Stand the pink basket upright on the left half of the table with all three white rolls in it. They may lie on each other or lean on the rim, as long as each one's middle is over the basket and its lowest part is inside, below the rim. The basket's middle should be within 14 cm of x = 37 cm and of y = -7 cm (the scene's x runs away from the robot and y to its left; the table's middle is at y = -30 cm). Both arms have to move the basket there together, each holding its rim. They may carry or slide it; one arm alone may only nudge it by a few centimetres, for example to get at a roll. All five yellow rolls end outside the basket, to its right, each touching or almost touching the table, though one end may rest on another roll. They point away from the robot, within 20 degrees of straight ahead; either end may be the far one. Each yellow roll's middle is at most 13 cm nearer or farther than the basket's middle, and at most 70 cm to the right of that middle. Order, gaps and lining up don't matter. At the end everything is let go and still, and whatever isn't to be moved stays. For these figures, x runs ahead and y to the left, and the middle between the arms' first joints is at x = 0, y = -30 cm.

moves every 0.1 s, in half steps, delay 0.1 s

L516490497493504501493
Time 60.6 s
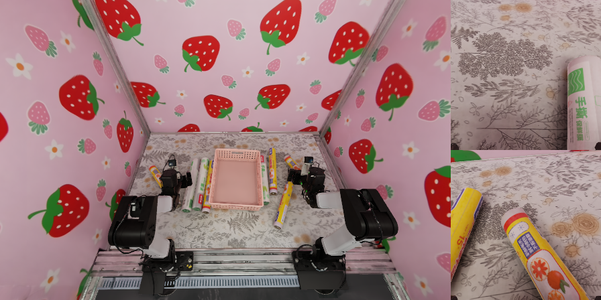C550 R592701386502545589600507494094 L437703381494551586600497509094

L531478496486508502493
L553460493476514503486
L566444493469516504488
L568450483460514503486
L566468469451514505488
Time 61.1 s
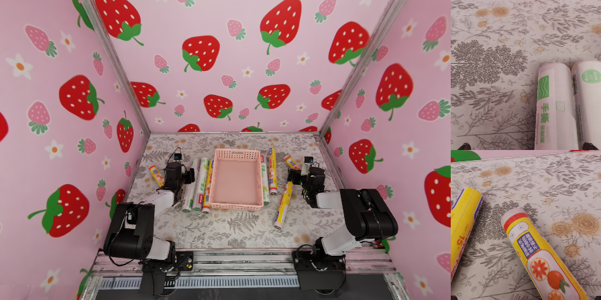C550 R592701386502545589600507494094 L447694382502557582600498500075

L549490459450510507486
L535500455456508507492
L514510461468502506500
L500516470476498506500
L494516478486496505500
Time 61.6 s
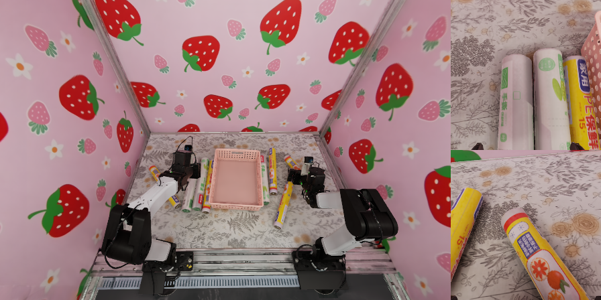C550 R592701386502545589600507494094 L457689380507572569600499491060

L495506488491496502500
L497500497
hold
hold
hold
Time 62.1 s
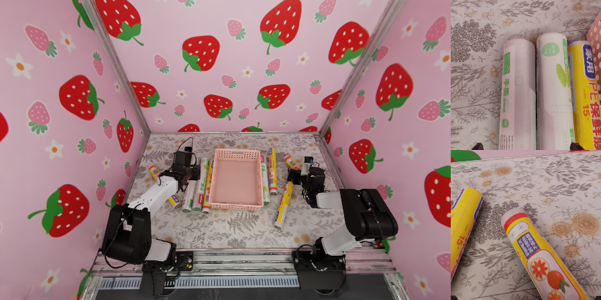C550 R592701386502545589600507494094 L456690377505575566600499493060

hold
hold
hold
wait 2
L500524494490502501500
L499550487479502503500
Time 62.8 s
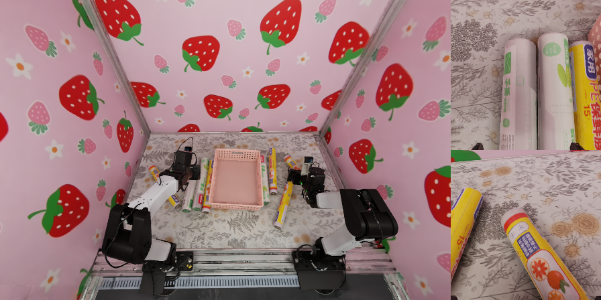C550 R592701386502545589600507494094 L456690378505576565600500493060

L497578479467502502500
L495592473460502503500
L486584478470500500500
L478572484483502499500
L468564491495500497500
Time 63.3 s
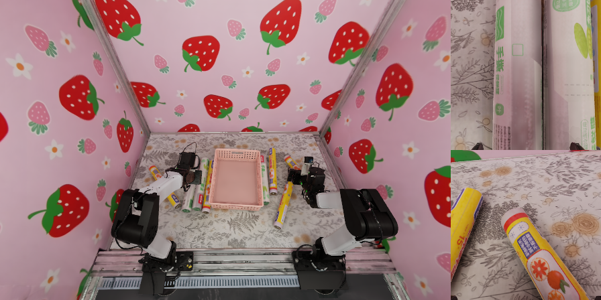C550 R592701386502545589600507494094 L456703375502586551600502493060

L465568494
L476572494
L487568498500506497500
L493548498
L495528497
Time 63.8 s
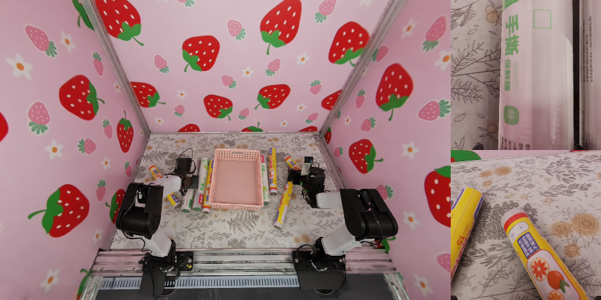C550 R592701386502545589600507494094 L450716375502588548600501494060

L496512495
L498512491
L498514489499504498493
L497514487497504497493
L497512487496502498486
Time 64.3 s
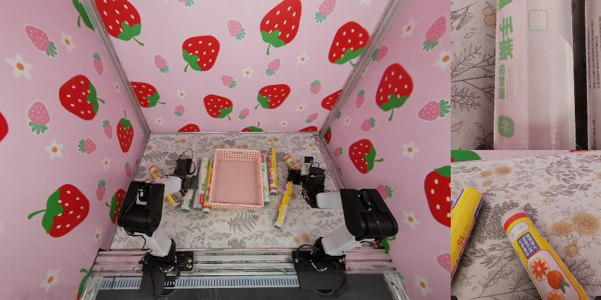C550 R592701386502545589600507494094 L451717375503587550600500493055

L495508491497500500486
L495504494498500501486
L498504494498500501493
L498504494498500501493
L498474494498500501493
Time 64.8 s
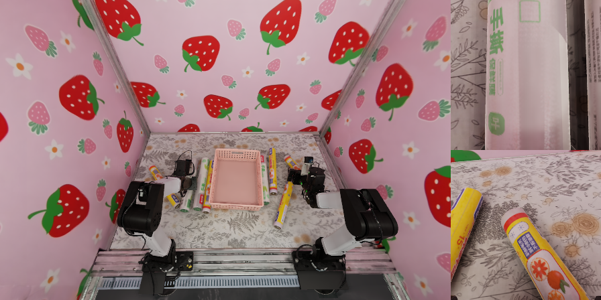C550 R592701386502545589600507494094 L450718375505587549600499492048

L498444494
L498442494
L503416503
L507394517507498499490
L511370528513498499490
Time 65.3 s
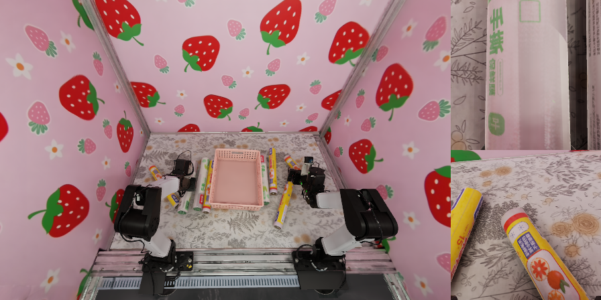C550 R592701386502545589600507494094 L450715370504590543600500492048

L511386530514498498490
R483496499496500501493 L524392524513498499490
R466492501491500505493 L537398518510498499490
R453486501487498506493 L550388517509498498490
R464480505491500505500 L540398521513496497490
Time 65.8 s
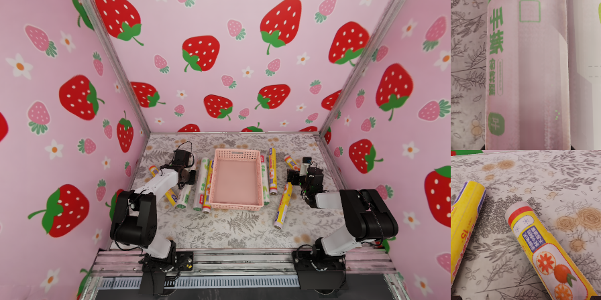C550 R589702385501548588600507495087 L452701372503590543600501491048

R460476506490502506486 L548406521514494495490
R446480502483504507486 L561420518511494498490
R428476502477502510489 L582418521511494498490
R448478501483504507500 L566428524513494497490
R456484496481506509486 L565448525513492497490
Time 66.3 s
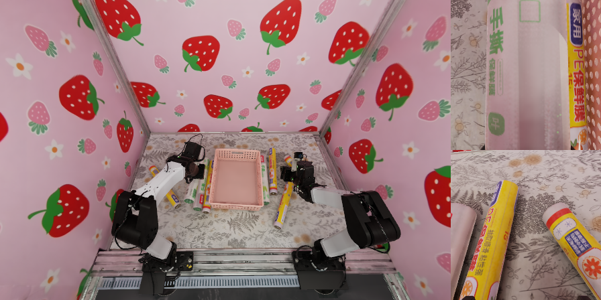C550 R577697387496554584599511498070 L464690374505590544599501488048

R454492490477506507486 L568464520509490498490
R434484494475504508490 L583466525509490498490
R448482498483504507500 L573460526512492495490
R452490494480504507486 L569458527514490495490
R460502490476506506486 L563458527514490495490
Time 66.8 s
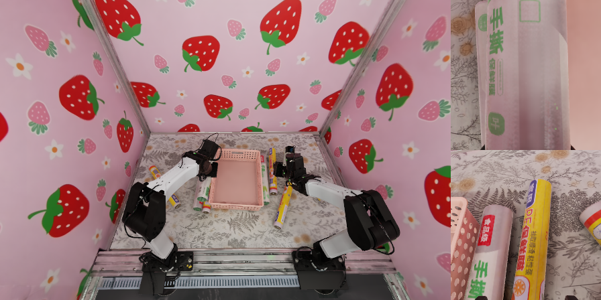C550 R565693387492561579599516497051 L478689374504590543599501487048

R454500493474504504490 L566460530513490497490
R455496494480504504500 L568462526513492494490
R469500492481504503500 L554462522513492494490
R476506491483504502492 L543460521513490497490
R481504493486504499493 L535460522513492497490
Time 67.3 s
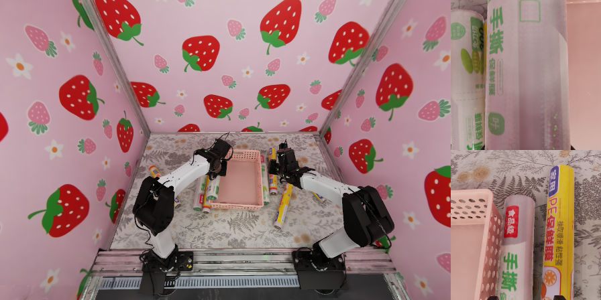C550 R557691386490569572598520495037 L487689376504590543599501489048

R480500496489502499495 L535460522513492497490
R482498497492502499500 L533462519512494495490
R483496499493502501500 L531462518512494495490
R483496499493502501500 L531462518513494497490
R482496500493502501500 L533462519514494495490
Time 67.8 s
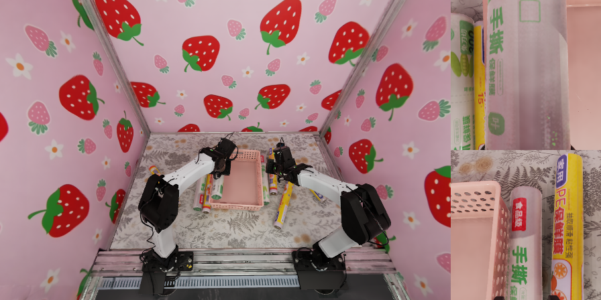C550 R554691386489572568598520494031 L492689377503590543599502490048

R484496500494502500500 L529462517514494495490
R489498499 L522462518513494494490
R493500501 L517460520513494494490
R496498501 L517460520512494495490
R494498502 L517460520513496497490
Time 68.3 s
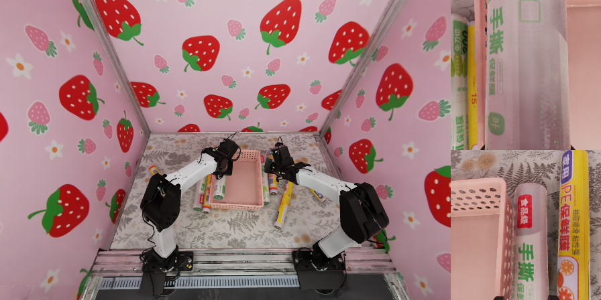C550 R552691385489574567598521493031 L493689377503590543599502490048

R494496502 L516462518513496497490
R497496503 L512468514512496495490
L508478509507498496490
L505484506506498498490
L504486505
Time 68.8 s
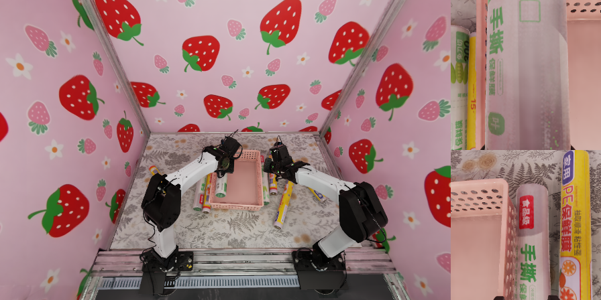C550 R552691386489574566598521493031 L495686379503589546600501492048

L503490503
L501494502
L501494502
L501494502
L501496502
L500496500
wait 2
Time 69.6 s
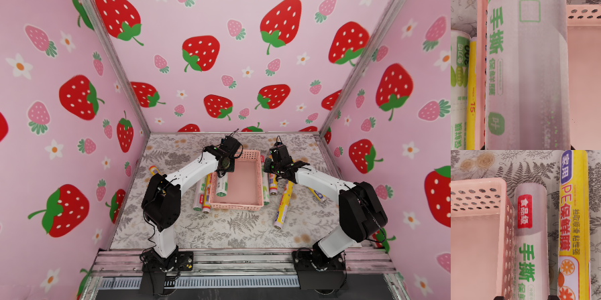C550 R552691386490574566598520492031 L496685379503588548600501492048

hold
hold
hold
hold
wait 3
L499504498
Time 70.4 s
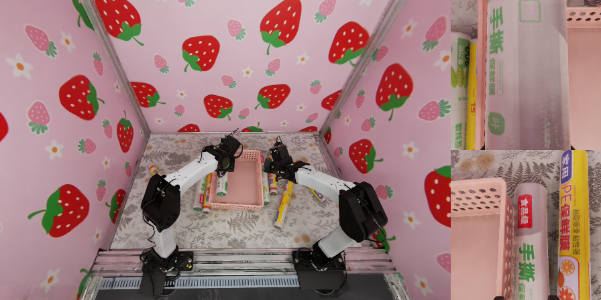C550 R552691386490574566598520492031 L496684379504587549600500492048

L499504498
R499506498494498505500 L499534498
R497512497487496509500 L499564498
R499514496487496509500 L499566498
R499522490481494512500 L500572503
R504528486478494514500 L506576510
R504530486473492518500 L506594510
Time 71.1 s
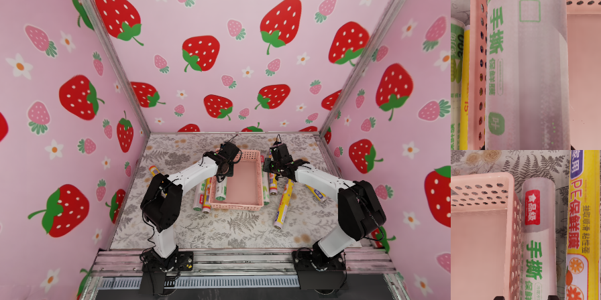C550 R550692386485577562597524494031 L495693378503588548600501492048

R502526487478494514500 L505584509
R500528484473492518500 L504590510
R497532481469490519500 L504596510
R498528483472490517500 L504584507
R498532480469490519500 L503588503
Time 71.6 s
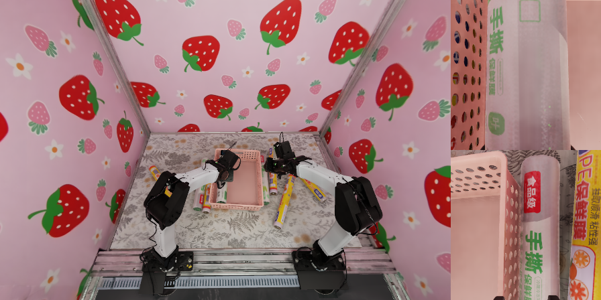C550 R551695385477582553595531494031 L495704379504587550600499492048

R496534474466488522500 L502584506
R496552477471488518500 L501566504
R497568479479490513500 L500552503
R483562478485492508500 L500536500497502503514
R476550481491494505500 L500530500497502503512
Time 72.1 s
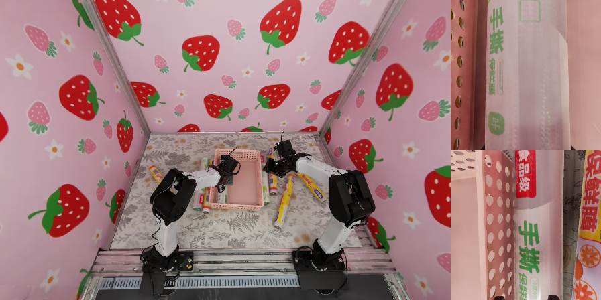C550 R551701385467586539592539491031 L495714379504587550600499492048

R484544488495496504514 L496506495493502504509
R492546488495496504514 L491484489490502506500
R501550483495498504520 L491454487490502506500
R504550483494498502513 L492428488491502505500
R504544486495498504507 L491418487493502504500
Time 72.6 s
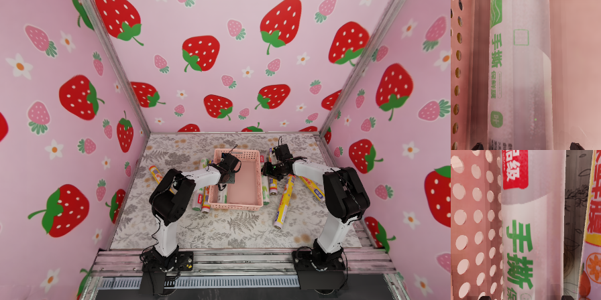C550 R550710384466586537592539492053 L497709381505586551600498492060

R505540490496498498500 L480420483491502505500
R508540488496498493500 L465432478488502508500
R510540484496498490500 L460450476487502509500
R518540481498500480500 L439462479494500508500
R525542480500500470500 L423470480502500506500
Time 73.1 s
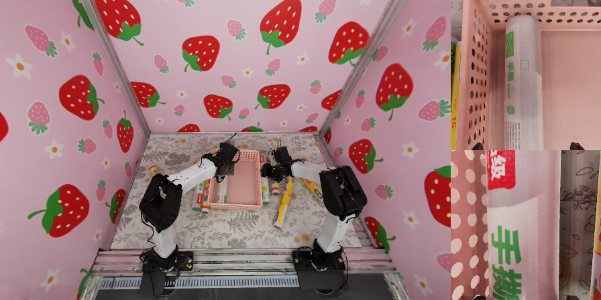C550 R550713385467586539592538492056 L494691381506584554600498492060

R525538480499500472500 L429484480504502505500
R530538479501500467500 L422502484507502505500
R532538479501502465500 L424514492511504504500
R535540477500502463500 L422522494511504504500
R538540477501504459500 L429518498514504501500
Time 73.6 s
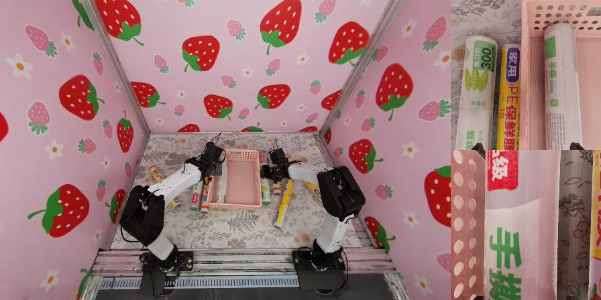C550 R551714386479587544596526493056 L478687379503580560600500494060

R544540477502504453500 L443510505516506500500
R544540477503504455500 L469508504511508498500
R544538477500504457500 L490508504504508499500
R540536478496504469500 L507508502500508497500
R537532478493502477500 L509512498497508497500
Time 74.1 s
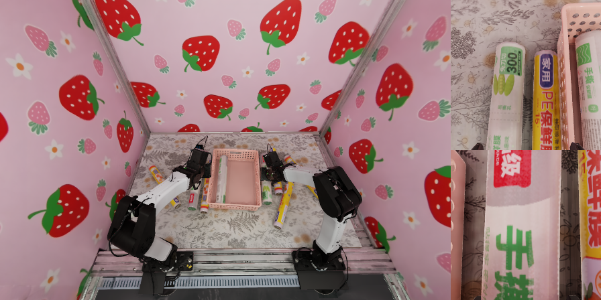C550 R553716386495586550599509493056 L468688379502574567600502495060

R532530479493502483500 L506514495495506497500
R528526478492502485500 L505516493493506498500
R527528476492502488493 L502516493494504500500
R524528476491500489493 L499514493
R520526477491500489486 L498512494
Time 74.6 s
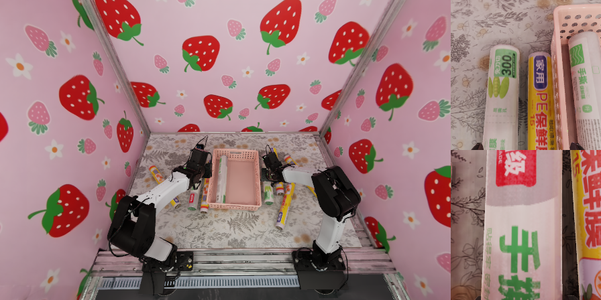C550 R555717386501586551600504492054 L469688379505574567600500492060

R514516485492500494486 L499506498
R508508491495500497486 L497504500
R508508491495500497493 L499504498
R506508492496500498493 L500504500
R506478492496500498493 L500504500
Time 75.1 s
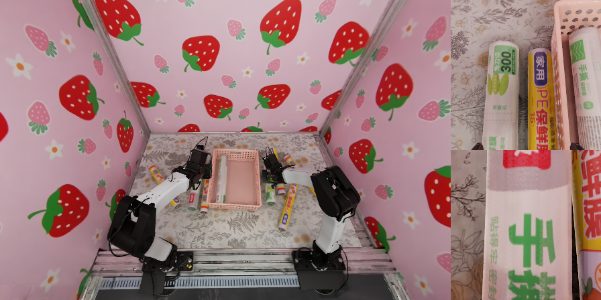C550 R556719384503587550600501492048 L469689379505575566600500492060

R503446492
R503446492
R497416497
R492392507505500506490
R486366518512500508490
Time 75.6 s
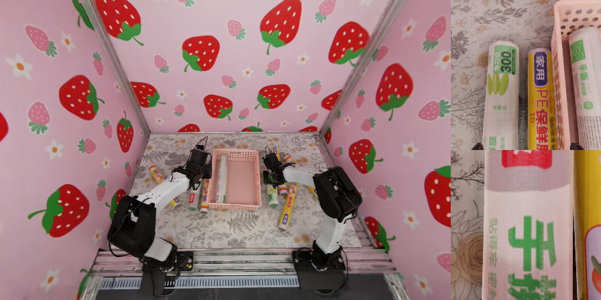C550 R559718380508590543600495493048 L469689379505575566600500492060

R483376529518500511490
R473370529519500513490
R466372522518502511490
R458364519518502511490
R434368513519502513490
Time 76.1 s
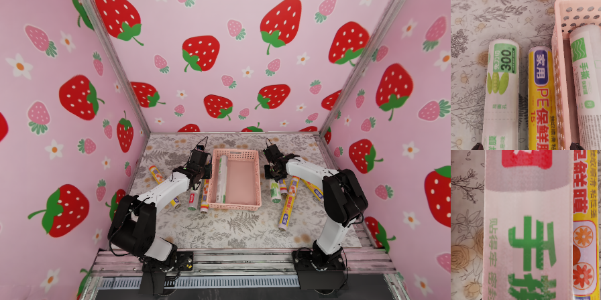C550 R558704380509591540600493493048 L469689379505575566600500492060

R417378506520502514490
R415394503519504513490
R411418499516504512490
R418438500516508512490
R425456502513508512490
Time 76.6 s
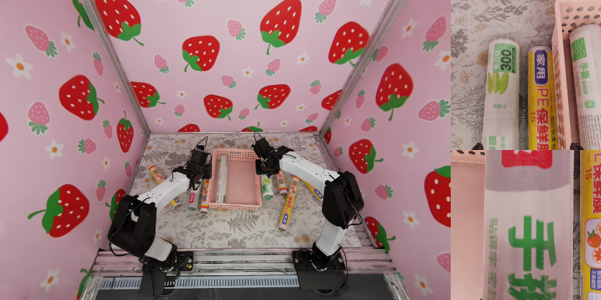C550 R544690378507590543600493497048 L469689379505575566600500492060

R435462504512508511490
R444456512515510514490
R451452517516510515490
R454452517516508515490
R456452517516506515490
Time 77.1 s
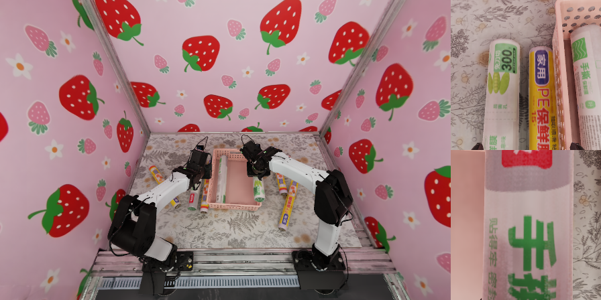C550 R536691375509590542600492496048 L469689379505575566600501492060

R456454517516506515490
R458454516516506515490
R459454517518506514490
R459454517518506514490
R462456517515504514490
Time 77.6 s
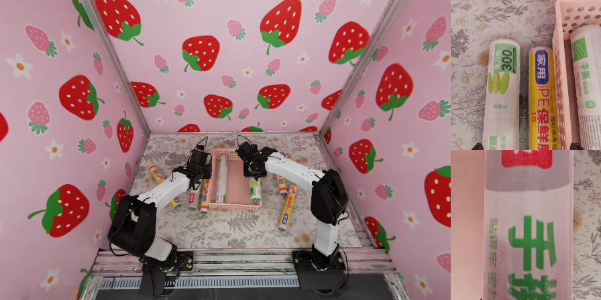C550 R532691375509590542600492495048 L469689379505575566600501492060

R468454521516504515490
R473454521516504515490
R475454520516504515490
R475454520516504515490
R475454520516504515490
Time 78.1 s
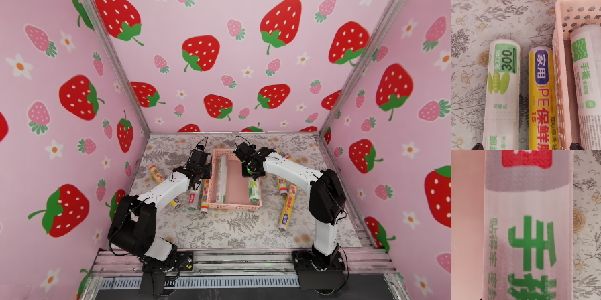C550 R530691375510590542600492495048 L469689379505575566600501492060

R476458518515504514490
R482466516512504511490
R489474509509502508490
R497482505505500506490
R498488501
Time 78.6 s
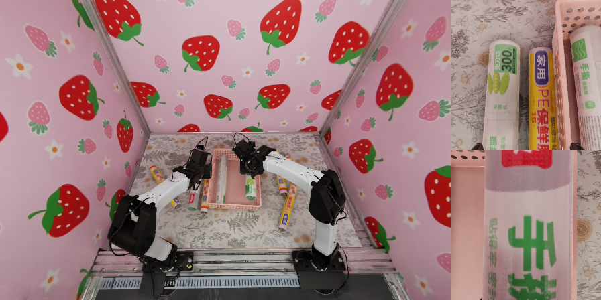C550 R527687377506588547600497493048 L469689379505575566600501492060

R500490500
R502492499
R502496499
hold
R502504499
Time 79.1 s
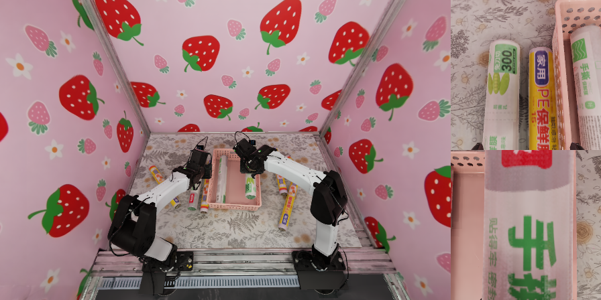C550 R527685377505587549600499493048 L469689379505575566600501492060

R502506499
R502506499
R502506499
R502506499
R500506497
R500506497
R500504497
R502504499
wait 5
R494528502 L489510494489500499500
R486558505500498500490 L477522489477498501500
R487556503 L479522489479500500500
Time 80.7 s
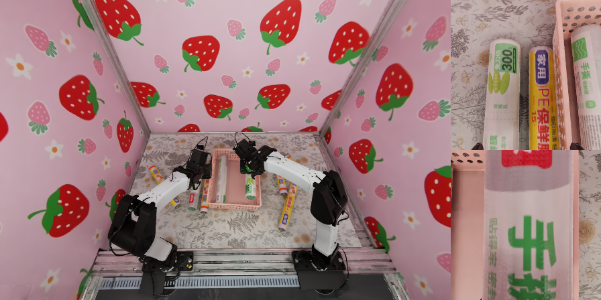C550 R527687377504588548600499493048 L469689379504576565600501492060

R488568508 L480530483476500500500
R487580509 L483536478473502500500
R488602508 L481538479470504500500
R490592506 L486532481476504500500
R488592508 L490552482483504499500
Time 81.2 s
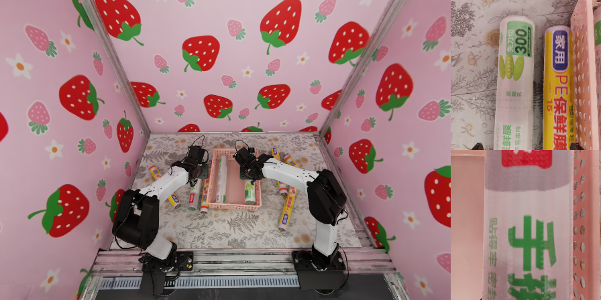C550 R527699376504588548600499494048 L464694378502584554600501495060

R487590509 L495572483490504498500
R488576508 L497572487493504498500
R490580506 L487576488494504500500
R490580506 L480564499
R491562505 L473564503
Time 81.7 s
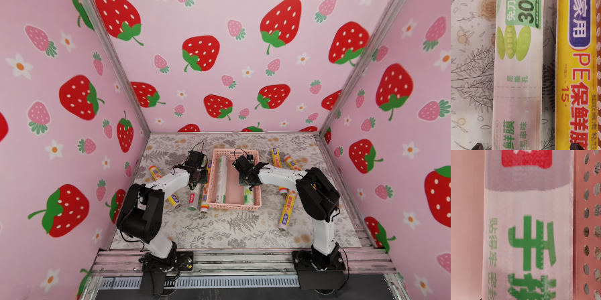C550 R527711377504588548600499494048 L462704375502588548600501494060

R494548502 L470568502
R494528502499500498514 L480568502502504496500
R496522501499500498513 L490564501502506496500
R499494498497500497510 L495548497
R503466495495500494500 L496530495
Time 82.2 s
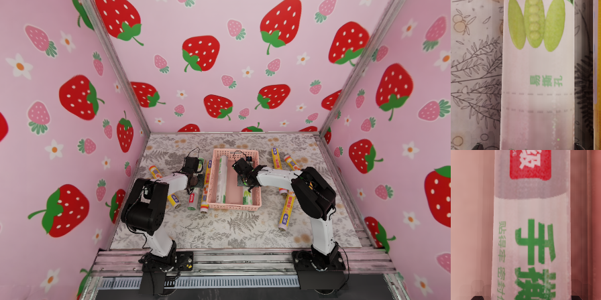C550 R525716378502587550600501494059 L457717376502588548600501494060

R503462495495500494500 L499512496
R503438495496500495500 L500508494
R506424489496500495500 L499510490
R508410488495500494500 L498512489
R508430488495500494500 L498510489
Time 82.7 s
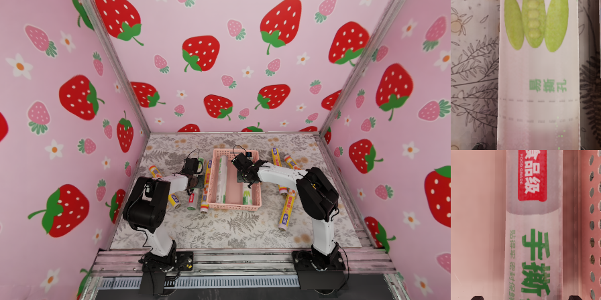C550 R525706379502587550600501494059 L457718377503587549600501494060

R522436486493500492500 L498508491499502498493
R537442481492498491500 L499504496500500500493
R541444483492498491500 L497502497500500500486
R557448489495492494500 L497474500500498500486
R580462497498486494500 L497446500501498502486
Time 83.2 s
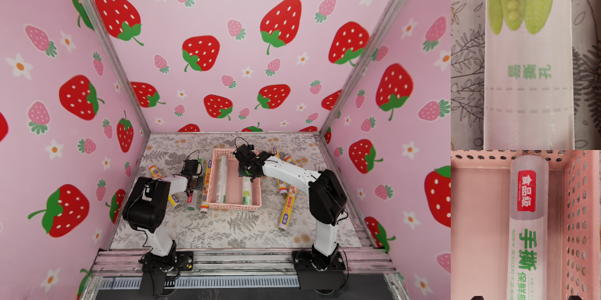C550 R526692379502586551600501495059 L457720376504587548600499492048

R585480497496482495500 L498430501501498502486
R585500494496478495500 L502404506503498500493
R575510498497474497500 L507384517507498499493
R575516498499472498500 L511370522511498498493
R554510501498478501500 L512390516510498499490
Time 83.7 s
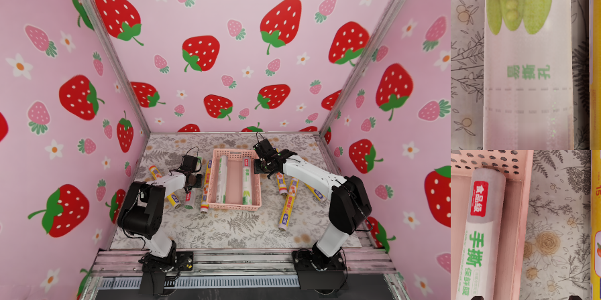C550 R544687379499586551600499503059 L457711374503589545600500492048

R551506503501476502500 L525400510508498501490
R555506505501474502500 L539406505506498500490
R569512500500474503500 L555398508507498499490
R555508502500478503500 L545406511509496498490
R549506502500476503500 L552420513511494498490
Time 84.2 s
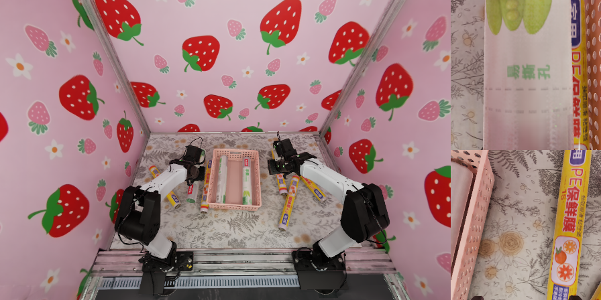C550 R558688380495585552599499512059 L462698375504590544600500490048

R551508500500474503500 L560434508508492501490
R562512498500472503500 L580440509508494501490
R554512498500478503500 L567448513509494498490
R550510499501474504496 L564462515507492499490
R550510499501472504500 L567472513507490499490
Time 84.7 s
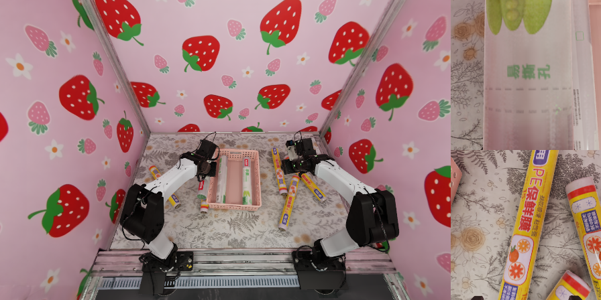C550 R575688381490584553598499520059 L477689375506589545599500488048

R560510498501470504500 L580474518508490501490
R548508497501476504500 L573472516510492499490
R544510496501472504500 L573470516510490499490
R540512497500472506500 L567468518510490499490
R540514497498472507500 L568468520511490498490
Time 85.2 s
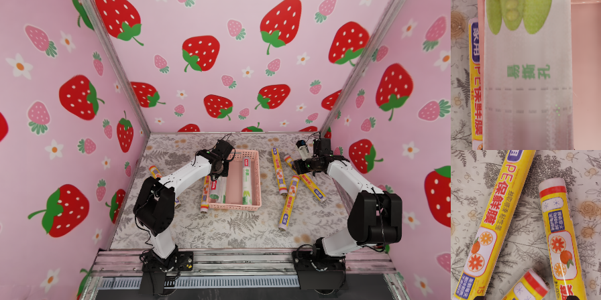C550 R588688382485583554595498530056 L491689376504590544599501489048

R540516497497476505500 L561470515511492498490
R520516498495478507500 L547472512510492499490
R510512499497480508500 L536472514510490499490
R506510498495482510500 L532472515510490499490
R506512498495486510500 L528472513510492499490
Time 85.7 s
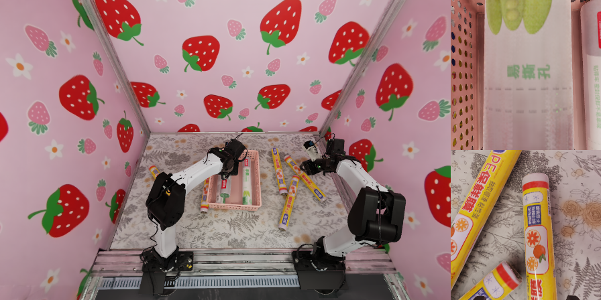C550 R598689383481582554592496539056 L501689377504589544599500490048

R504512499494488508500 L526472512510494499490
R500514497494488508500 L526472512510494499490
R502512499492490509500 L526470512510494499490
R503512497494490511500 L526472512510496499490
R502512496494492511500 L523472511510496499490
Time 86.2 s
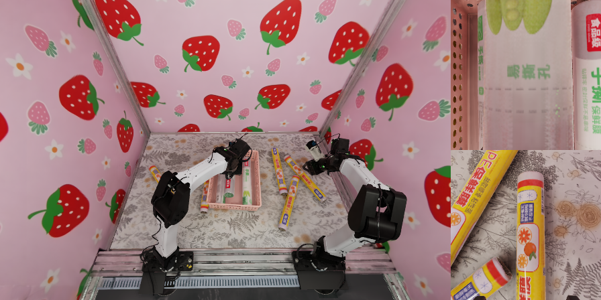C550 R601689383479582553590496543056 L505689377504590544600500491048

R496514495494494511500 L516472510510496499490
R490512495494494511500 L512472511510494499490
R489514496492494509500 L509472511510494499490
R489514496492496509500 L509472511511494498490
R489514496492496509500 L511472512511496498490
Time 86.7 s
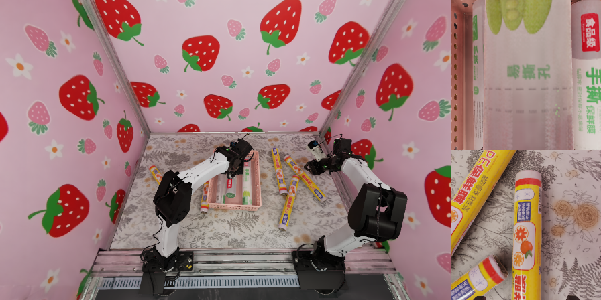C550 R602689383478582553590496544056 L506689377503590544600500491048

R489512496492496509500 L511472512510496499490
R492510497494498508500 L509474511510496499490
R495506497495498507500 L505480509507498499490
R497502497 L500494503
L497500503
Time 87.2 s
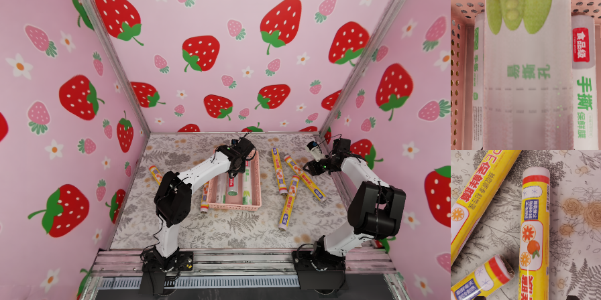C550 R601690383474582550589501545056 L507685378503588548600500493048

hold
hold
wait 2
R507528502497502497500 L506530498
R513556502493504495500 L514558495500498500490
R513556502493504495500 L513558494
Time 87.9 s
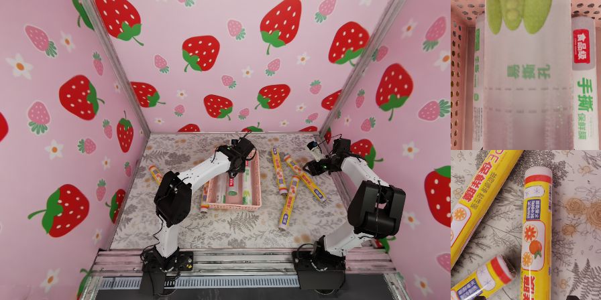C550 R601691383473582550589502546056 L507686379503587549600500493048

R516570497491506492500 L510576494
R519572497491508492500 L507582499
R523582499491508489500 L504594502
R520570498492508491500 L504576502
R519570497493508492500 L505576503
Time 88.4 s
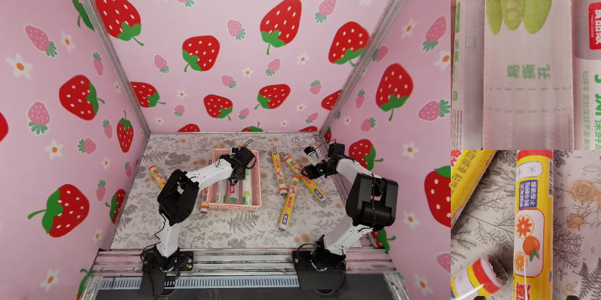C550 R603704383475586545590503544056 L508701377501588547600502494048

R516570500496506493500 L508576506505500496490
R514560498498506494500 L507564505505500496490
R510566496498506494500 L504568502
R510564496500504494500 L504566502
R506552495499504496500 L504548502
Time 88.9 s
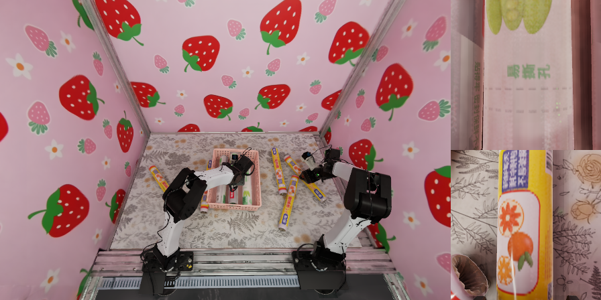C550 R604713383476587543590503543056 L508712377501588547600502494048

R506534495499504496500 L503532500
R507514496500504494500 L502516499502500499514
R506510495500504494500 L502510499502500499513
R506510492 L499510496500500500510
R504512489 L495514488
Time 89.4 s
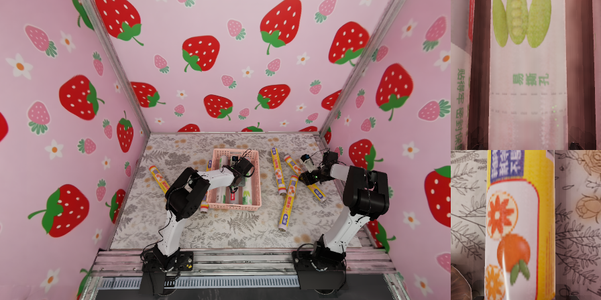C550 R604719384477587544590502543056 L509717379503586550600500494059

R503508492 L492516485
R502504496 L492516485494502502500
R500504494499502498493 L495482488
R500502494497502500493 L495450491
R499502493498502501486 L493440492
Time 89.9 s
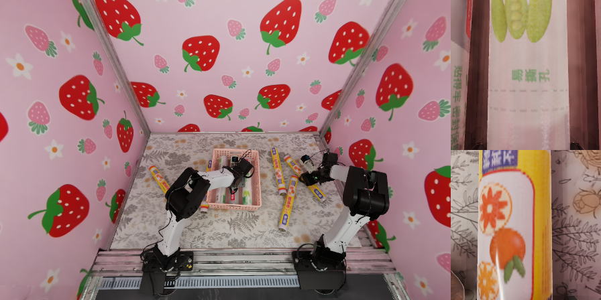C550 R605720383479587544591500542053 L509717379503587550600500494059

R498490494497502503486 L489412496
R496478498498504501486 L484394500
R497464503498504501486 L479384500
R498464504498504501493 L482406500
R501464513502512499493 L460422497498502494500
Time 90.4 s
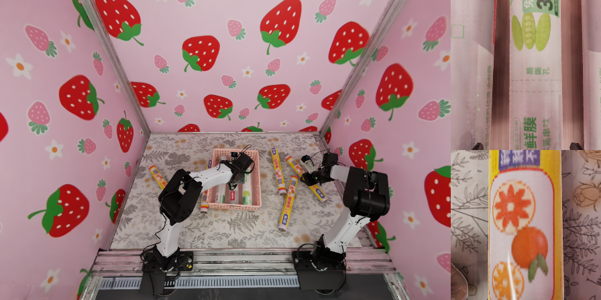C550 R605720382480588544592501540040 L507706377502587549600501494059

R500466521504518499493 L441434493495502491500
R500464527506526498490 L425434491495502488500
R500466527507522499490 L443446489496504490500
R500468530509524498490 L443460486495506488500
R501470534510528499490 L436478485494508487500
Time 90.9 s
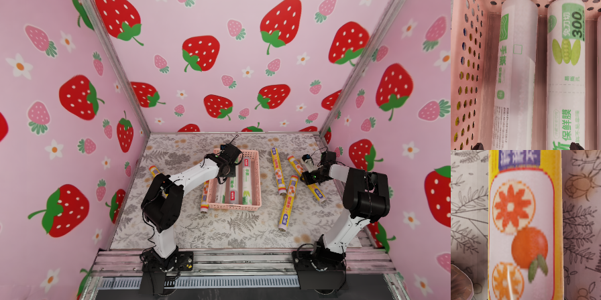C550 R605718382485590542596503529039 L496693378505587550600496497059

R500470537511532498490 L420484482491508484500
R501472534511526498490 L437478492497506484500
R502474533511526498490 L448474495501510483496
R502476533511526498490 L447480494503512482500
R502478533511528498490 L435486490500512482500
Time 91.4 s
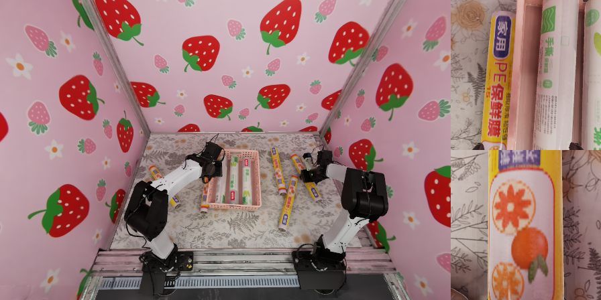C550 R605718384493590543599502512039 L481692375510589545599490498057

R501480531511522498490 L445482498501508483500
R499498533513514499490 L453478498504510483500
R499516533513510499490 L456480496503512482500
R497514530510504499490 L471484494502512485500
R495508528510502499490 L486482499504510489500
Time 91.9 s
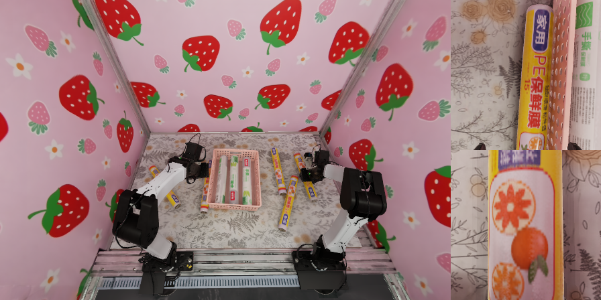C550 R605719386499589545600501501039 L466692374516589544599483500056

R493502519506500500514 L509484498505512490500
R493500517504498499512 L516484497505512493500
R493500517504498499509 L511484498505510493500
R493500517 L510482499506508495500
R495498515 L508484501506506495500
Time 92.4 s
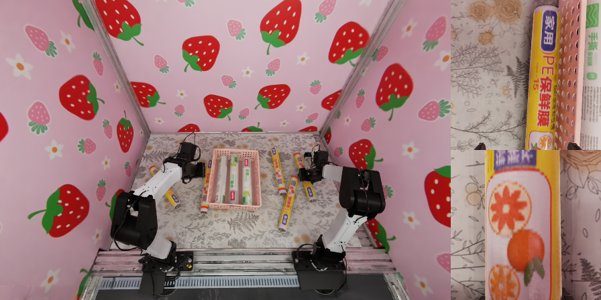C550 R606720387500589546600500499051 L465692374518588543598481498056

R496500511 L507490502503504497500
R498470507
R498440504
R498438501
R496416495
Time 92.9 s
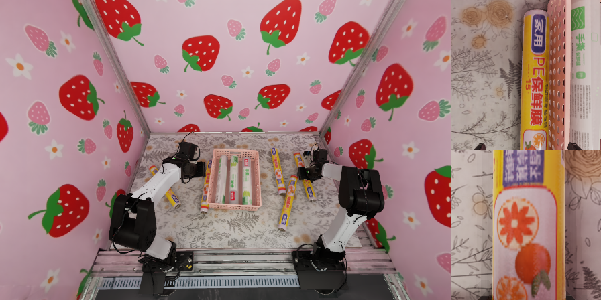C550 R605718389500589547600500500051 L466690374521587545598479495056

R494402487
R490388482
R494410484
R485422468503506500500
R476432449500512500500
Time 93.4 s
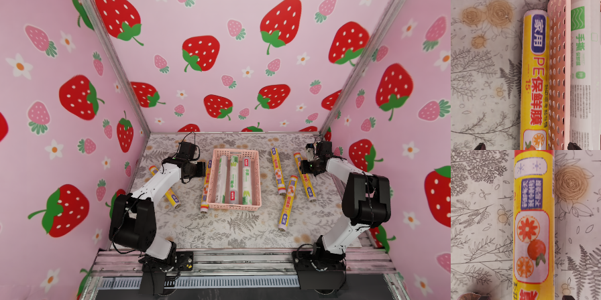C550 R603703389500587549600500501051 L466690374521587545598479495056

R470428439500514500500
R465436427503522500500
R466454416504530499500
R463472407502534499500
R465482408502536499506
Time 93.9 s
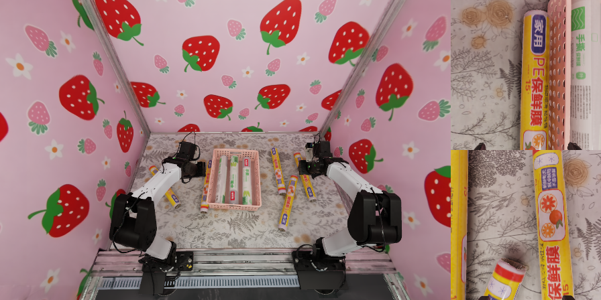C550 R594692378504586551600500493051 L466690374521587545598479495056

R469484413504538499506
R473490412506538498500
R490492434506532498500
R494492439506532498500
R494494442505532496500
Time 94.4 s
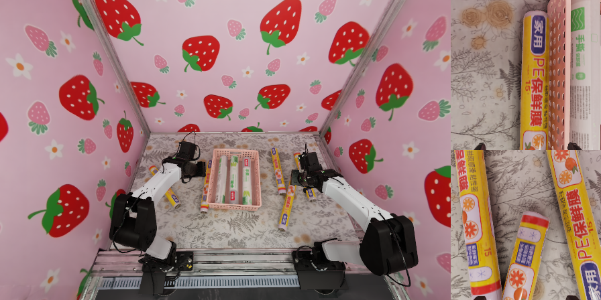C550 R584690364512585552598500479056 L466690374521587545598479495056

R487496437505528496500
R492494440505528496500
R506494452505526496500
R510494460505524496500
R512496463503520495500
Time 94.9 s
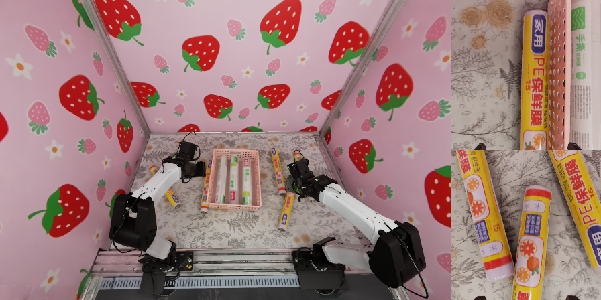C550 R578690356518584552595500468056 L466690374521587545598479495056

R512496465503518495500
R512496468503516495500
R513494472502514496500
R513494472502514496500
R513494472503512495500
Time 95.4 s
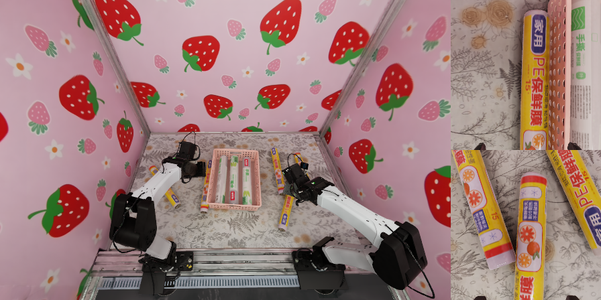C550 R576690352521583551592500462056 L466690374521587545598479495056

R514492477505510496500
R517492483505508496500
R521492487503508495500
R519494488502506493500
R519494488500504494500
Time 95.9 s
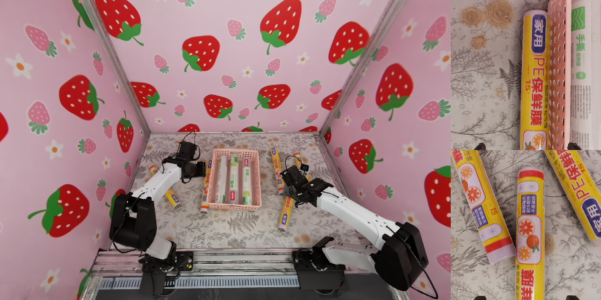C550 R575690350523583551591501459056 L466690374521587545598479495056

R519494491500504494500
R517496493
R513498494
R510500496
R504500499
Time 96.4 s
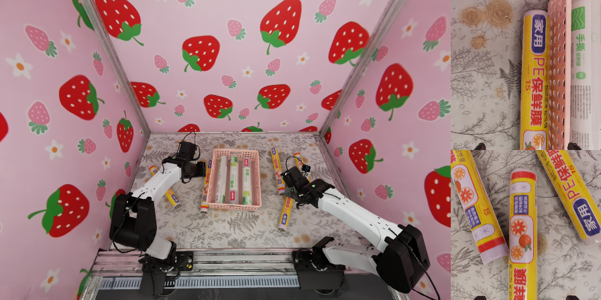C550 R577689349525582551591499458056 L466690374521587545598479495056

hold
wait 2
R520500520503488500500 L502516496495502491500
R540500539506478500500 L505532490490504482500
R555500556506466500500 L509548486483508475500
R545496569507454502500 L511560482479510470500
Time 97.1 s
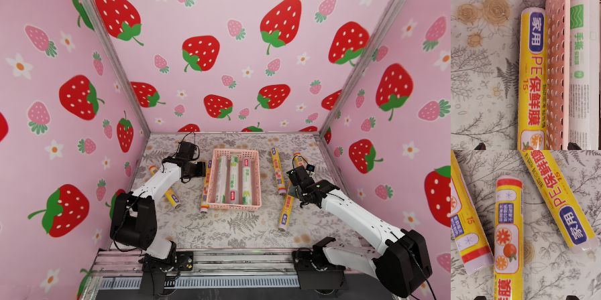C550 R584690350526582551591497458056 L466691374525587542597475495056

R529494573507446502500 L514560480479512470500
R525492577510442502500 L515560481486512475500
R525494580511438501500 L517558483493510480500
R523494578511440501500 L515556487497510484500
R519490576513442502500 L522562491498508489500
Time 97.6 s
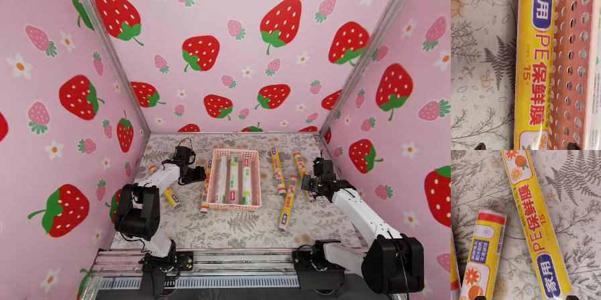C550 R598692360516582555597498475056 L467702372537587532592462496056

R515482577515444502500 L527566497501506492500
R503470567518456503500 L529566496502504496500
R490468552518466503500 L526562496504502499500
R479470537515476502500 L511546498509500511500
R481474530514482504500 L493534504513498523500
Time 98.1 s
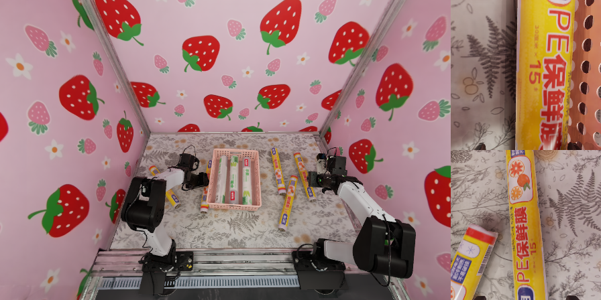C550 R604693367506582557600498492056 L470713371540587529591460495056

R485474529513486502500 L480526504518496535500
R487476528513488502500 L472528501520496544500
R490478525511490504500 L465528496522494550500
R495488515507494502500 L462522499524494551500
R495496507 L461512505523494547500
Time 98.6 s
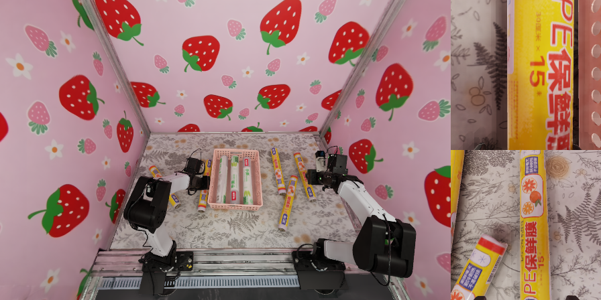C550 R602690370500579562600500500056 L469718372523589539597479492056

L462510502520494541500
L469508498512496529500
L476506497509498519500
L480504496505498512500
L485506495502500509500
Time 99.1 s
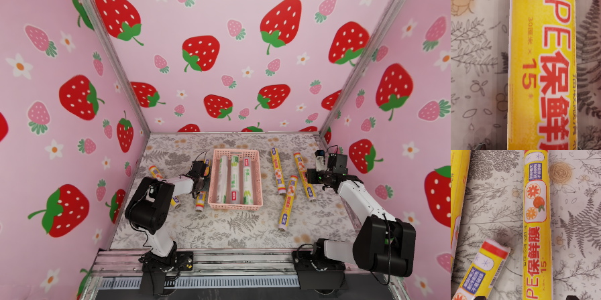C550 R602690371499578563600500501056 L466719373506588548600496493056

L488506492501500507493
L489506491502500506493
L493504492501500504486
L496502495501502502486
L500500494498502501486
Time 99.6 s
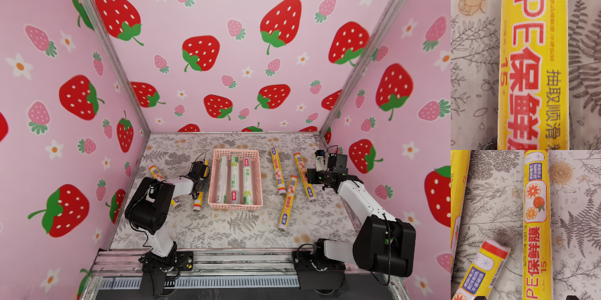C550 R602690371499578563600500501056 L464720373503587549600500494045

L502500493499502498486
L502502493499502498493
L502500493499502498493
L502472496499502498493
L503440497
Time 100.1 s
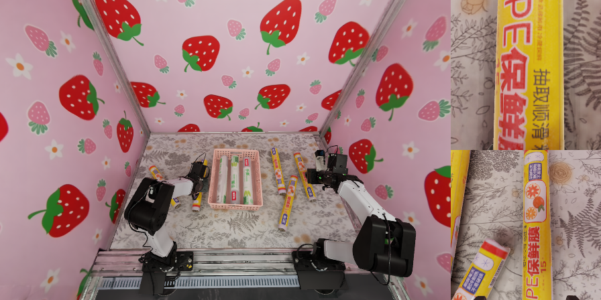C550 R602690371500578563600500501056 L464720373503587549600501493039

L503434500
L505412512
L506402516
L506394513
L505410512
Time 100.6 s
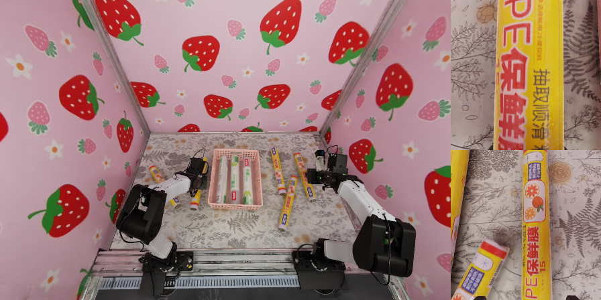C550 R602690371500578563600500501056 L464709371503588547600501492039

L514412507
L523414501
L530404500
L548410500
L563424495506496498490
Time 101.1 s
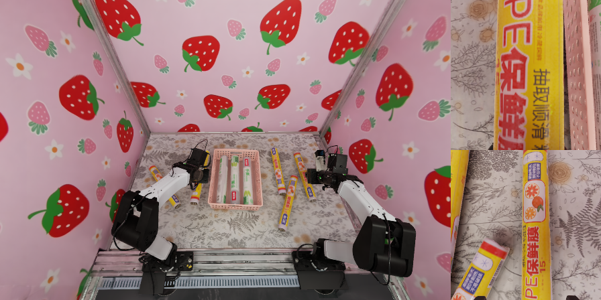C550 R602690371500578563600500501056 L468694371505588547599500489039

L570444492503496497490
L573462492502494499490
L575476498502490499490
L579490499503490500490
L559494504504490499490
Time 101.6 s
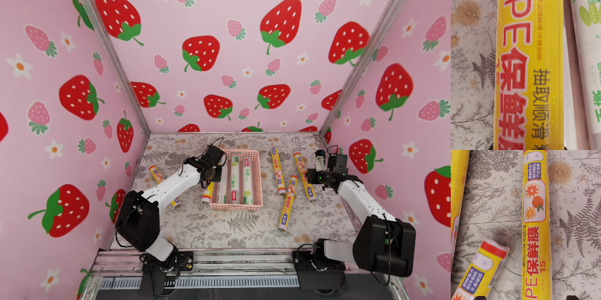C550 R602690371500578563600500501056 L484687367508588546599499485039

L561490505506488498490
L566484508506488498490
L582482508509490498490
L569484509507492496490
L565488504506490498490
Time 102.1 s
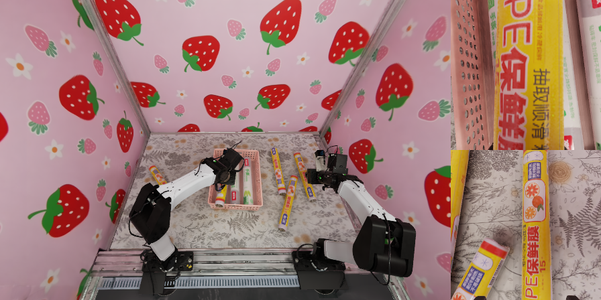C550 R602690370500578563600500501056 L499687364509589545599499483039

L566488506506490498490
L580488507507490499490
L569490503507492499490
L568490504506492498490
L568492504506490498490
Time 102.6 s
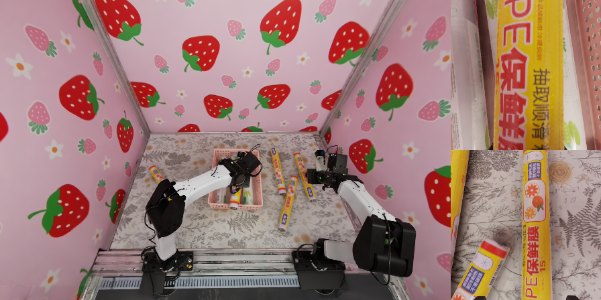C550 R602690370500578563600500501056 L513687361510589545598498481039

L581490504507492499490
L566492503507492499490
L567494500506492500490
L565494501506492500490
L581494504507492499490
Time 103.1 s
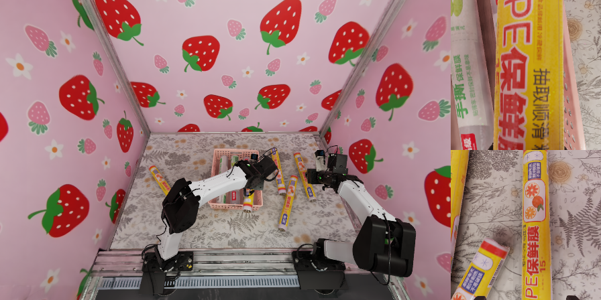C550 R602690370500578563600500501056 L529687358511589545598497480039

L562496501506492500490
L562506498504494502490
L562514498504492502490
L571518502506492500490
L564538500505494503490
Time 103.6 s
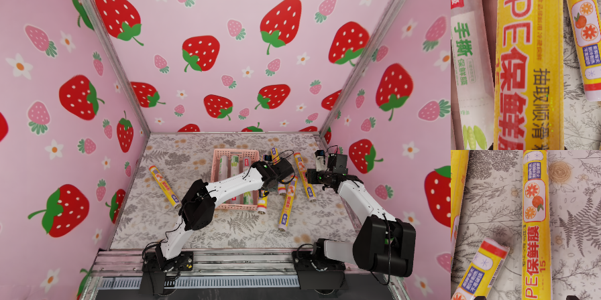C550 R602690370500578563600500501056 L542688357513588545598496479039

L549548502504494505490
L535550506505492506490
L526540512507490505490
L519530515508490503490
L515524514508492501490
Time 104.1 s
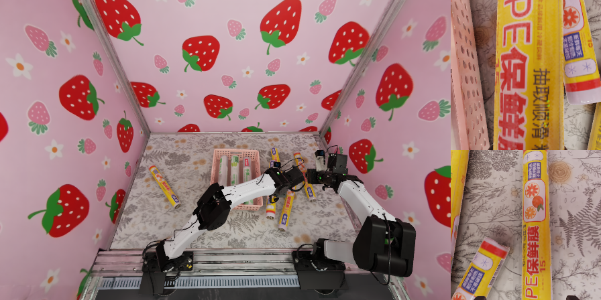C550 R602690370500578563600500501056 L553698355510589544598499479039

L512520514508492501490
L510518515510492499490
L510522515508494501490
L512524514508494501490
L509528513507494502490
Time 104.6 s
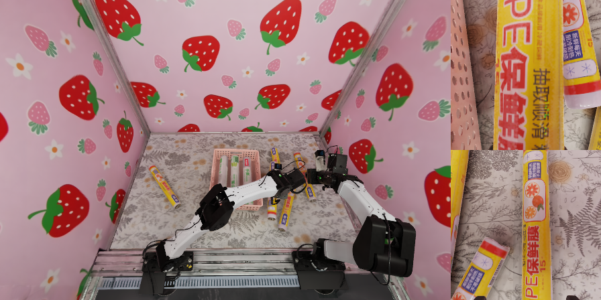C550 R602690370500578562600500501056 L554701355510589545598499480039

L509530513507494502490
L508524512507494502490
L506516513508494501490
L505512512508494501490
L503510513508494501490
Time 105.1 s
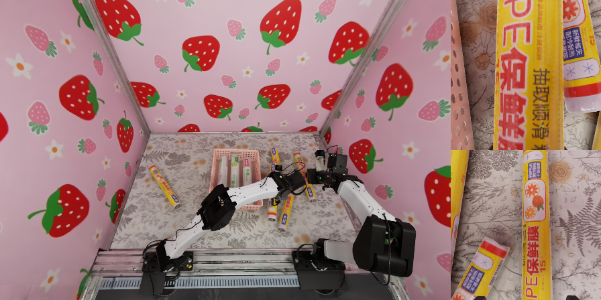C550 R602690370500578562600500501056 L555703355510589545598500479039

L502510511507494502490
L501510510507494502490
L501510510504494502490
L502504506
L504496505
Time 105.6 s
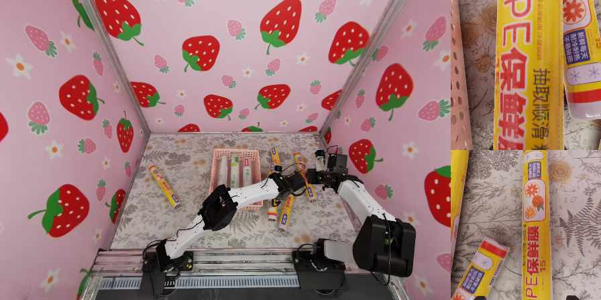C550 R602690370500578562600500501056 L555706356508588547598502481039

L504490505
L504488502
L501494502
hold
hold
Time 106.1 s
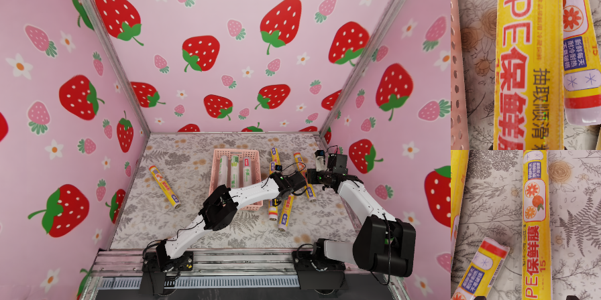C550 R602690370500578562600500501056 L556705357508587548598500482039

hold
hold
hold
hold
hold
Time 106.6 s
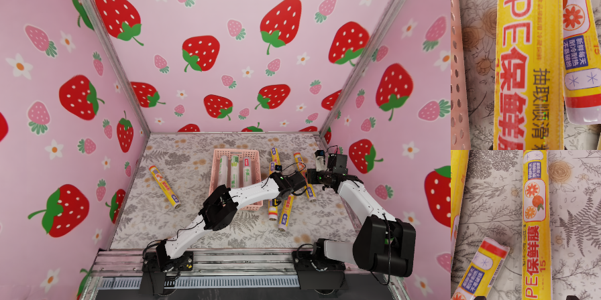C550 R602690370500578562600500501056 L556705356508587548598501482039

L500524500
L500546500
L500568500
L499578498
L503574500
L504568502
L506546500
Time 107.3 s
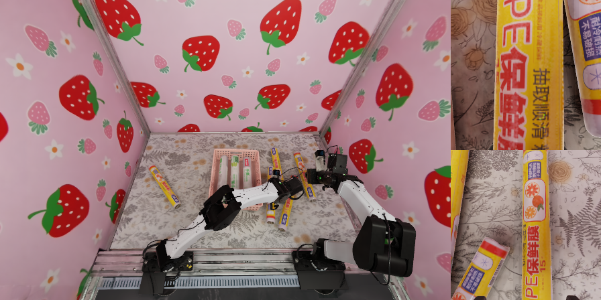C550 R602690370500578562600500501056 L555714356507588547598502482039

L504536502
L497534497497500500514
L497524497497500500513
L499518496497500500510
L495518494
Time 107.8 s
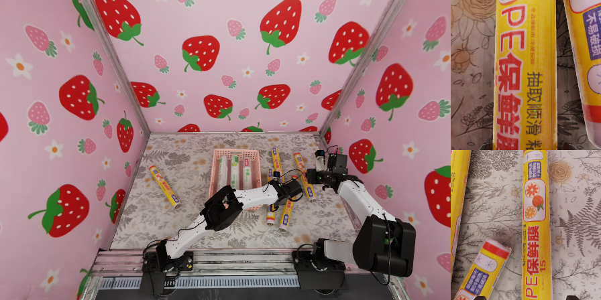C550 R602690370500578562600500501056 L556718357509587549598500482050

L495518494
L495516494
L498482494
L499450496
L497420497
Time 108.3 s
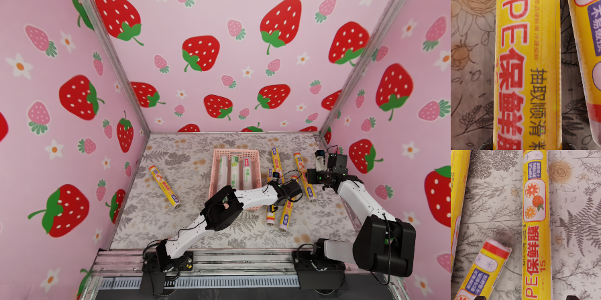C550 R602690370500578562600500501056 L556719356508587548598501482050

L503394500
L499386498
L492382497
L482382497
L478392496
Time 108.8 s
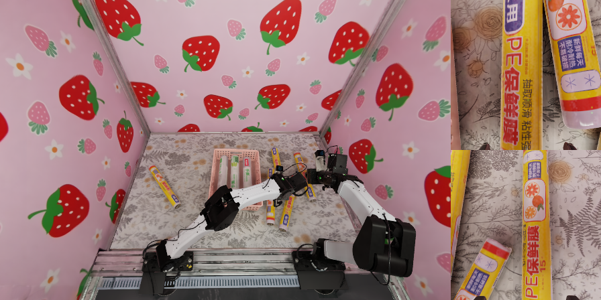C550 R602690370500578562600500501056 L557704357509587548598500482050

R478500482498510501500 L453406504500496500500
R458500465496522501500 L430420514502492499500
R461498468497520500500 L435436514502492499500
R463492461498528501500 L435436526508490491500
R466494455497538500500 L434444531511490485500
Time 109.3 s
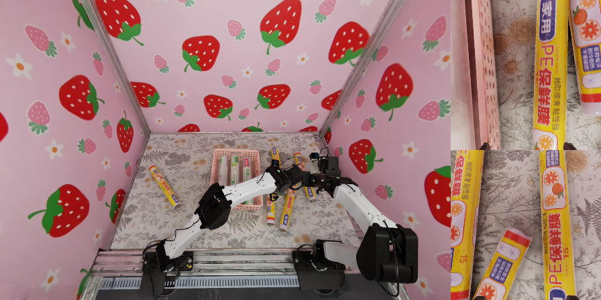C550 R595691367500579561600501499056 L550696357504588547599503485050

R455498446494540500500 L423456531512488487500
R454496445494542500500 L429452541515486481500
R471498449496544498500 L445450543517488480500
R480498453497544497500 L454452538518490481500
R488494462500540497500 L464452535517494483500
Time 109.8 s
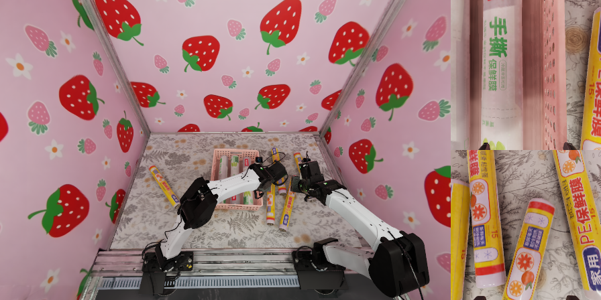C550 R582691357510582557598500482056 L533696362503587549600500494051

R497488473502534499500 L473454529515496487500
R500484482503530497500 L478452527514496488500
R498482489503524497500 L481454524514498488500
R495482491505520496500 L480456520513498491500
R496484493505518496500 L479456519512498492500
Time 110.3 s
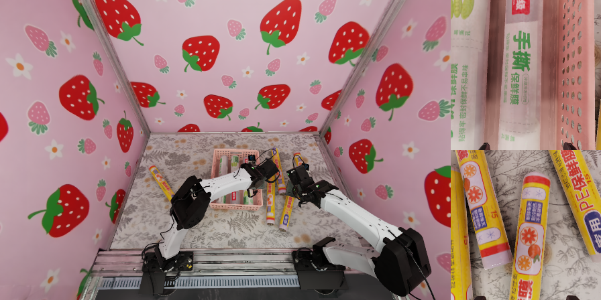C550 R578692352518583553595500468056 L528696365505586551600496498051

R498484494505516496500 L482454519512498492500
R498482494503514497500 L480456517512498492500
R496482495503514497500 L479456519510498494500
R502482499505512496500 L485456516510498494500
R504484502503508495500 L491456514510500494500
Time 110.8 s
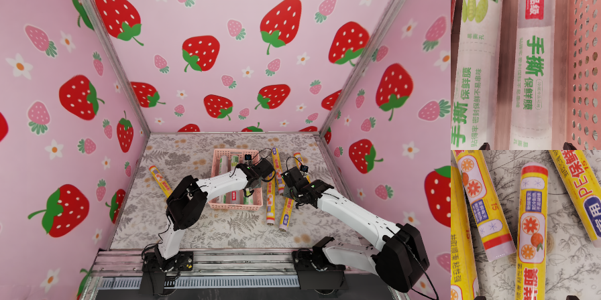C550 R575692349521583551592500462056 L525696366505585553600495499051

R508484503503506495500 L494456511510500494500
R507484505503504495500 L494456508509500495500
R505482506506504495500 L495456510509500495500
R505482509506502495500 L495456510509500495500
R504486507505502496500 L495460510509500495500
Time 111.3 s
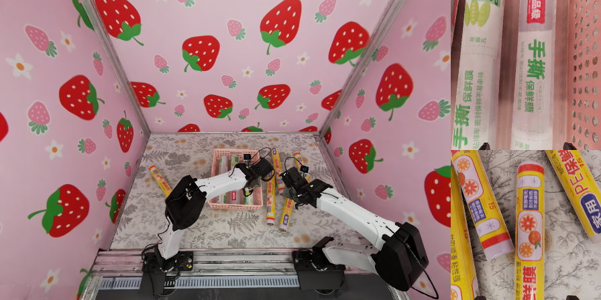C550 R576691349523583551591499459056 L524694367506584553600494499051

R504492505 L495472507506500498500
R503496500 L497490505
R502500499
L501504502
L501504502
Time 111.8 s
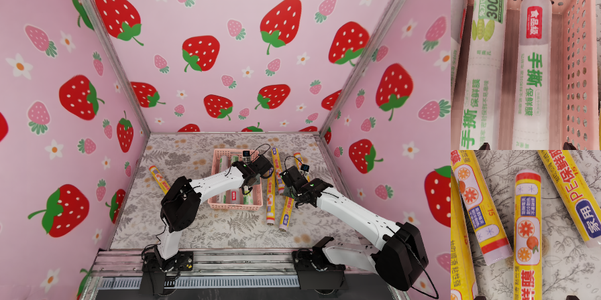C550 R576690350525582552591498459056 L523690368507582556600492499051

L503506500
L503504500
L501504502
L501504502
L501504502
L501504502
L501504502
L500504500
L500506500
L500508500
L500506500
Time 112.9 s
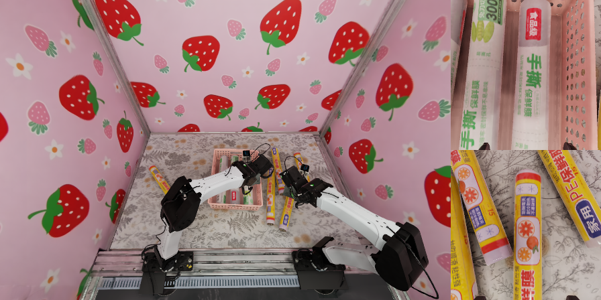C550 R576690350525582552591498459056 L524689368508582557600491499051

L499504498
hold
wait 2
R500530500497500503500
R500558500493500504500
R500588497487500506500
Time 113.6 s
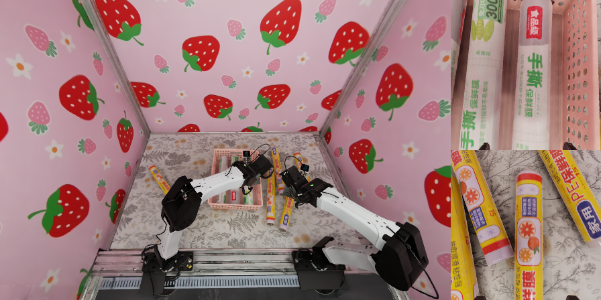C550 R576691350525582552591499459056 L524690368507582556600492499051

R502604493484500506500
R502596496485500508500
R498590501491498508500
R498586504495498507500
R498584504
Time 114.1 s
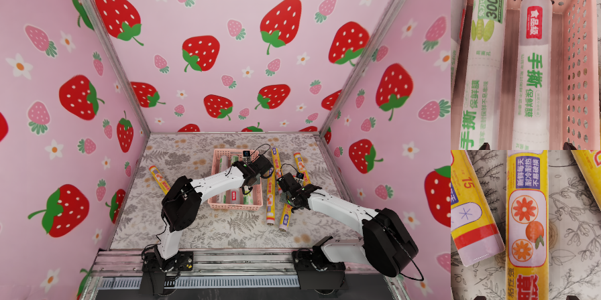C550 R576707348523587544591497458056 L524690368507582556600492499051

R500578506
R499550508
R501526507504498505500
R501508507
R506508500
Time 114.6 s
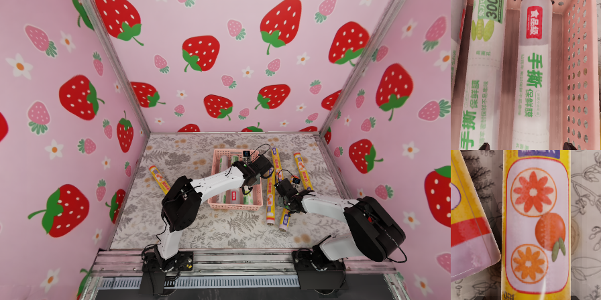C550 R575719349521587544591498459056 L524690368507582556600492499051

R508510493497500500493
R511510491497500500493
R508510491496500498486
R505506493497498500486
R502502499500498500486
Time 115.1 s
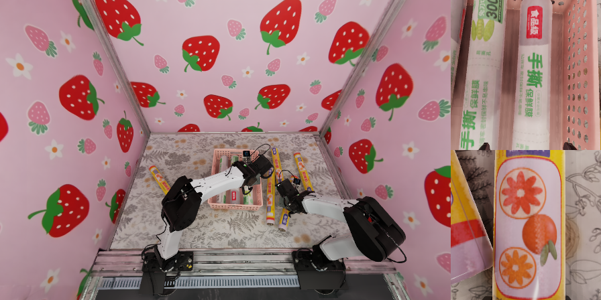C550 R576720349521587544591499459042 L524690368507582556600492499051

R502500499500500500486
R502500499500500500493
R502500499499500498493
R502470499499500498493
R502440499
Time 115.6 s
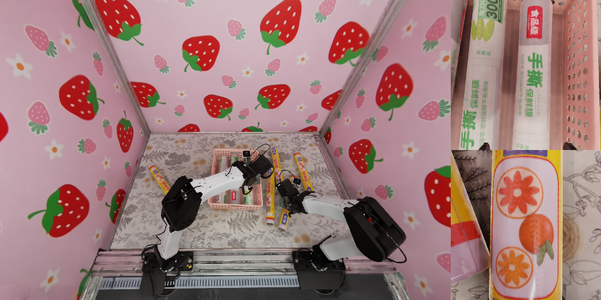C550 R576720349521587544591499459039 L524690368507582556600492499051

R500434503
R501416513503496500490
R505414512502492499490
R508416509499490498490
R509428513499478498490
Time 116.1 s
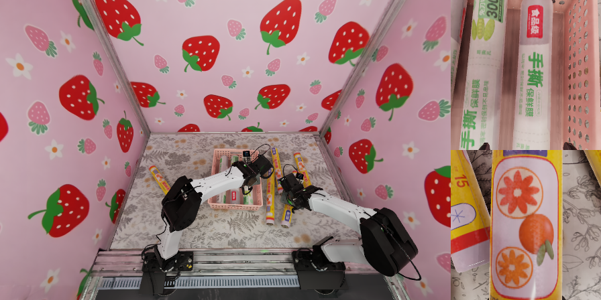C550 R577708349519587545592500461039 L523690368507583556600492499051

R510446515499466498490
R512468516497458497490
R506476522500454497490
R500492527503450500490
R495504531506446500490
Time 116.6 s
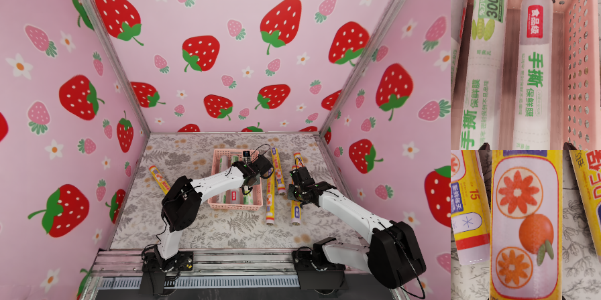C550 R581702351512589544598498478039 L523690368507583556600492499051

R492532531507456502490
R488556529508466503490
R487566530508478503490
R487566530511486504490
R486560536515492505490
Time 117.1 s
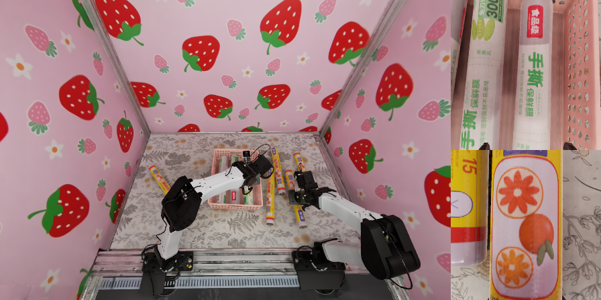C550 R582712351503591542600498498039 L523690368507583556600492499051

R488530537518496505490
R491510532514498504490
R493498519508498503514
R493498514505498503512
R495498512504500502509
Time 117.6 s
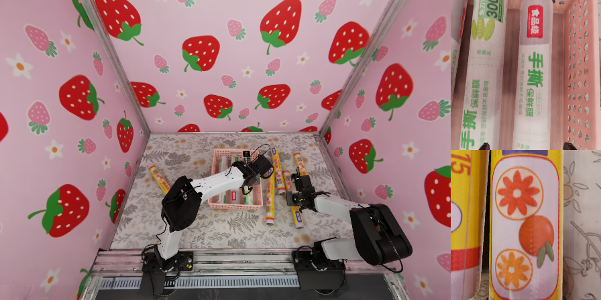C550 R581720354501588547600498501045 L523690368507583556600492499051

R495500510
R497500505
R497498505
R495468504
R497442503
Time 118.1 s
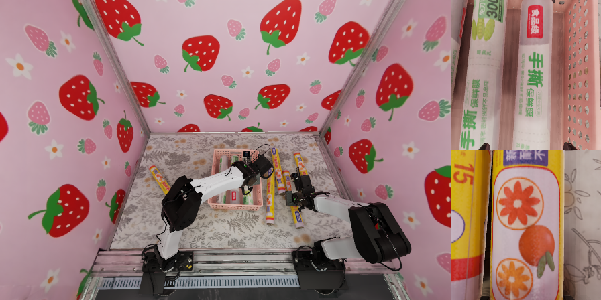C550 R581720355501588548600499501050 L523690368507583556600492499051

R492414507
R491398508
R489410499
R475424496492500499500 L483500505
R465432496490502498500 L465500512498500501500
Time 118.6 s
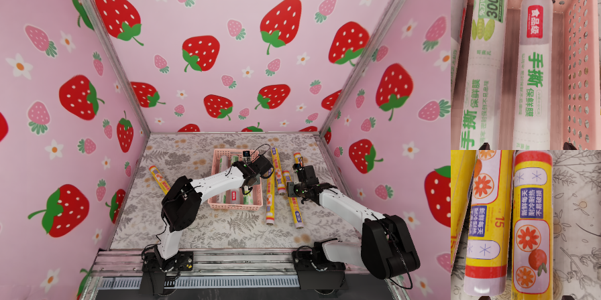C550 R579703359499586552600500501050 L523690368507583556600492499051

R462436502490504498500 L454498517497502503500
R454450511492508497500 L442496527497504503496
R448466517492510497500 L433496530497506503500
R445476519492510497500 L432500528495508504500
R440482526495512497493 L431498531497510505500
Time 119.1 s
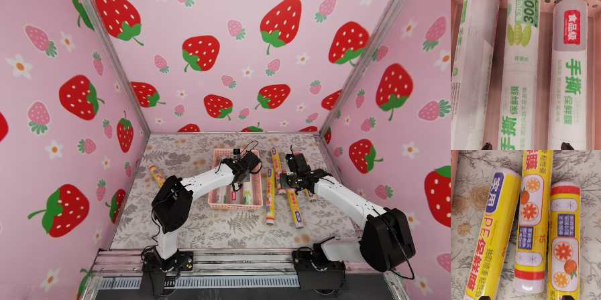C550 R568692364498587549600501503050 L510690371504584553600495501047

R438484533497514497493 L433498530497512505500
R437488534499512496500 L434500528495512504500
R441492533500512497500 L437500529497512503494
R450490531502512496500 L446500526497512503494
R459490526502512496500 L458502521498512501500
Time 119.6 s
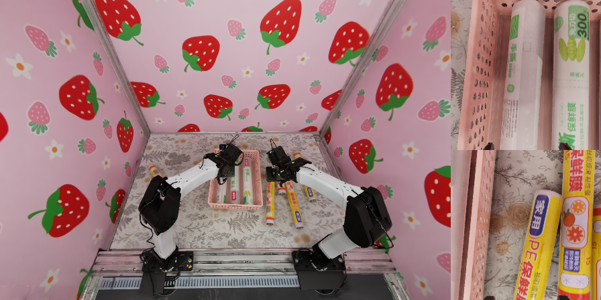C550 R553691371499588547600501501044 L494690376502586550600498500043

R466490522502510496500 L468500518498512501500
R476492515502510496500 L476500515498510501500
R481492512502508496500 L482500516501510502500
R484492509500506494500 L485500513501508502500
R485492508500506494500 L486500512500508500500
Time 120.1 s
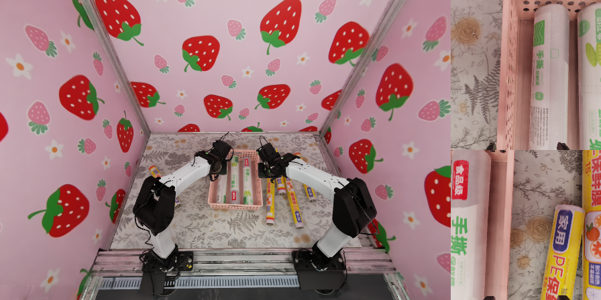C550 R546691375500588548600501498044 L486690379502587549600500497042

R487492506500506494500 L489498512500506500500
R488494505500506494500 L489498512
R488494505502504496500 L489498512
R490494506 L491498511
R495494504 L495498510
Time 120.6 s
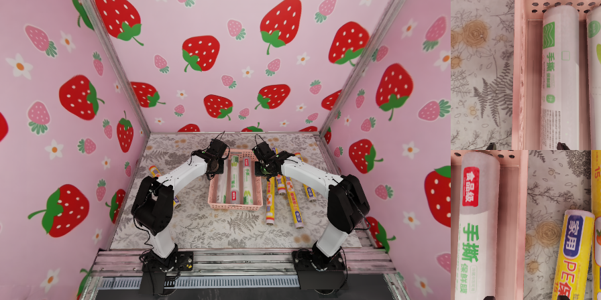C550 R543691377501588548600501497044 L483690380502588548600501495042

R497492503 L501500507
R500492500 L502500506
R500492500 L502500506
R500492500 L502500506
R500492500 L502500506
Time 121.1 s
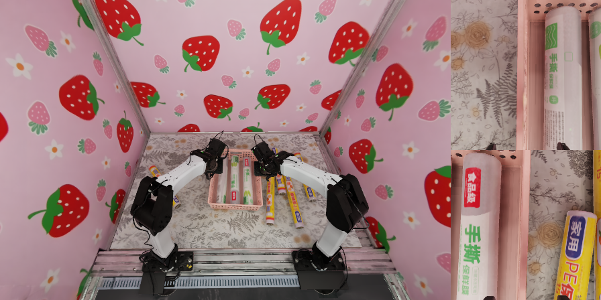C550 R542691377501588548600501496044 L482690380502588548600501495042

R500492500 L502500506
L503500503
hold
hold
hold
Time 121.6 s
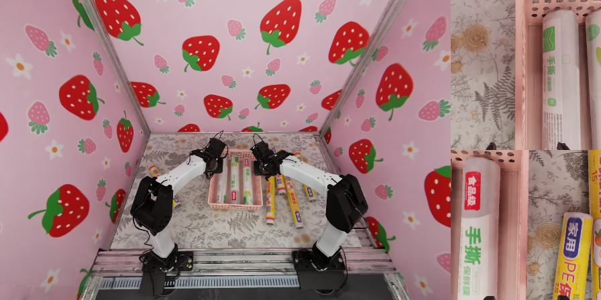C550 R542690377503587549600499495044 L483690381503587549600500494042

hold
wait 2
R495524497 L496526498
R489546494498502501500 L490550495498502501500
R489566491 L489566494
R494576490 L494560500
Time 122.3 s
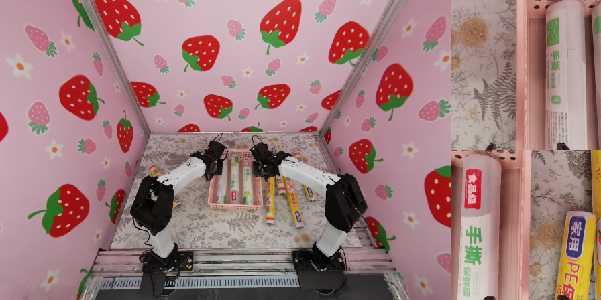C550 R541693377503587548600499495044 L481695379502588547600501493042

R498564494 L502544509
R497546503 L506538513506502498500
R497536505 L505538512
R498532504 L502540509
R500532500 L501538507
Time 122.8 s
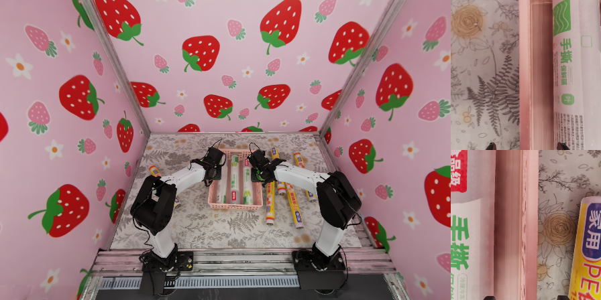C550 R541703376504588547600499494044 L481702379504587549600500493042

R502526499 L502532506
R503520497 L501524504
R503514497 L501520504
R505512496502500499493 L501520502496500501493
R505512496499500498493 L500520500496500501493
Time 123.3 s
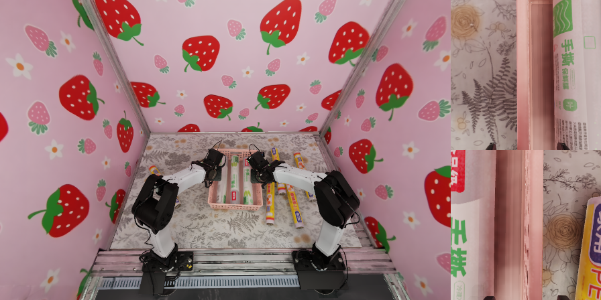C550 R540705376503588548600499494044 L481704380504586550600500493042

R506514495499500498486 L500520500496500501486
R503510495499500498486 L499516498496500501486
R505508496499500498486 L499508498498500501486
R502502499500500500486 L500502500498500501486
R500500500500500500487 L500502500500500500488
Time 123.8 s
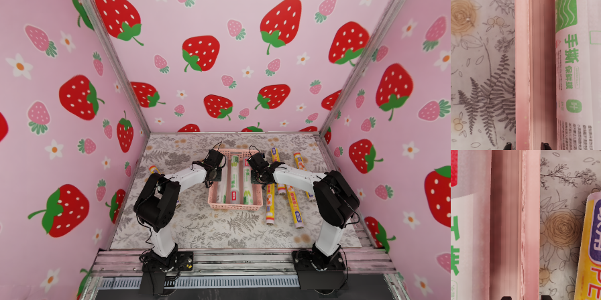C550 R541707376504588548600499494019 L481706380504587549600500493017

R500500500500500500490 L500502500500500500491
R500500500500500500492 L504500499500502500494
R497500500500500500494 L504500499500502500494
R497500500500498500495 L503500500500502503495
R498500501500496500495 L502500499500502503495
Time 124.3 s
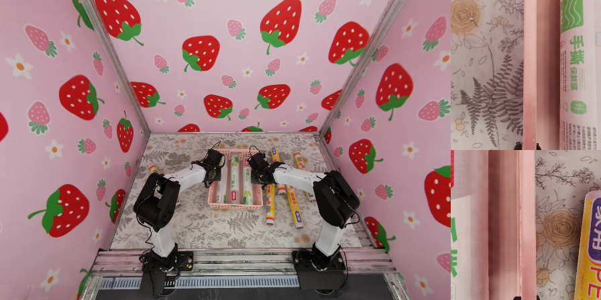C550 R541707376504588548600499492007 L480706380504587548600499494007

hold
R497490500 L500490500
R497480500 L500480500
R500480500 L500480500
R497480500 L500482500
R497480500 L500482500
R497480500 L500482500
R498480501 L500482500
R498480501 L500482500
R498482501 L500482500
R498482501 L500486500
R498484501 L501488502
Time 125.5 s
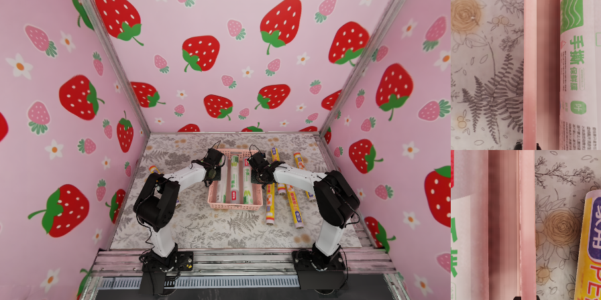C550 R541706376504588547600500492007 L480706380503588547600499494007

R498486504 L501490502
R498486504 L501490502
R498486504 L501490502
R498488504 L500490503
R498488504 L501490504
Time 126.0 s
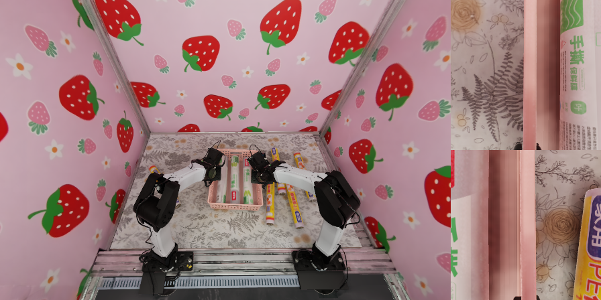C550 R541706375504589546600500492007 L480706380504589546600499494007

R498490504 L500490506505502503494
R498490504 L500490506505502503494
R498492507 L500490506505502503494
R498492507 L500492506505502503494
R498494507 L500494506
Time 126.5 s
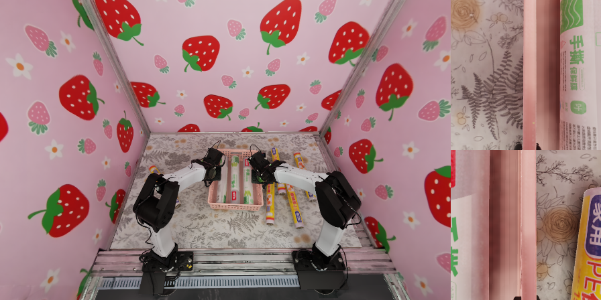C550 R541705375503589546600500493007 L480705379504589546600499494007

R498496507 L498494507
R500496506 L500496506
R498496504 L500496506
R498498504 L500498506
R498498504 L500498506
L501500504
hold
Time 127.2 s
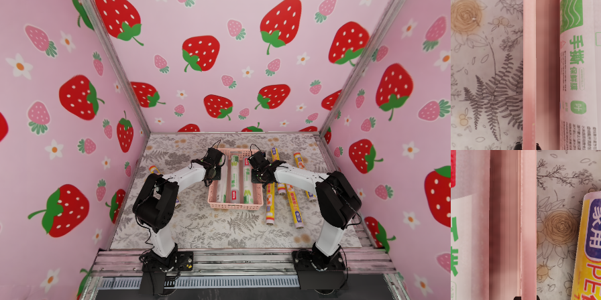C550 R541705376503588547600500493007 L480704380504588547600499494007

hold
hold
hold
hold
R500504497
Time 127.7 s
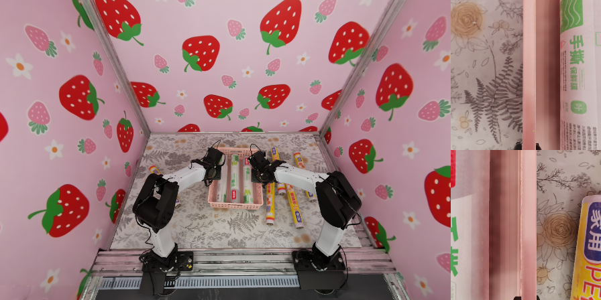C550 R541704376504588548600500493007 L480704380503587548600499494007

R500504497
R483504496 L483502496
R468502497 L469502495498500501494
R438502496499498498494 L440502492498498501494
R414508496 L413504489
R430518493 L430510487
R433522487493500501494 L433514484493500498493
R433520484492500499494 L436516485492500494493
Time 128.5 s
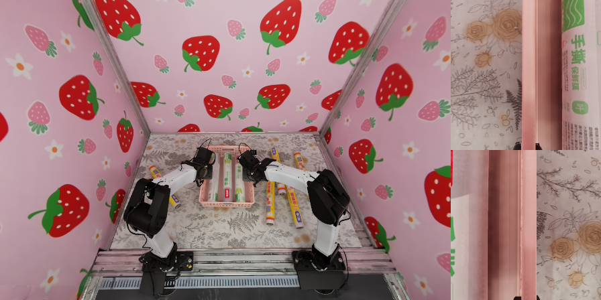C550 R529702378503586551600499496007 L469702380500586551600502496008

R436520487493500498494 L439516485492500494493
R433522487494500500494 L434516486495500494493
R437522486 L440518486495502494493
R446530487493502498494 L448528487493502492493
R456540486494502500494 L458534489495502494493
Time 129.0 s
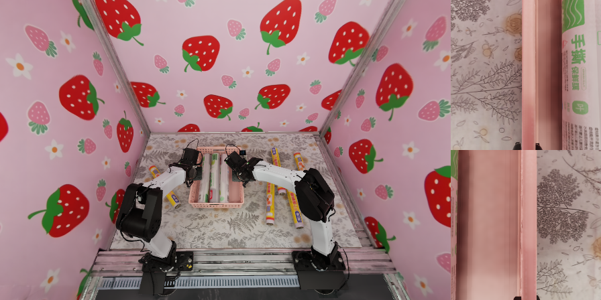C550 R516703377502587550600499498007 L455703379499586550600503498008

R478536487496504498528 L479530492496504493527
R491528489496504498528 L493522492495504491527
R498522494496508501521 L500514497497498484520
R520538498488518505500 L505518490493486474500
R523544499485520508500 L508520488492482470500
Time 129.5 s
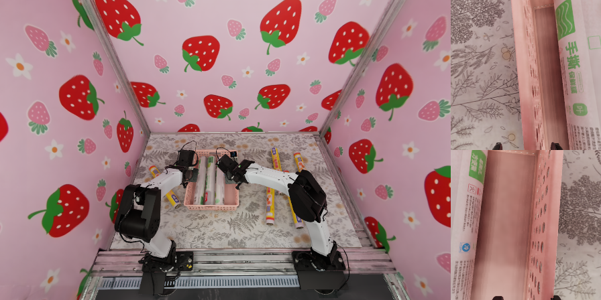C550 R509702376501584554600495506033 L450704380494585552598514488033

R523548496484522509500 L510522484489478467500
R517516493484520509500 L512490484489480467500
R516482491485520508500 L512456484491480468500
R519442491488518508500 L509418486492484473500
R519412494491516508500 L508388491497484473500
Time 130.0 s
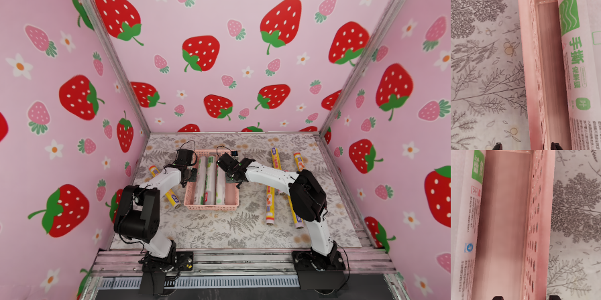C550 R510700376502586552600495504033 L450701379495586550599512489033

R550428488492514507500 L492414485496474474500
R580444482497514505500 L479458473493464477500
R602468480498512504500 L468500467490456477509
R606486481500510506500 L462514469491452478509
R599500488502508506500 L458514476497450479505
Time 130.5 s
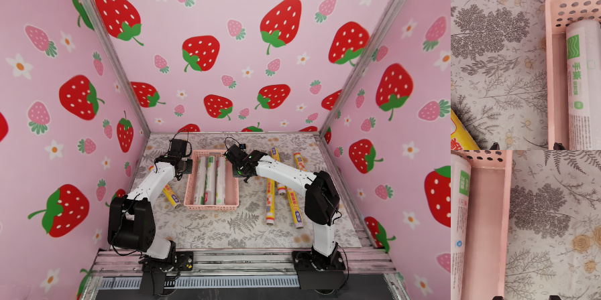C550 R518688375503586552600496502033 L446686379493584553599510497037

R563502495502506509500 L470514478498460480500
R557500498504504510500 L470516481500460482506
R560498498506504513500 L467514484501458480506
R580502491505504512500 L459514483504452480500
R561496497505506512500 L470512487504458480500
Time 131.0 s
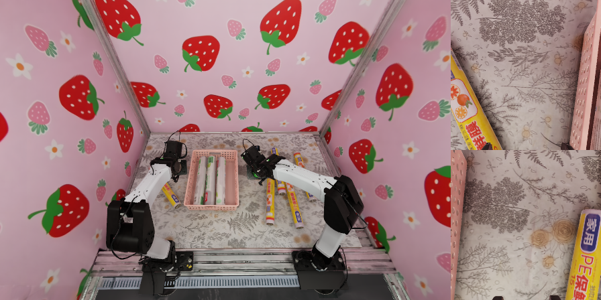C550 R537689373505585553600493502033 L437687377483584551598510517047

R555492499508504512500 L470512487507458481505
R558498499508504512500 L467512489508456482505
R577506491505504512500 L457512487508452482500
R560500495505504512500 L468510491508460482500
R555498496506502513500 L468510491510460481506
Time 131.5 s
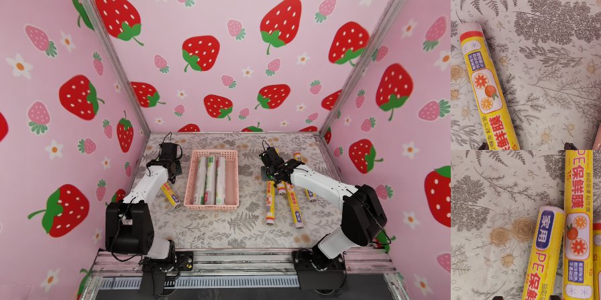C550 R550689372505583555600493501033 L429688375474583549594510532052

R558500497508500512500 L467514489511458482506
R573506492508502512500 L460514488511454482500
R557502495505504512500 L471512491510460484500
R548498497506502513500 L478510493510464484500
R544500499506500513500 L486512493508468482500
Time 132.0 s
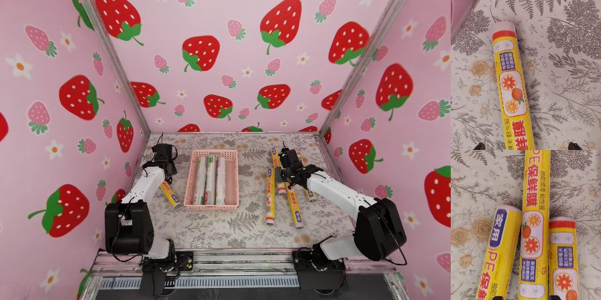C550 R567689372505581558600494500033 L421688374465581547587509549057

R549506492505500512500 L486514493508470482500
R547504493505502512500 L486516493508472482500
R530502495506500513500 L492516494508474482500
R521504497506500513500 L498518494505478482500
R516504497505500512500 L502518496505480482500
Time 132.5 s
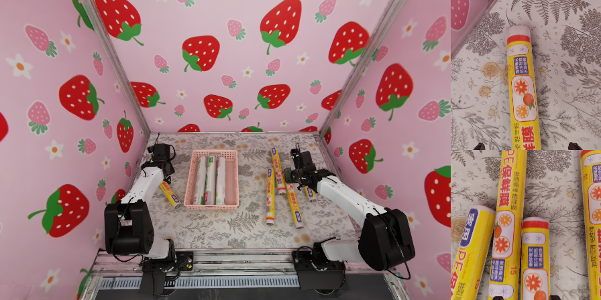C550 R577690371504580560600494501033 L417688373461580546583508555057

R511502498503502513500 L503518495505482482500
R511502498503502513500 L503518495505484482500
R513502497503504513500 L505518496505484482500
R512504495503504513500 L506516498504486483500
R510502496503504513500 L508510501505488485500
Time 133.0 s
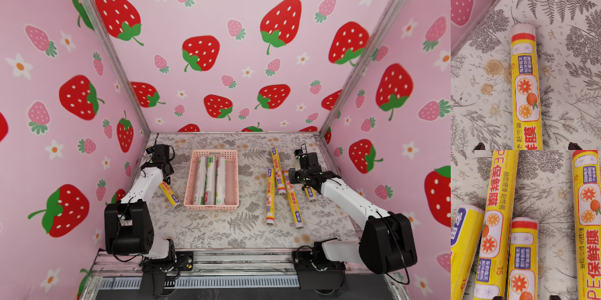C550 R581690371503579561600494503033 L417688373461580545581506559057

R505502496503504513500 L508510501502492487500
R499502496502504511500 L506508500501494492500
R495502497501504513500 L504508499499496496500
R495504497501504513500 L502506499
R495502497502506514500
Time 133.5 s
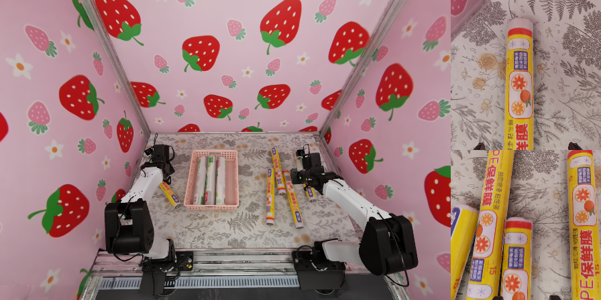C550 R583690371503578562600494503033 L418689373464581546578500562057

R496502495501506513500
R497502497502506511500
R497502497501506510500
R499502498501504507500
hold
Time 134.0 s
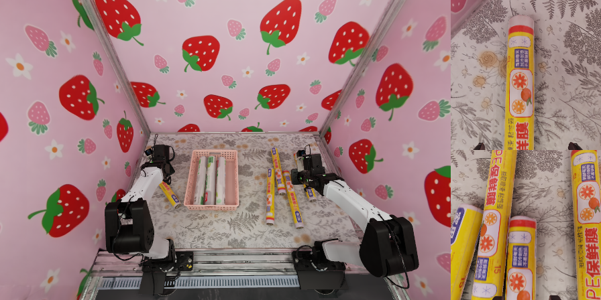C550 R582690370500578562600498502033 L418690372464582545578500563057

hold
hold
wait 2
L497526497497500497500
L495556494493500495500
L495584491491500492500
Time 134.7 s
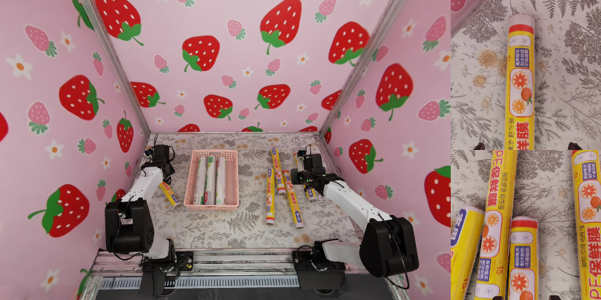C550 R582690370499578562600500501033 L418691372464582544578501563057

L495598488489500491500
L496588493494500490500
L497580503499502490500
L498578507503502492500
L499576508506502495500
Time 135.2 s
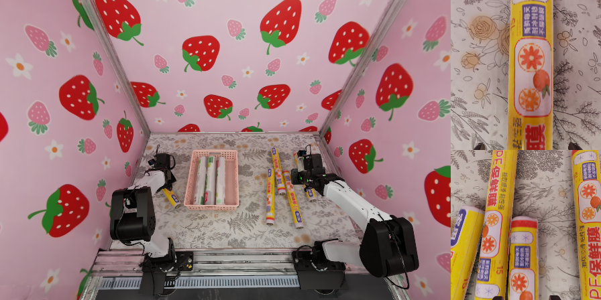C550 R582690370499578562600500501033 L416708369467587536577504563057

L502570509507502496500
L501542513509502498500
L499516514510500499500
L499500514510500499500
L499500508506500498500
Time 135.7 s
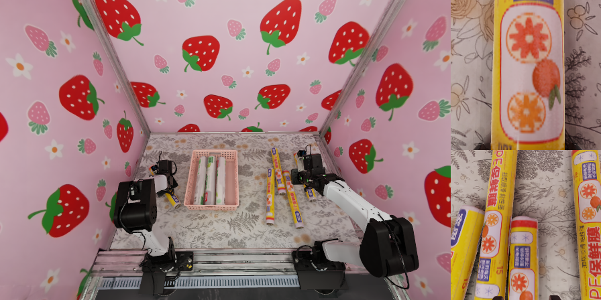C550 R582690370499578562600500501033 L417720369469588535578503563057

L500502500503500497493
L502504499502500499493
L500504497502500499486
L500502497502500499486
L500500497502500499486
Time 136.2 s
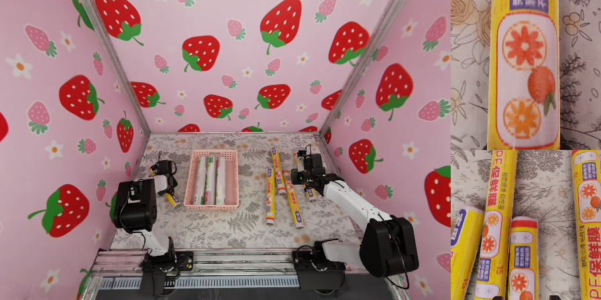C550 R582690370499578562600500501033 L417720370469587538578501563043

L500498500500500500486
L500498500500500500493
L500500500500500500493
L500466500500500500493
L500432500
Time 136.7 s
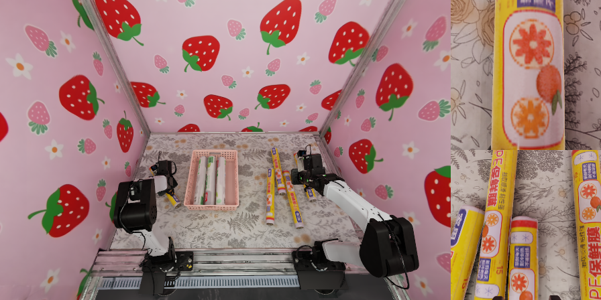C550 R582690370499578562600500501033 L417720370469587538578500563040

L500384500
L497344508
L512334508
L527348495
L554398482492506499490
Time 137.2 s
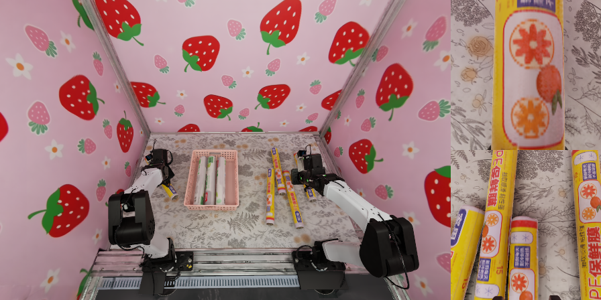C550 R582690370499578562600500501033 L416700372469586541578498562040

L575436476490512501490
L578458477491514502490
L579466484495512504490
L577464496501510504490
L579464502507508505490
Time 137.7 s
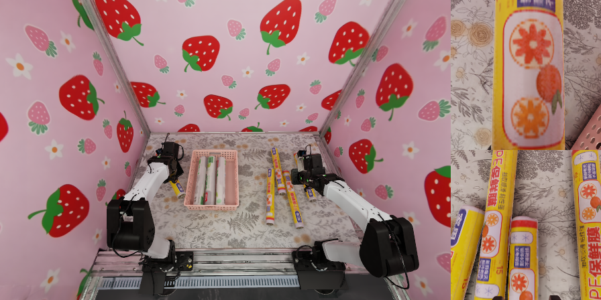C550 R582690370499578562600500501033 L433689370476589538585500552040

L558468505508504503490
L558474505508504503490
L562476507507504505490
L575476509508506506490
L565478510507506505490
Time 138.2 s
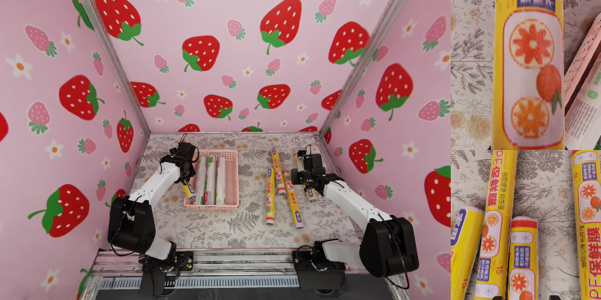C550 R582690370499578562600500501033 L446688369479589540589500545040

L562482510507504505490
L565484510507504505490
L576482510507506505490
L565484510505506503490
L562482510505504503490
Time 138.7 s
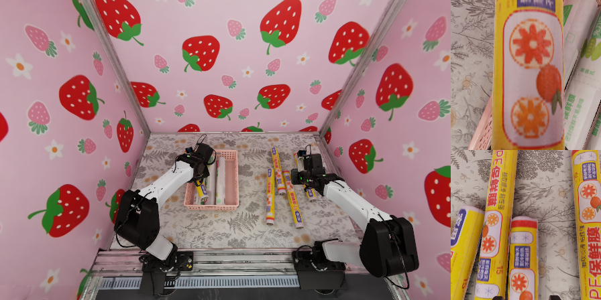C550 R582690370499578562600500501033 L464688369484589543594500535040

L565484510507506505490
L579484508505508506490
L566486506507508505490
L565484507505506503490
L566484508507506505490
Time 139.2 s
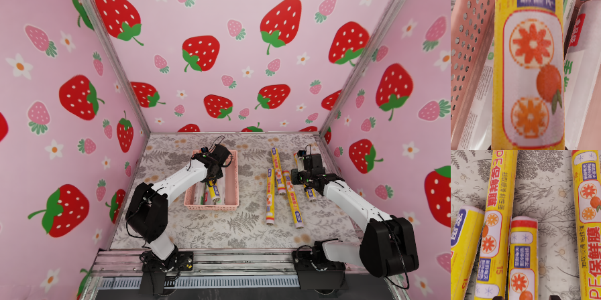C550 R582690370499578562600500501033 L479688369489589544597499526040

L580484512507508505490
L568486507507508505490
L565488504504506505490
L566486506504506505490
L580486509507510505490
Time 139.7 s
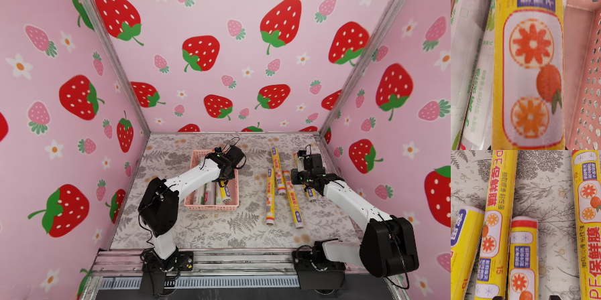C550 R582690370499578562600500501033 L493688369492589545598499518040

L566488503507508505490
L565490501507508505490
L568488504505508506490
L582486508507510505490
L568488504505508503490
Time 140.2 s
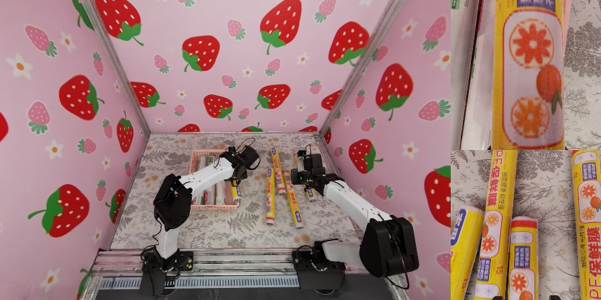C550 R582690370499578562600500501033 L509688370496589546600499510040

L564500500504510505490
L564508500504510505490
L572514503504512505490
L567530500504510505490
L555538499504506505490
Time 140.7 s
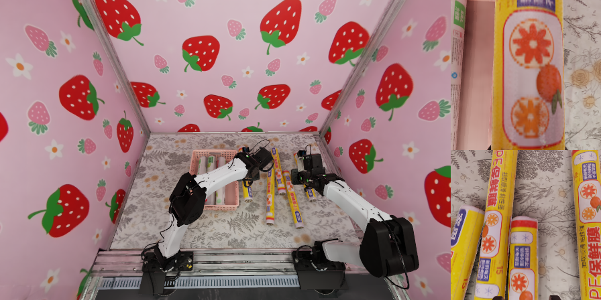C550 R582690370499578562600500501033 L521690370500588547600499503040

L542540503505502503490
L536530508507500502490
L532520509510498499490
L528514510509498498490
L522510510509498498490
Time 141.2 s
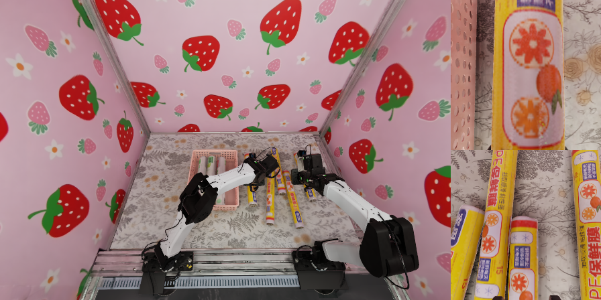C550 R582690370499578562600500501033 L528700369499589545600502498040

L518512508510498499490
L515514505508496501490
L512518505507496502490
L510522502505496503490
L507522502505498503490
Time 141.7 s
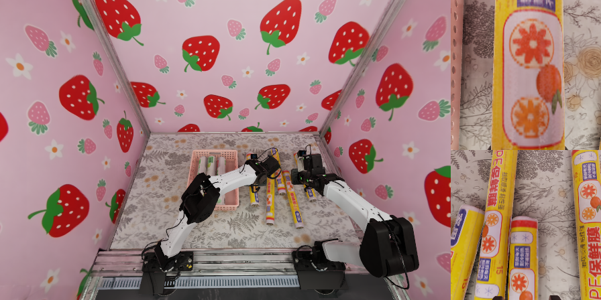C550 R582690370499578562600500501033 L531702370502589546600499498040

L506514500505498503490
L504510502507498505490
L504506502507498505490
L504506502505498506490
L503506500505498506490
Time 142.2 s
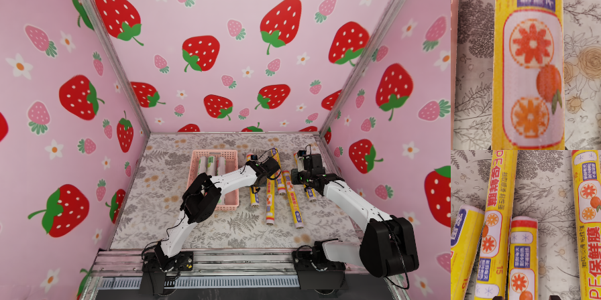C550 R582690370499578562600500501033 L532704370502588547600498499040

L503504500505498506490
L503500500505498503490
L503494503
L500492506
L500492506
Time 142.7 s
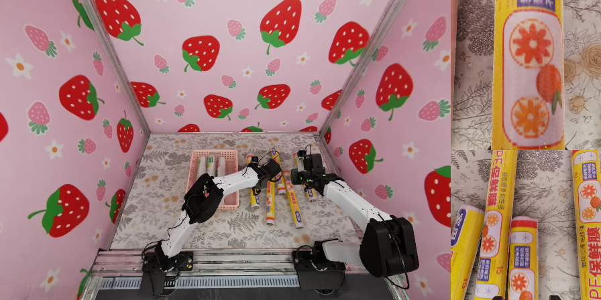C550 R582690370499578562600500501033 L532705369499588548600501499040

L501494504
L501494502
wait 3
L500522500
L500546500
L500566500
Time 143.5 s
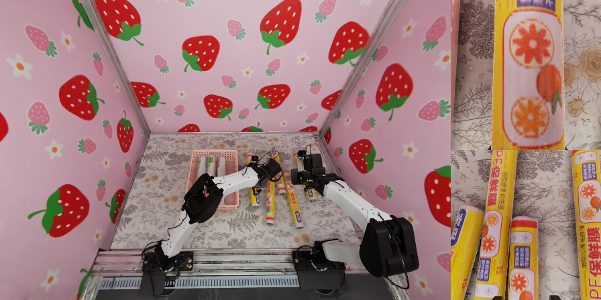C550 R582690370499578562600500501033 L532705370499587549600501499040

L497582497
L497582497
L500576497
L499552498
L502532499
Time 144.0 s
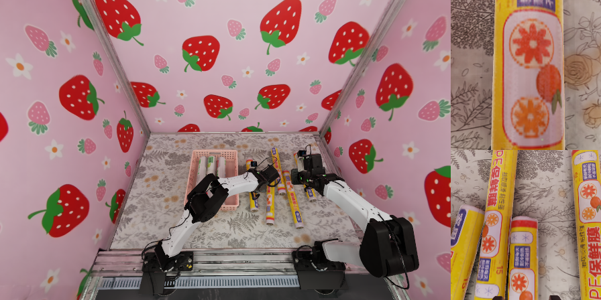C550 R582690370499578562600500501033 L532717370499587549600501500040

L499518498499500498514
L497516497498500501512
L495516494497500503509
L493518492
L493518492
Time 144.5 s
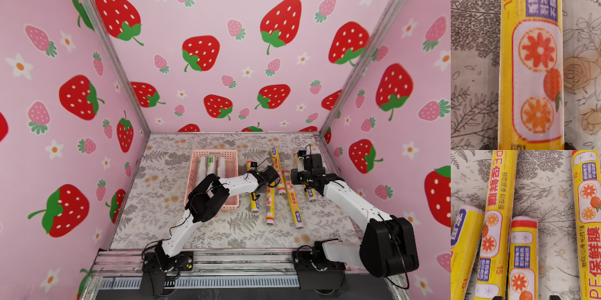C550 R582690370499578562600500501033 L533718371501587550600499500051

L493518492
L493488492
L493456492
L495412486504500502505
L501372480511500498505
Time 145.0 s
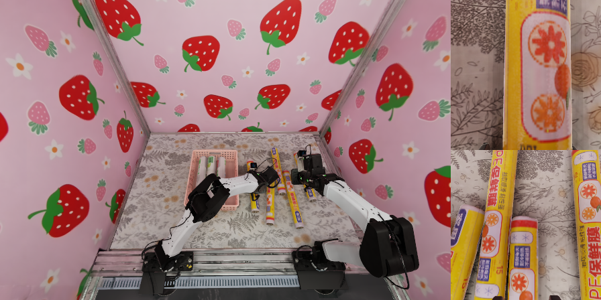C550 R582690370499578562600500501033 L532718370498587549600502500052

L503340468523500496512
L509356476520502493510
L507354472526500493505
L499378477523498496505
L494388476523498499505
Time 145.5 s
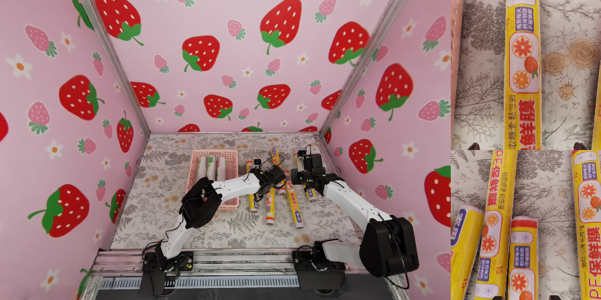C550 R582690370499578562600500501033 L534700364499583556600502498065

L494408484519498497500
L496424493513498494500
L496440501510498494500
L497448503508498493500
L500450503506500492500
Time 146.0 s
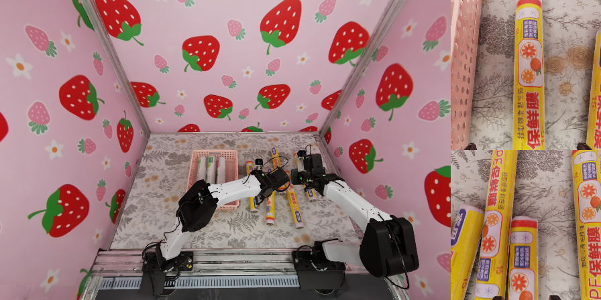C550 R582690370499578562600500501033 L533694361497579561600504499069

L500450503506500492500
L500454503506500492500
L503466503505500493500
L501486502
hold
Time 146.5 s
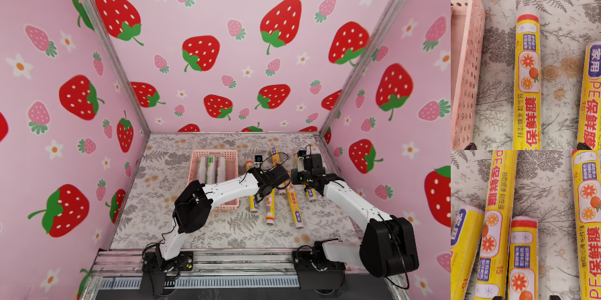C550 R582690370499578562600500501033 L533687362500577563600500499069

L499510498
L499510498
L499510498
L499510498
L499510498
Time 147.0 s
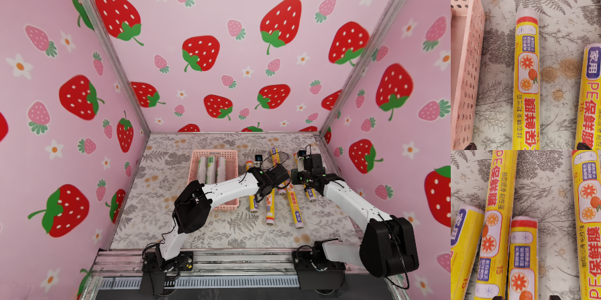C550 R582690370499578562600500501033 L533686362500577564600500499069

L499508498
L500508497
L499508498
L499508498
L500508500
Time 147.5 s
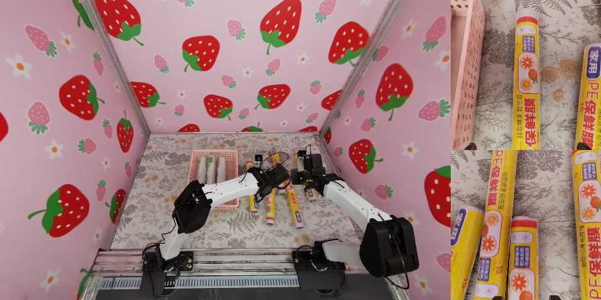C550 R582690370499578562600500501033 L533686362500577564600500499069

L500508500
L500506500
L502506499
L502506499
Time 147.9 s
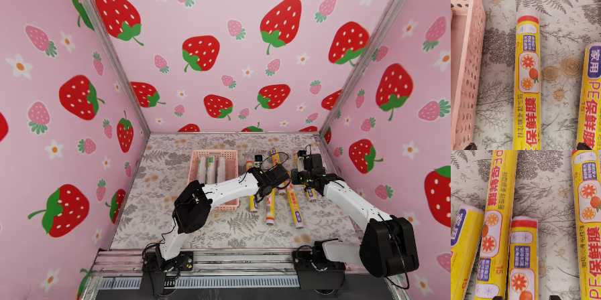C550 R582690370499578562600500501033 L532687362500577563600500499069

L502504499
L500504500
L500504500
L500504500
L502504499
done
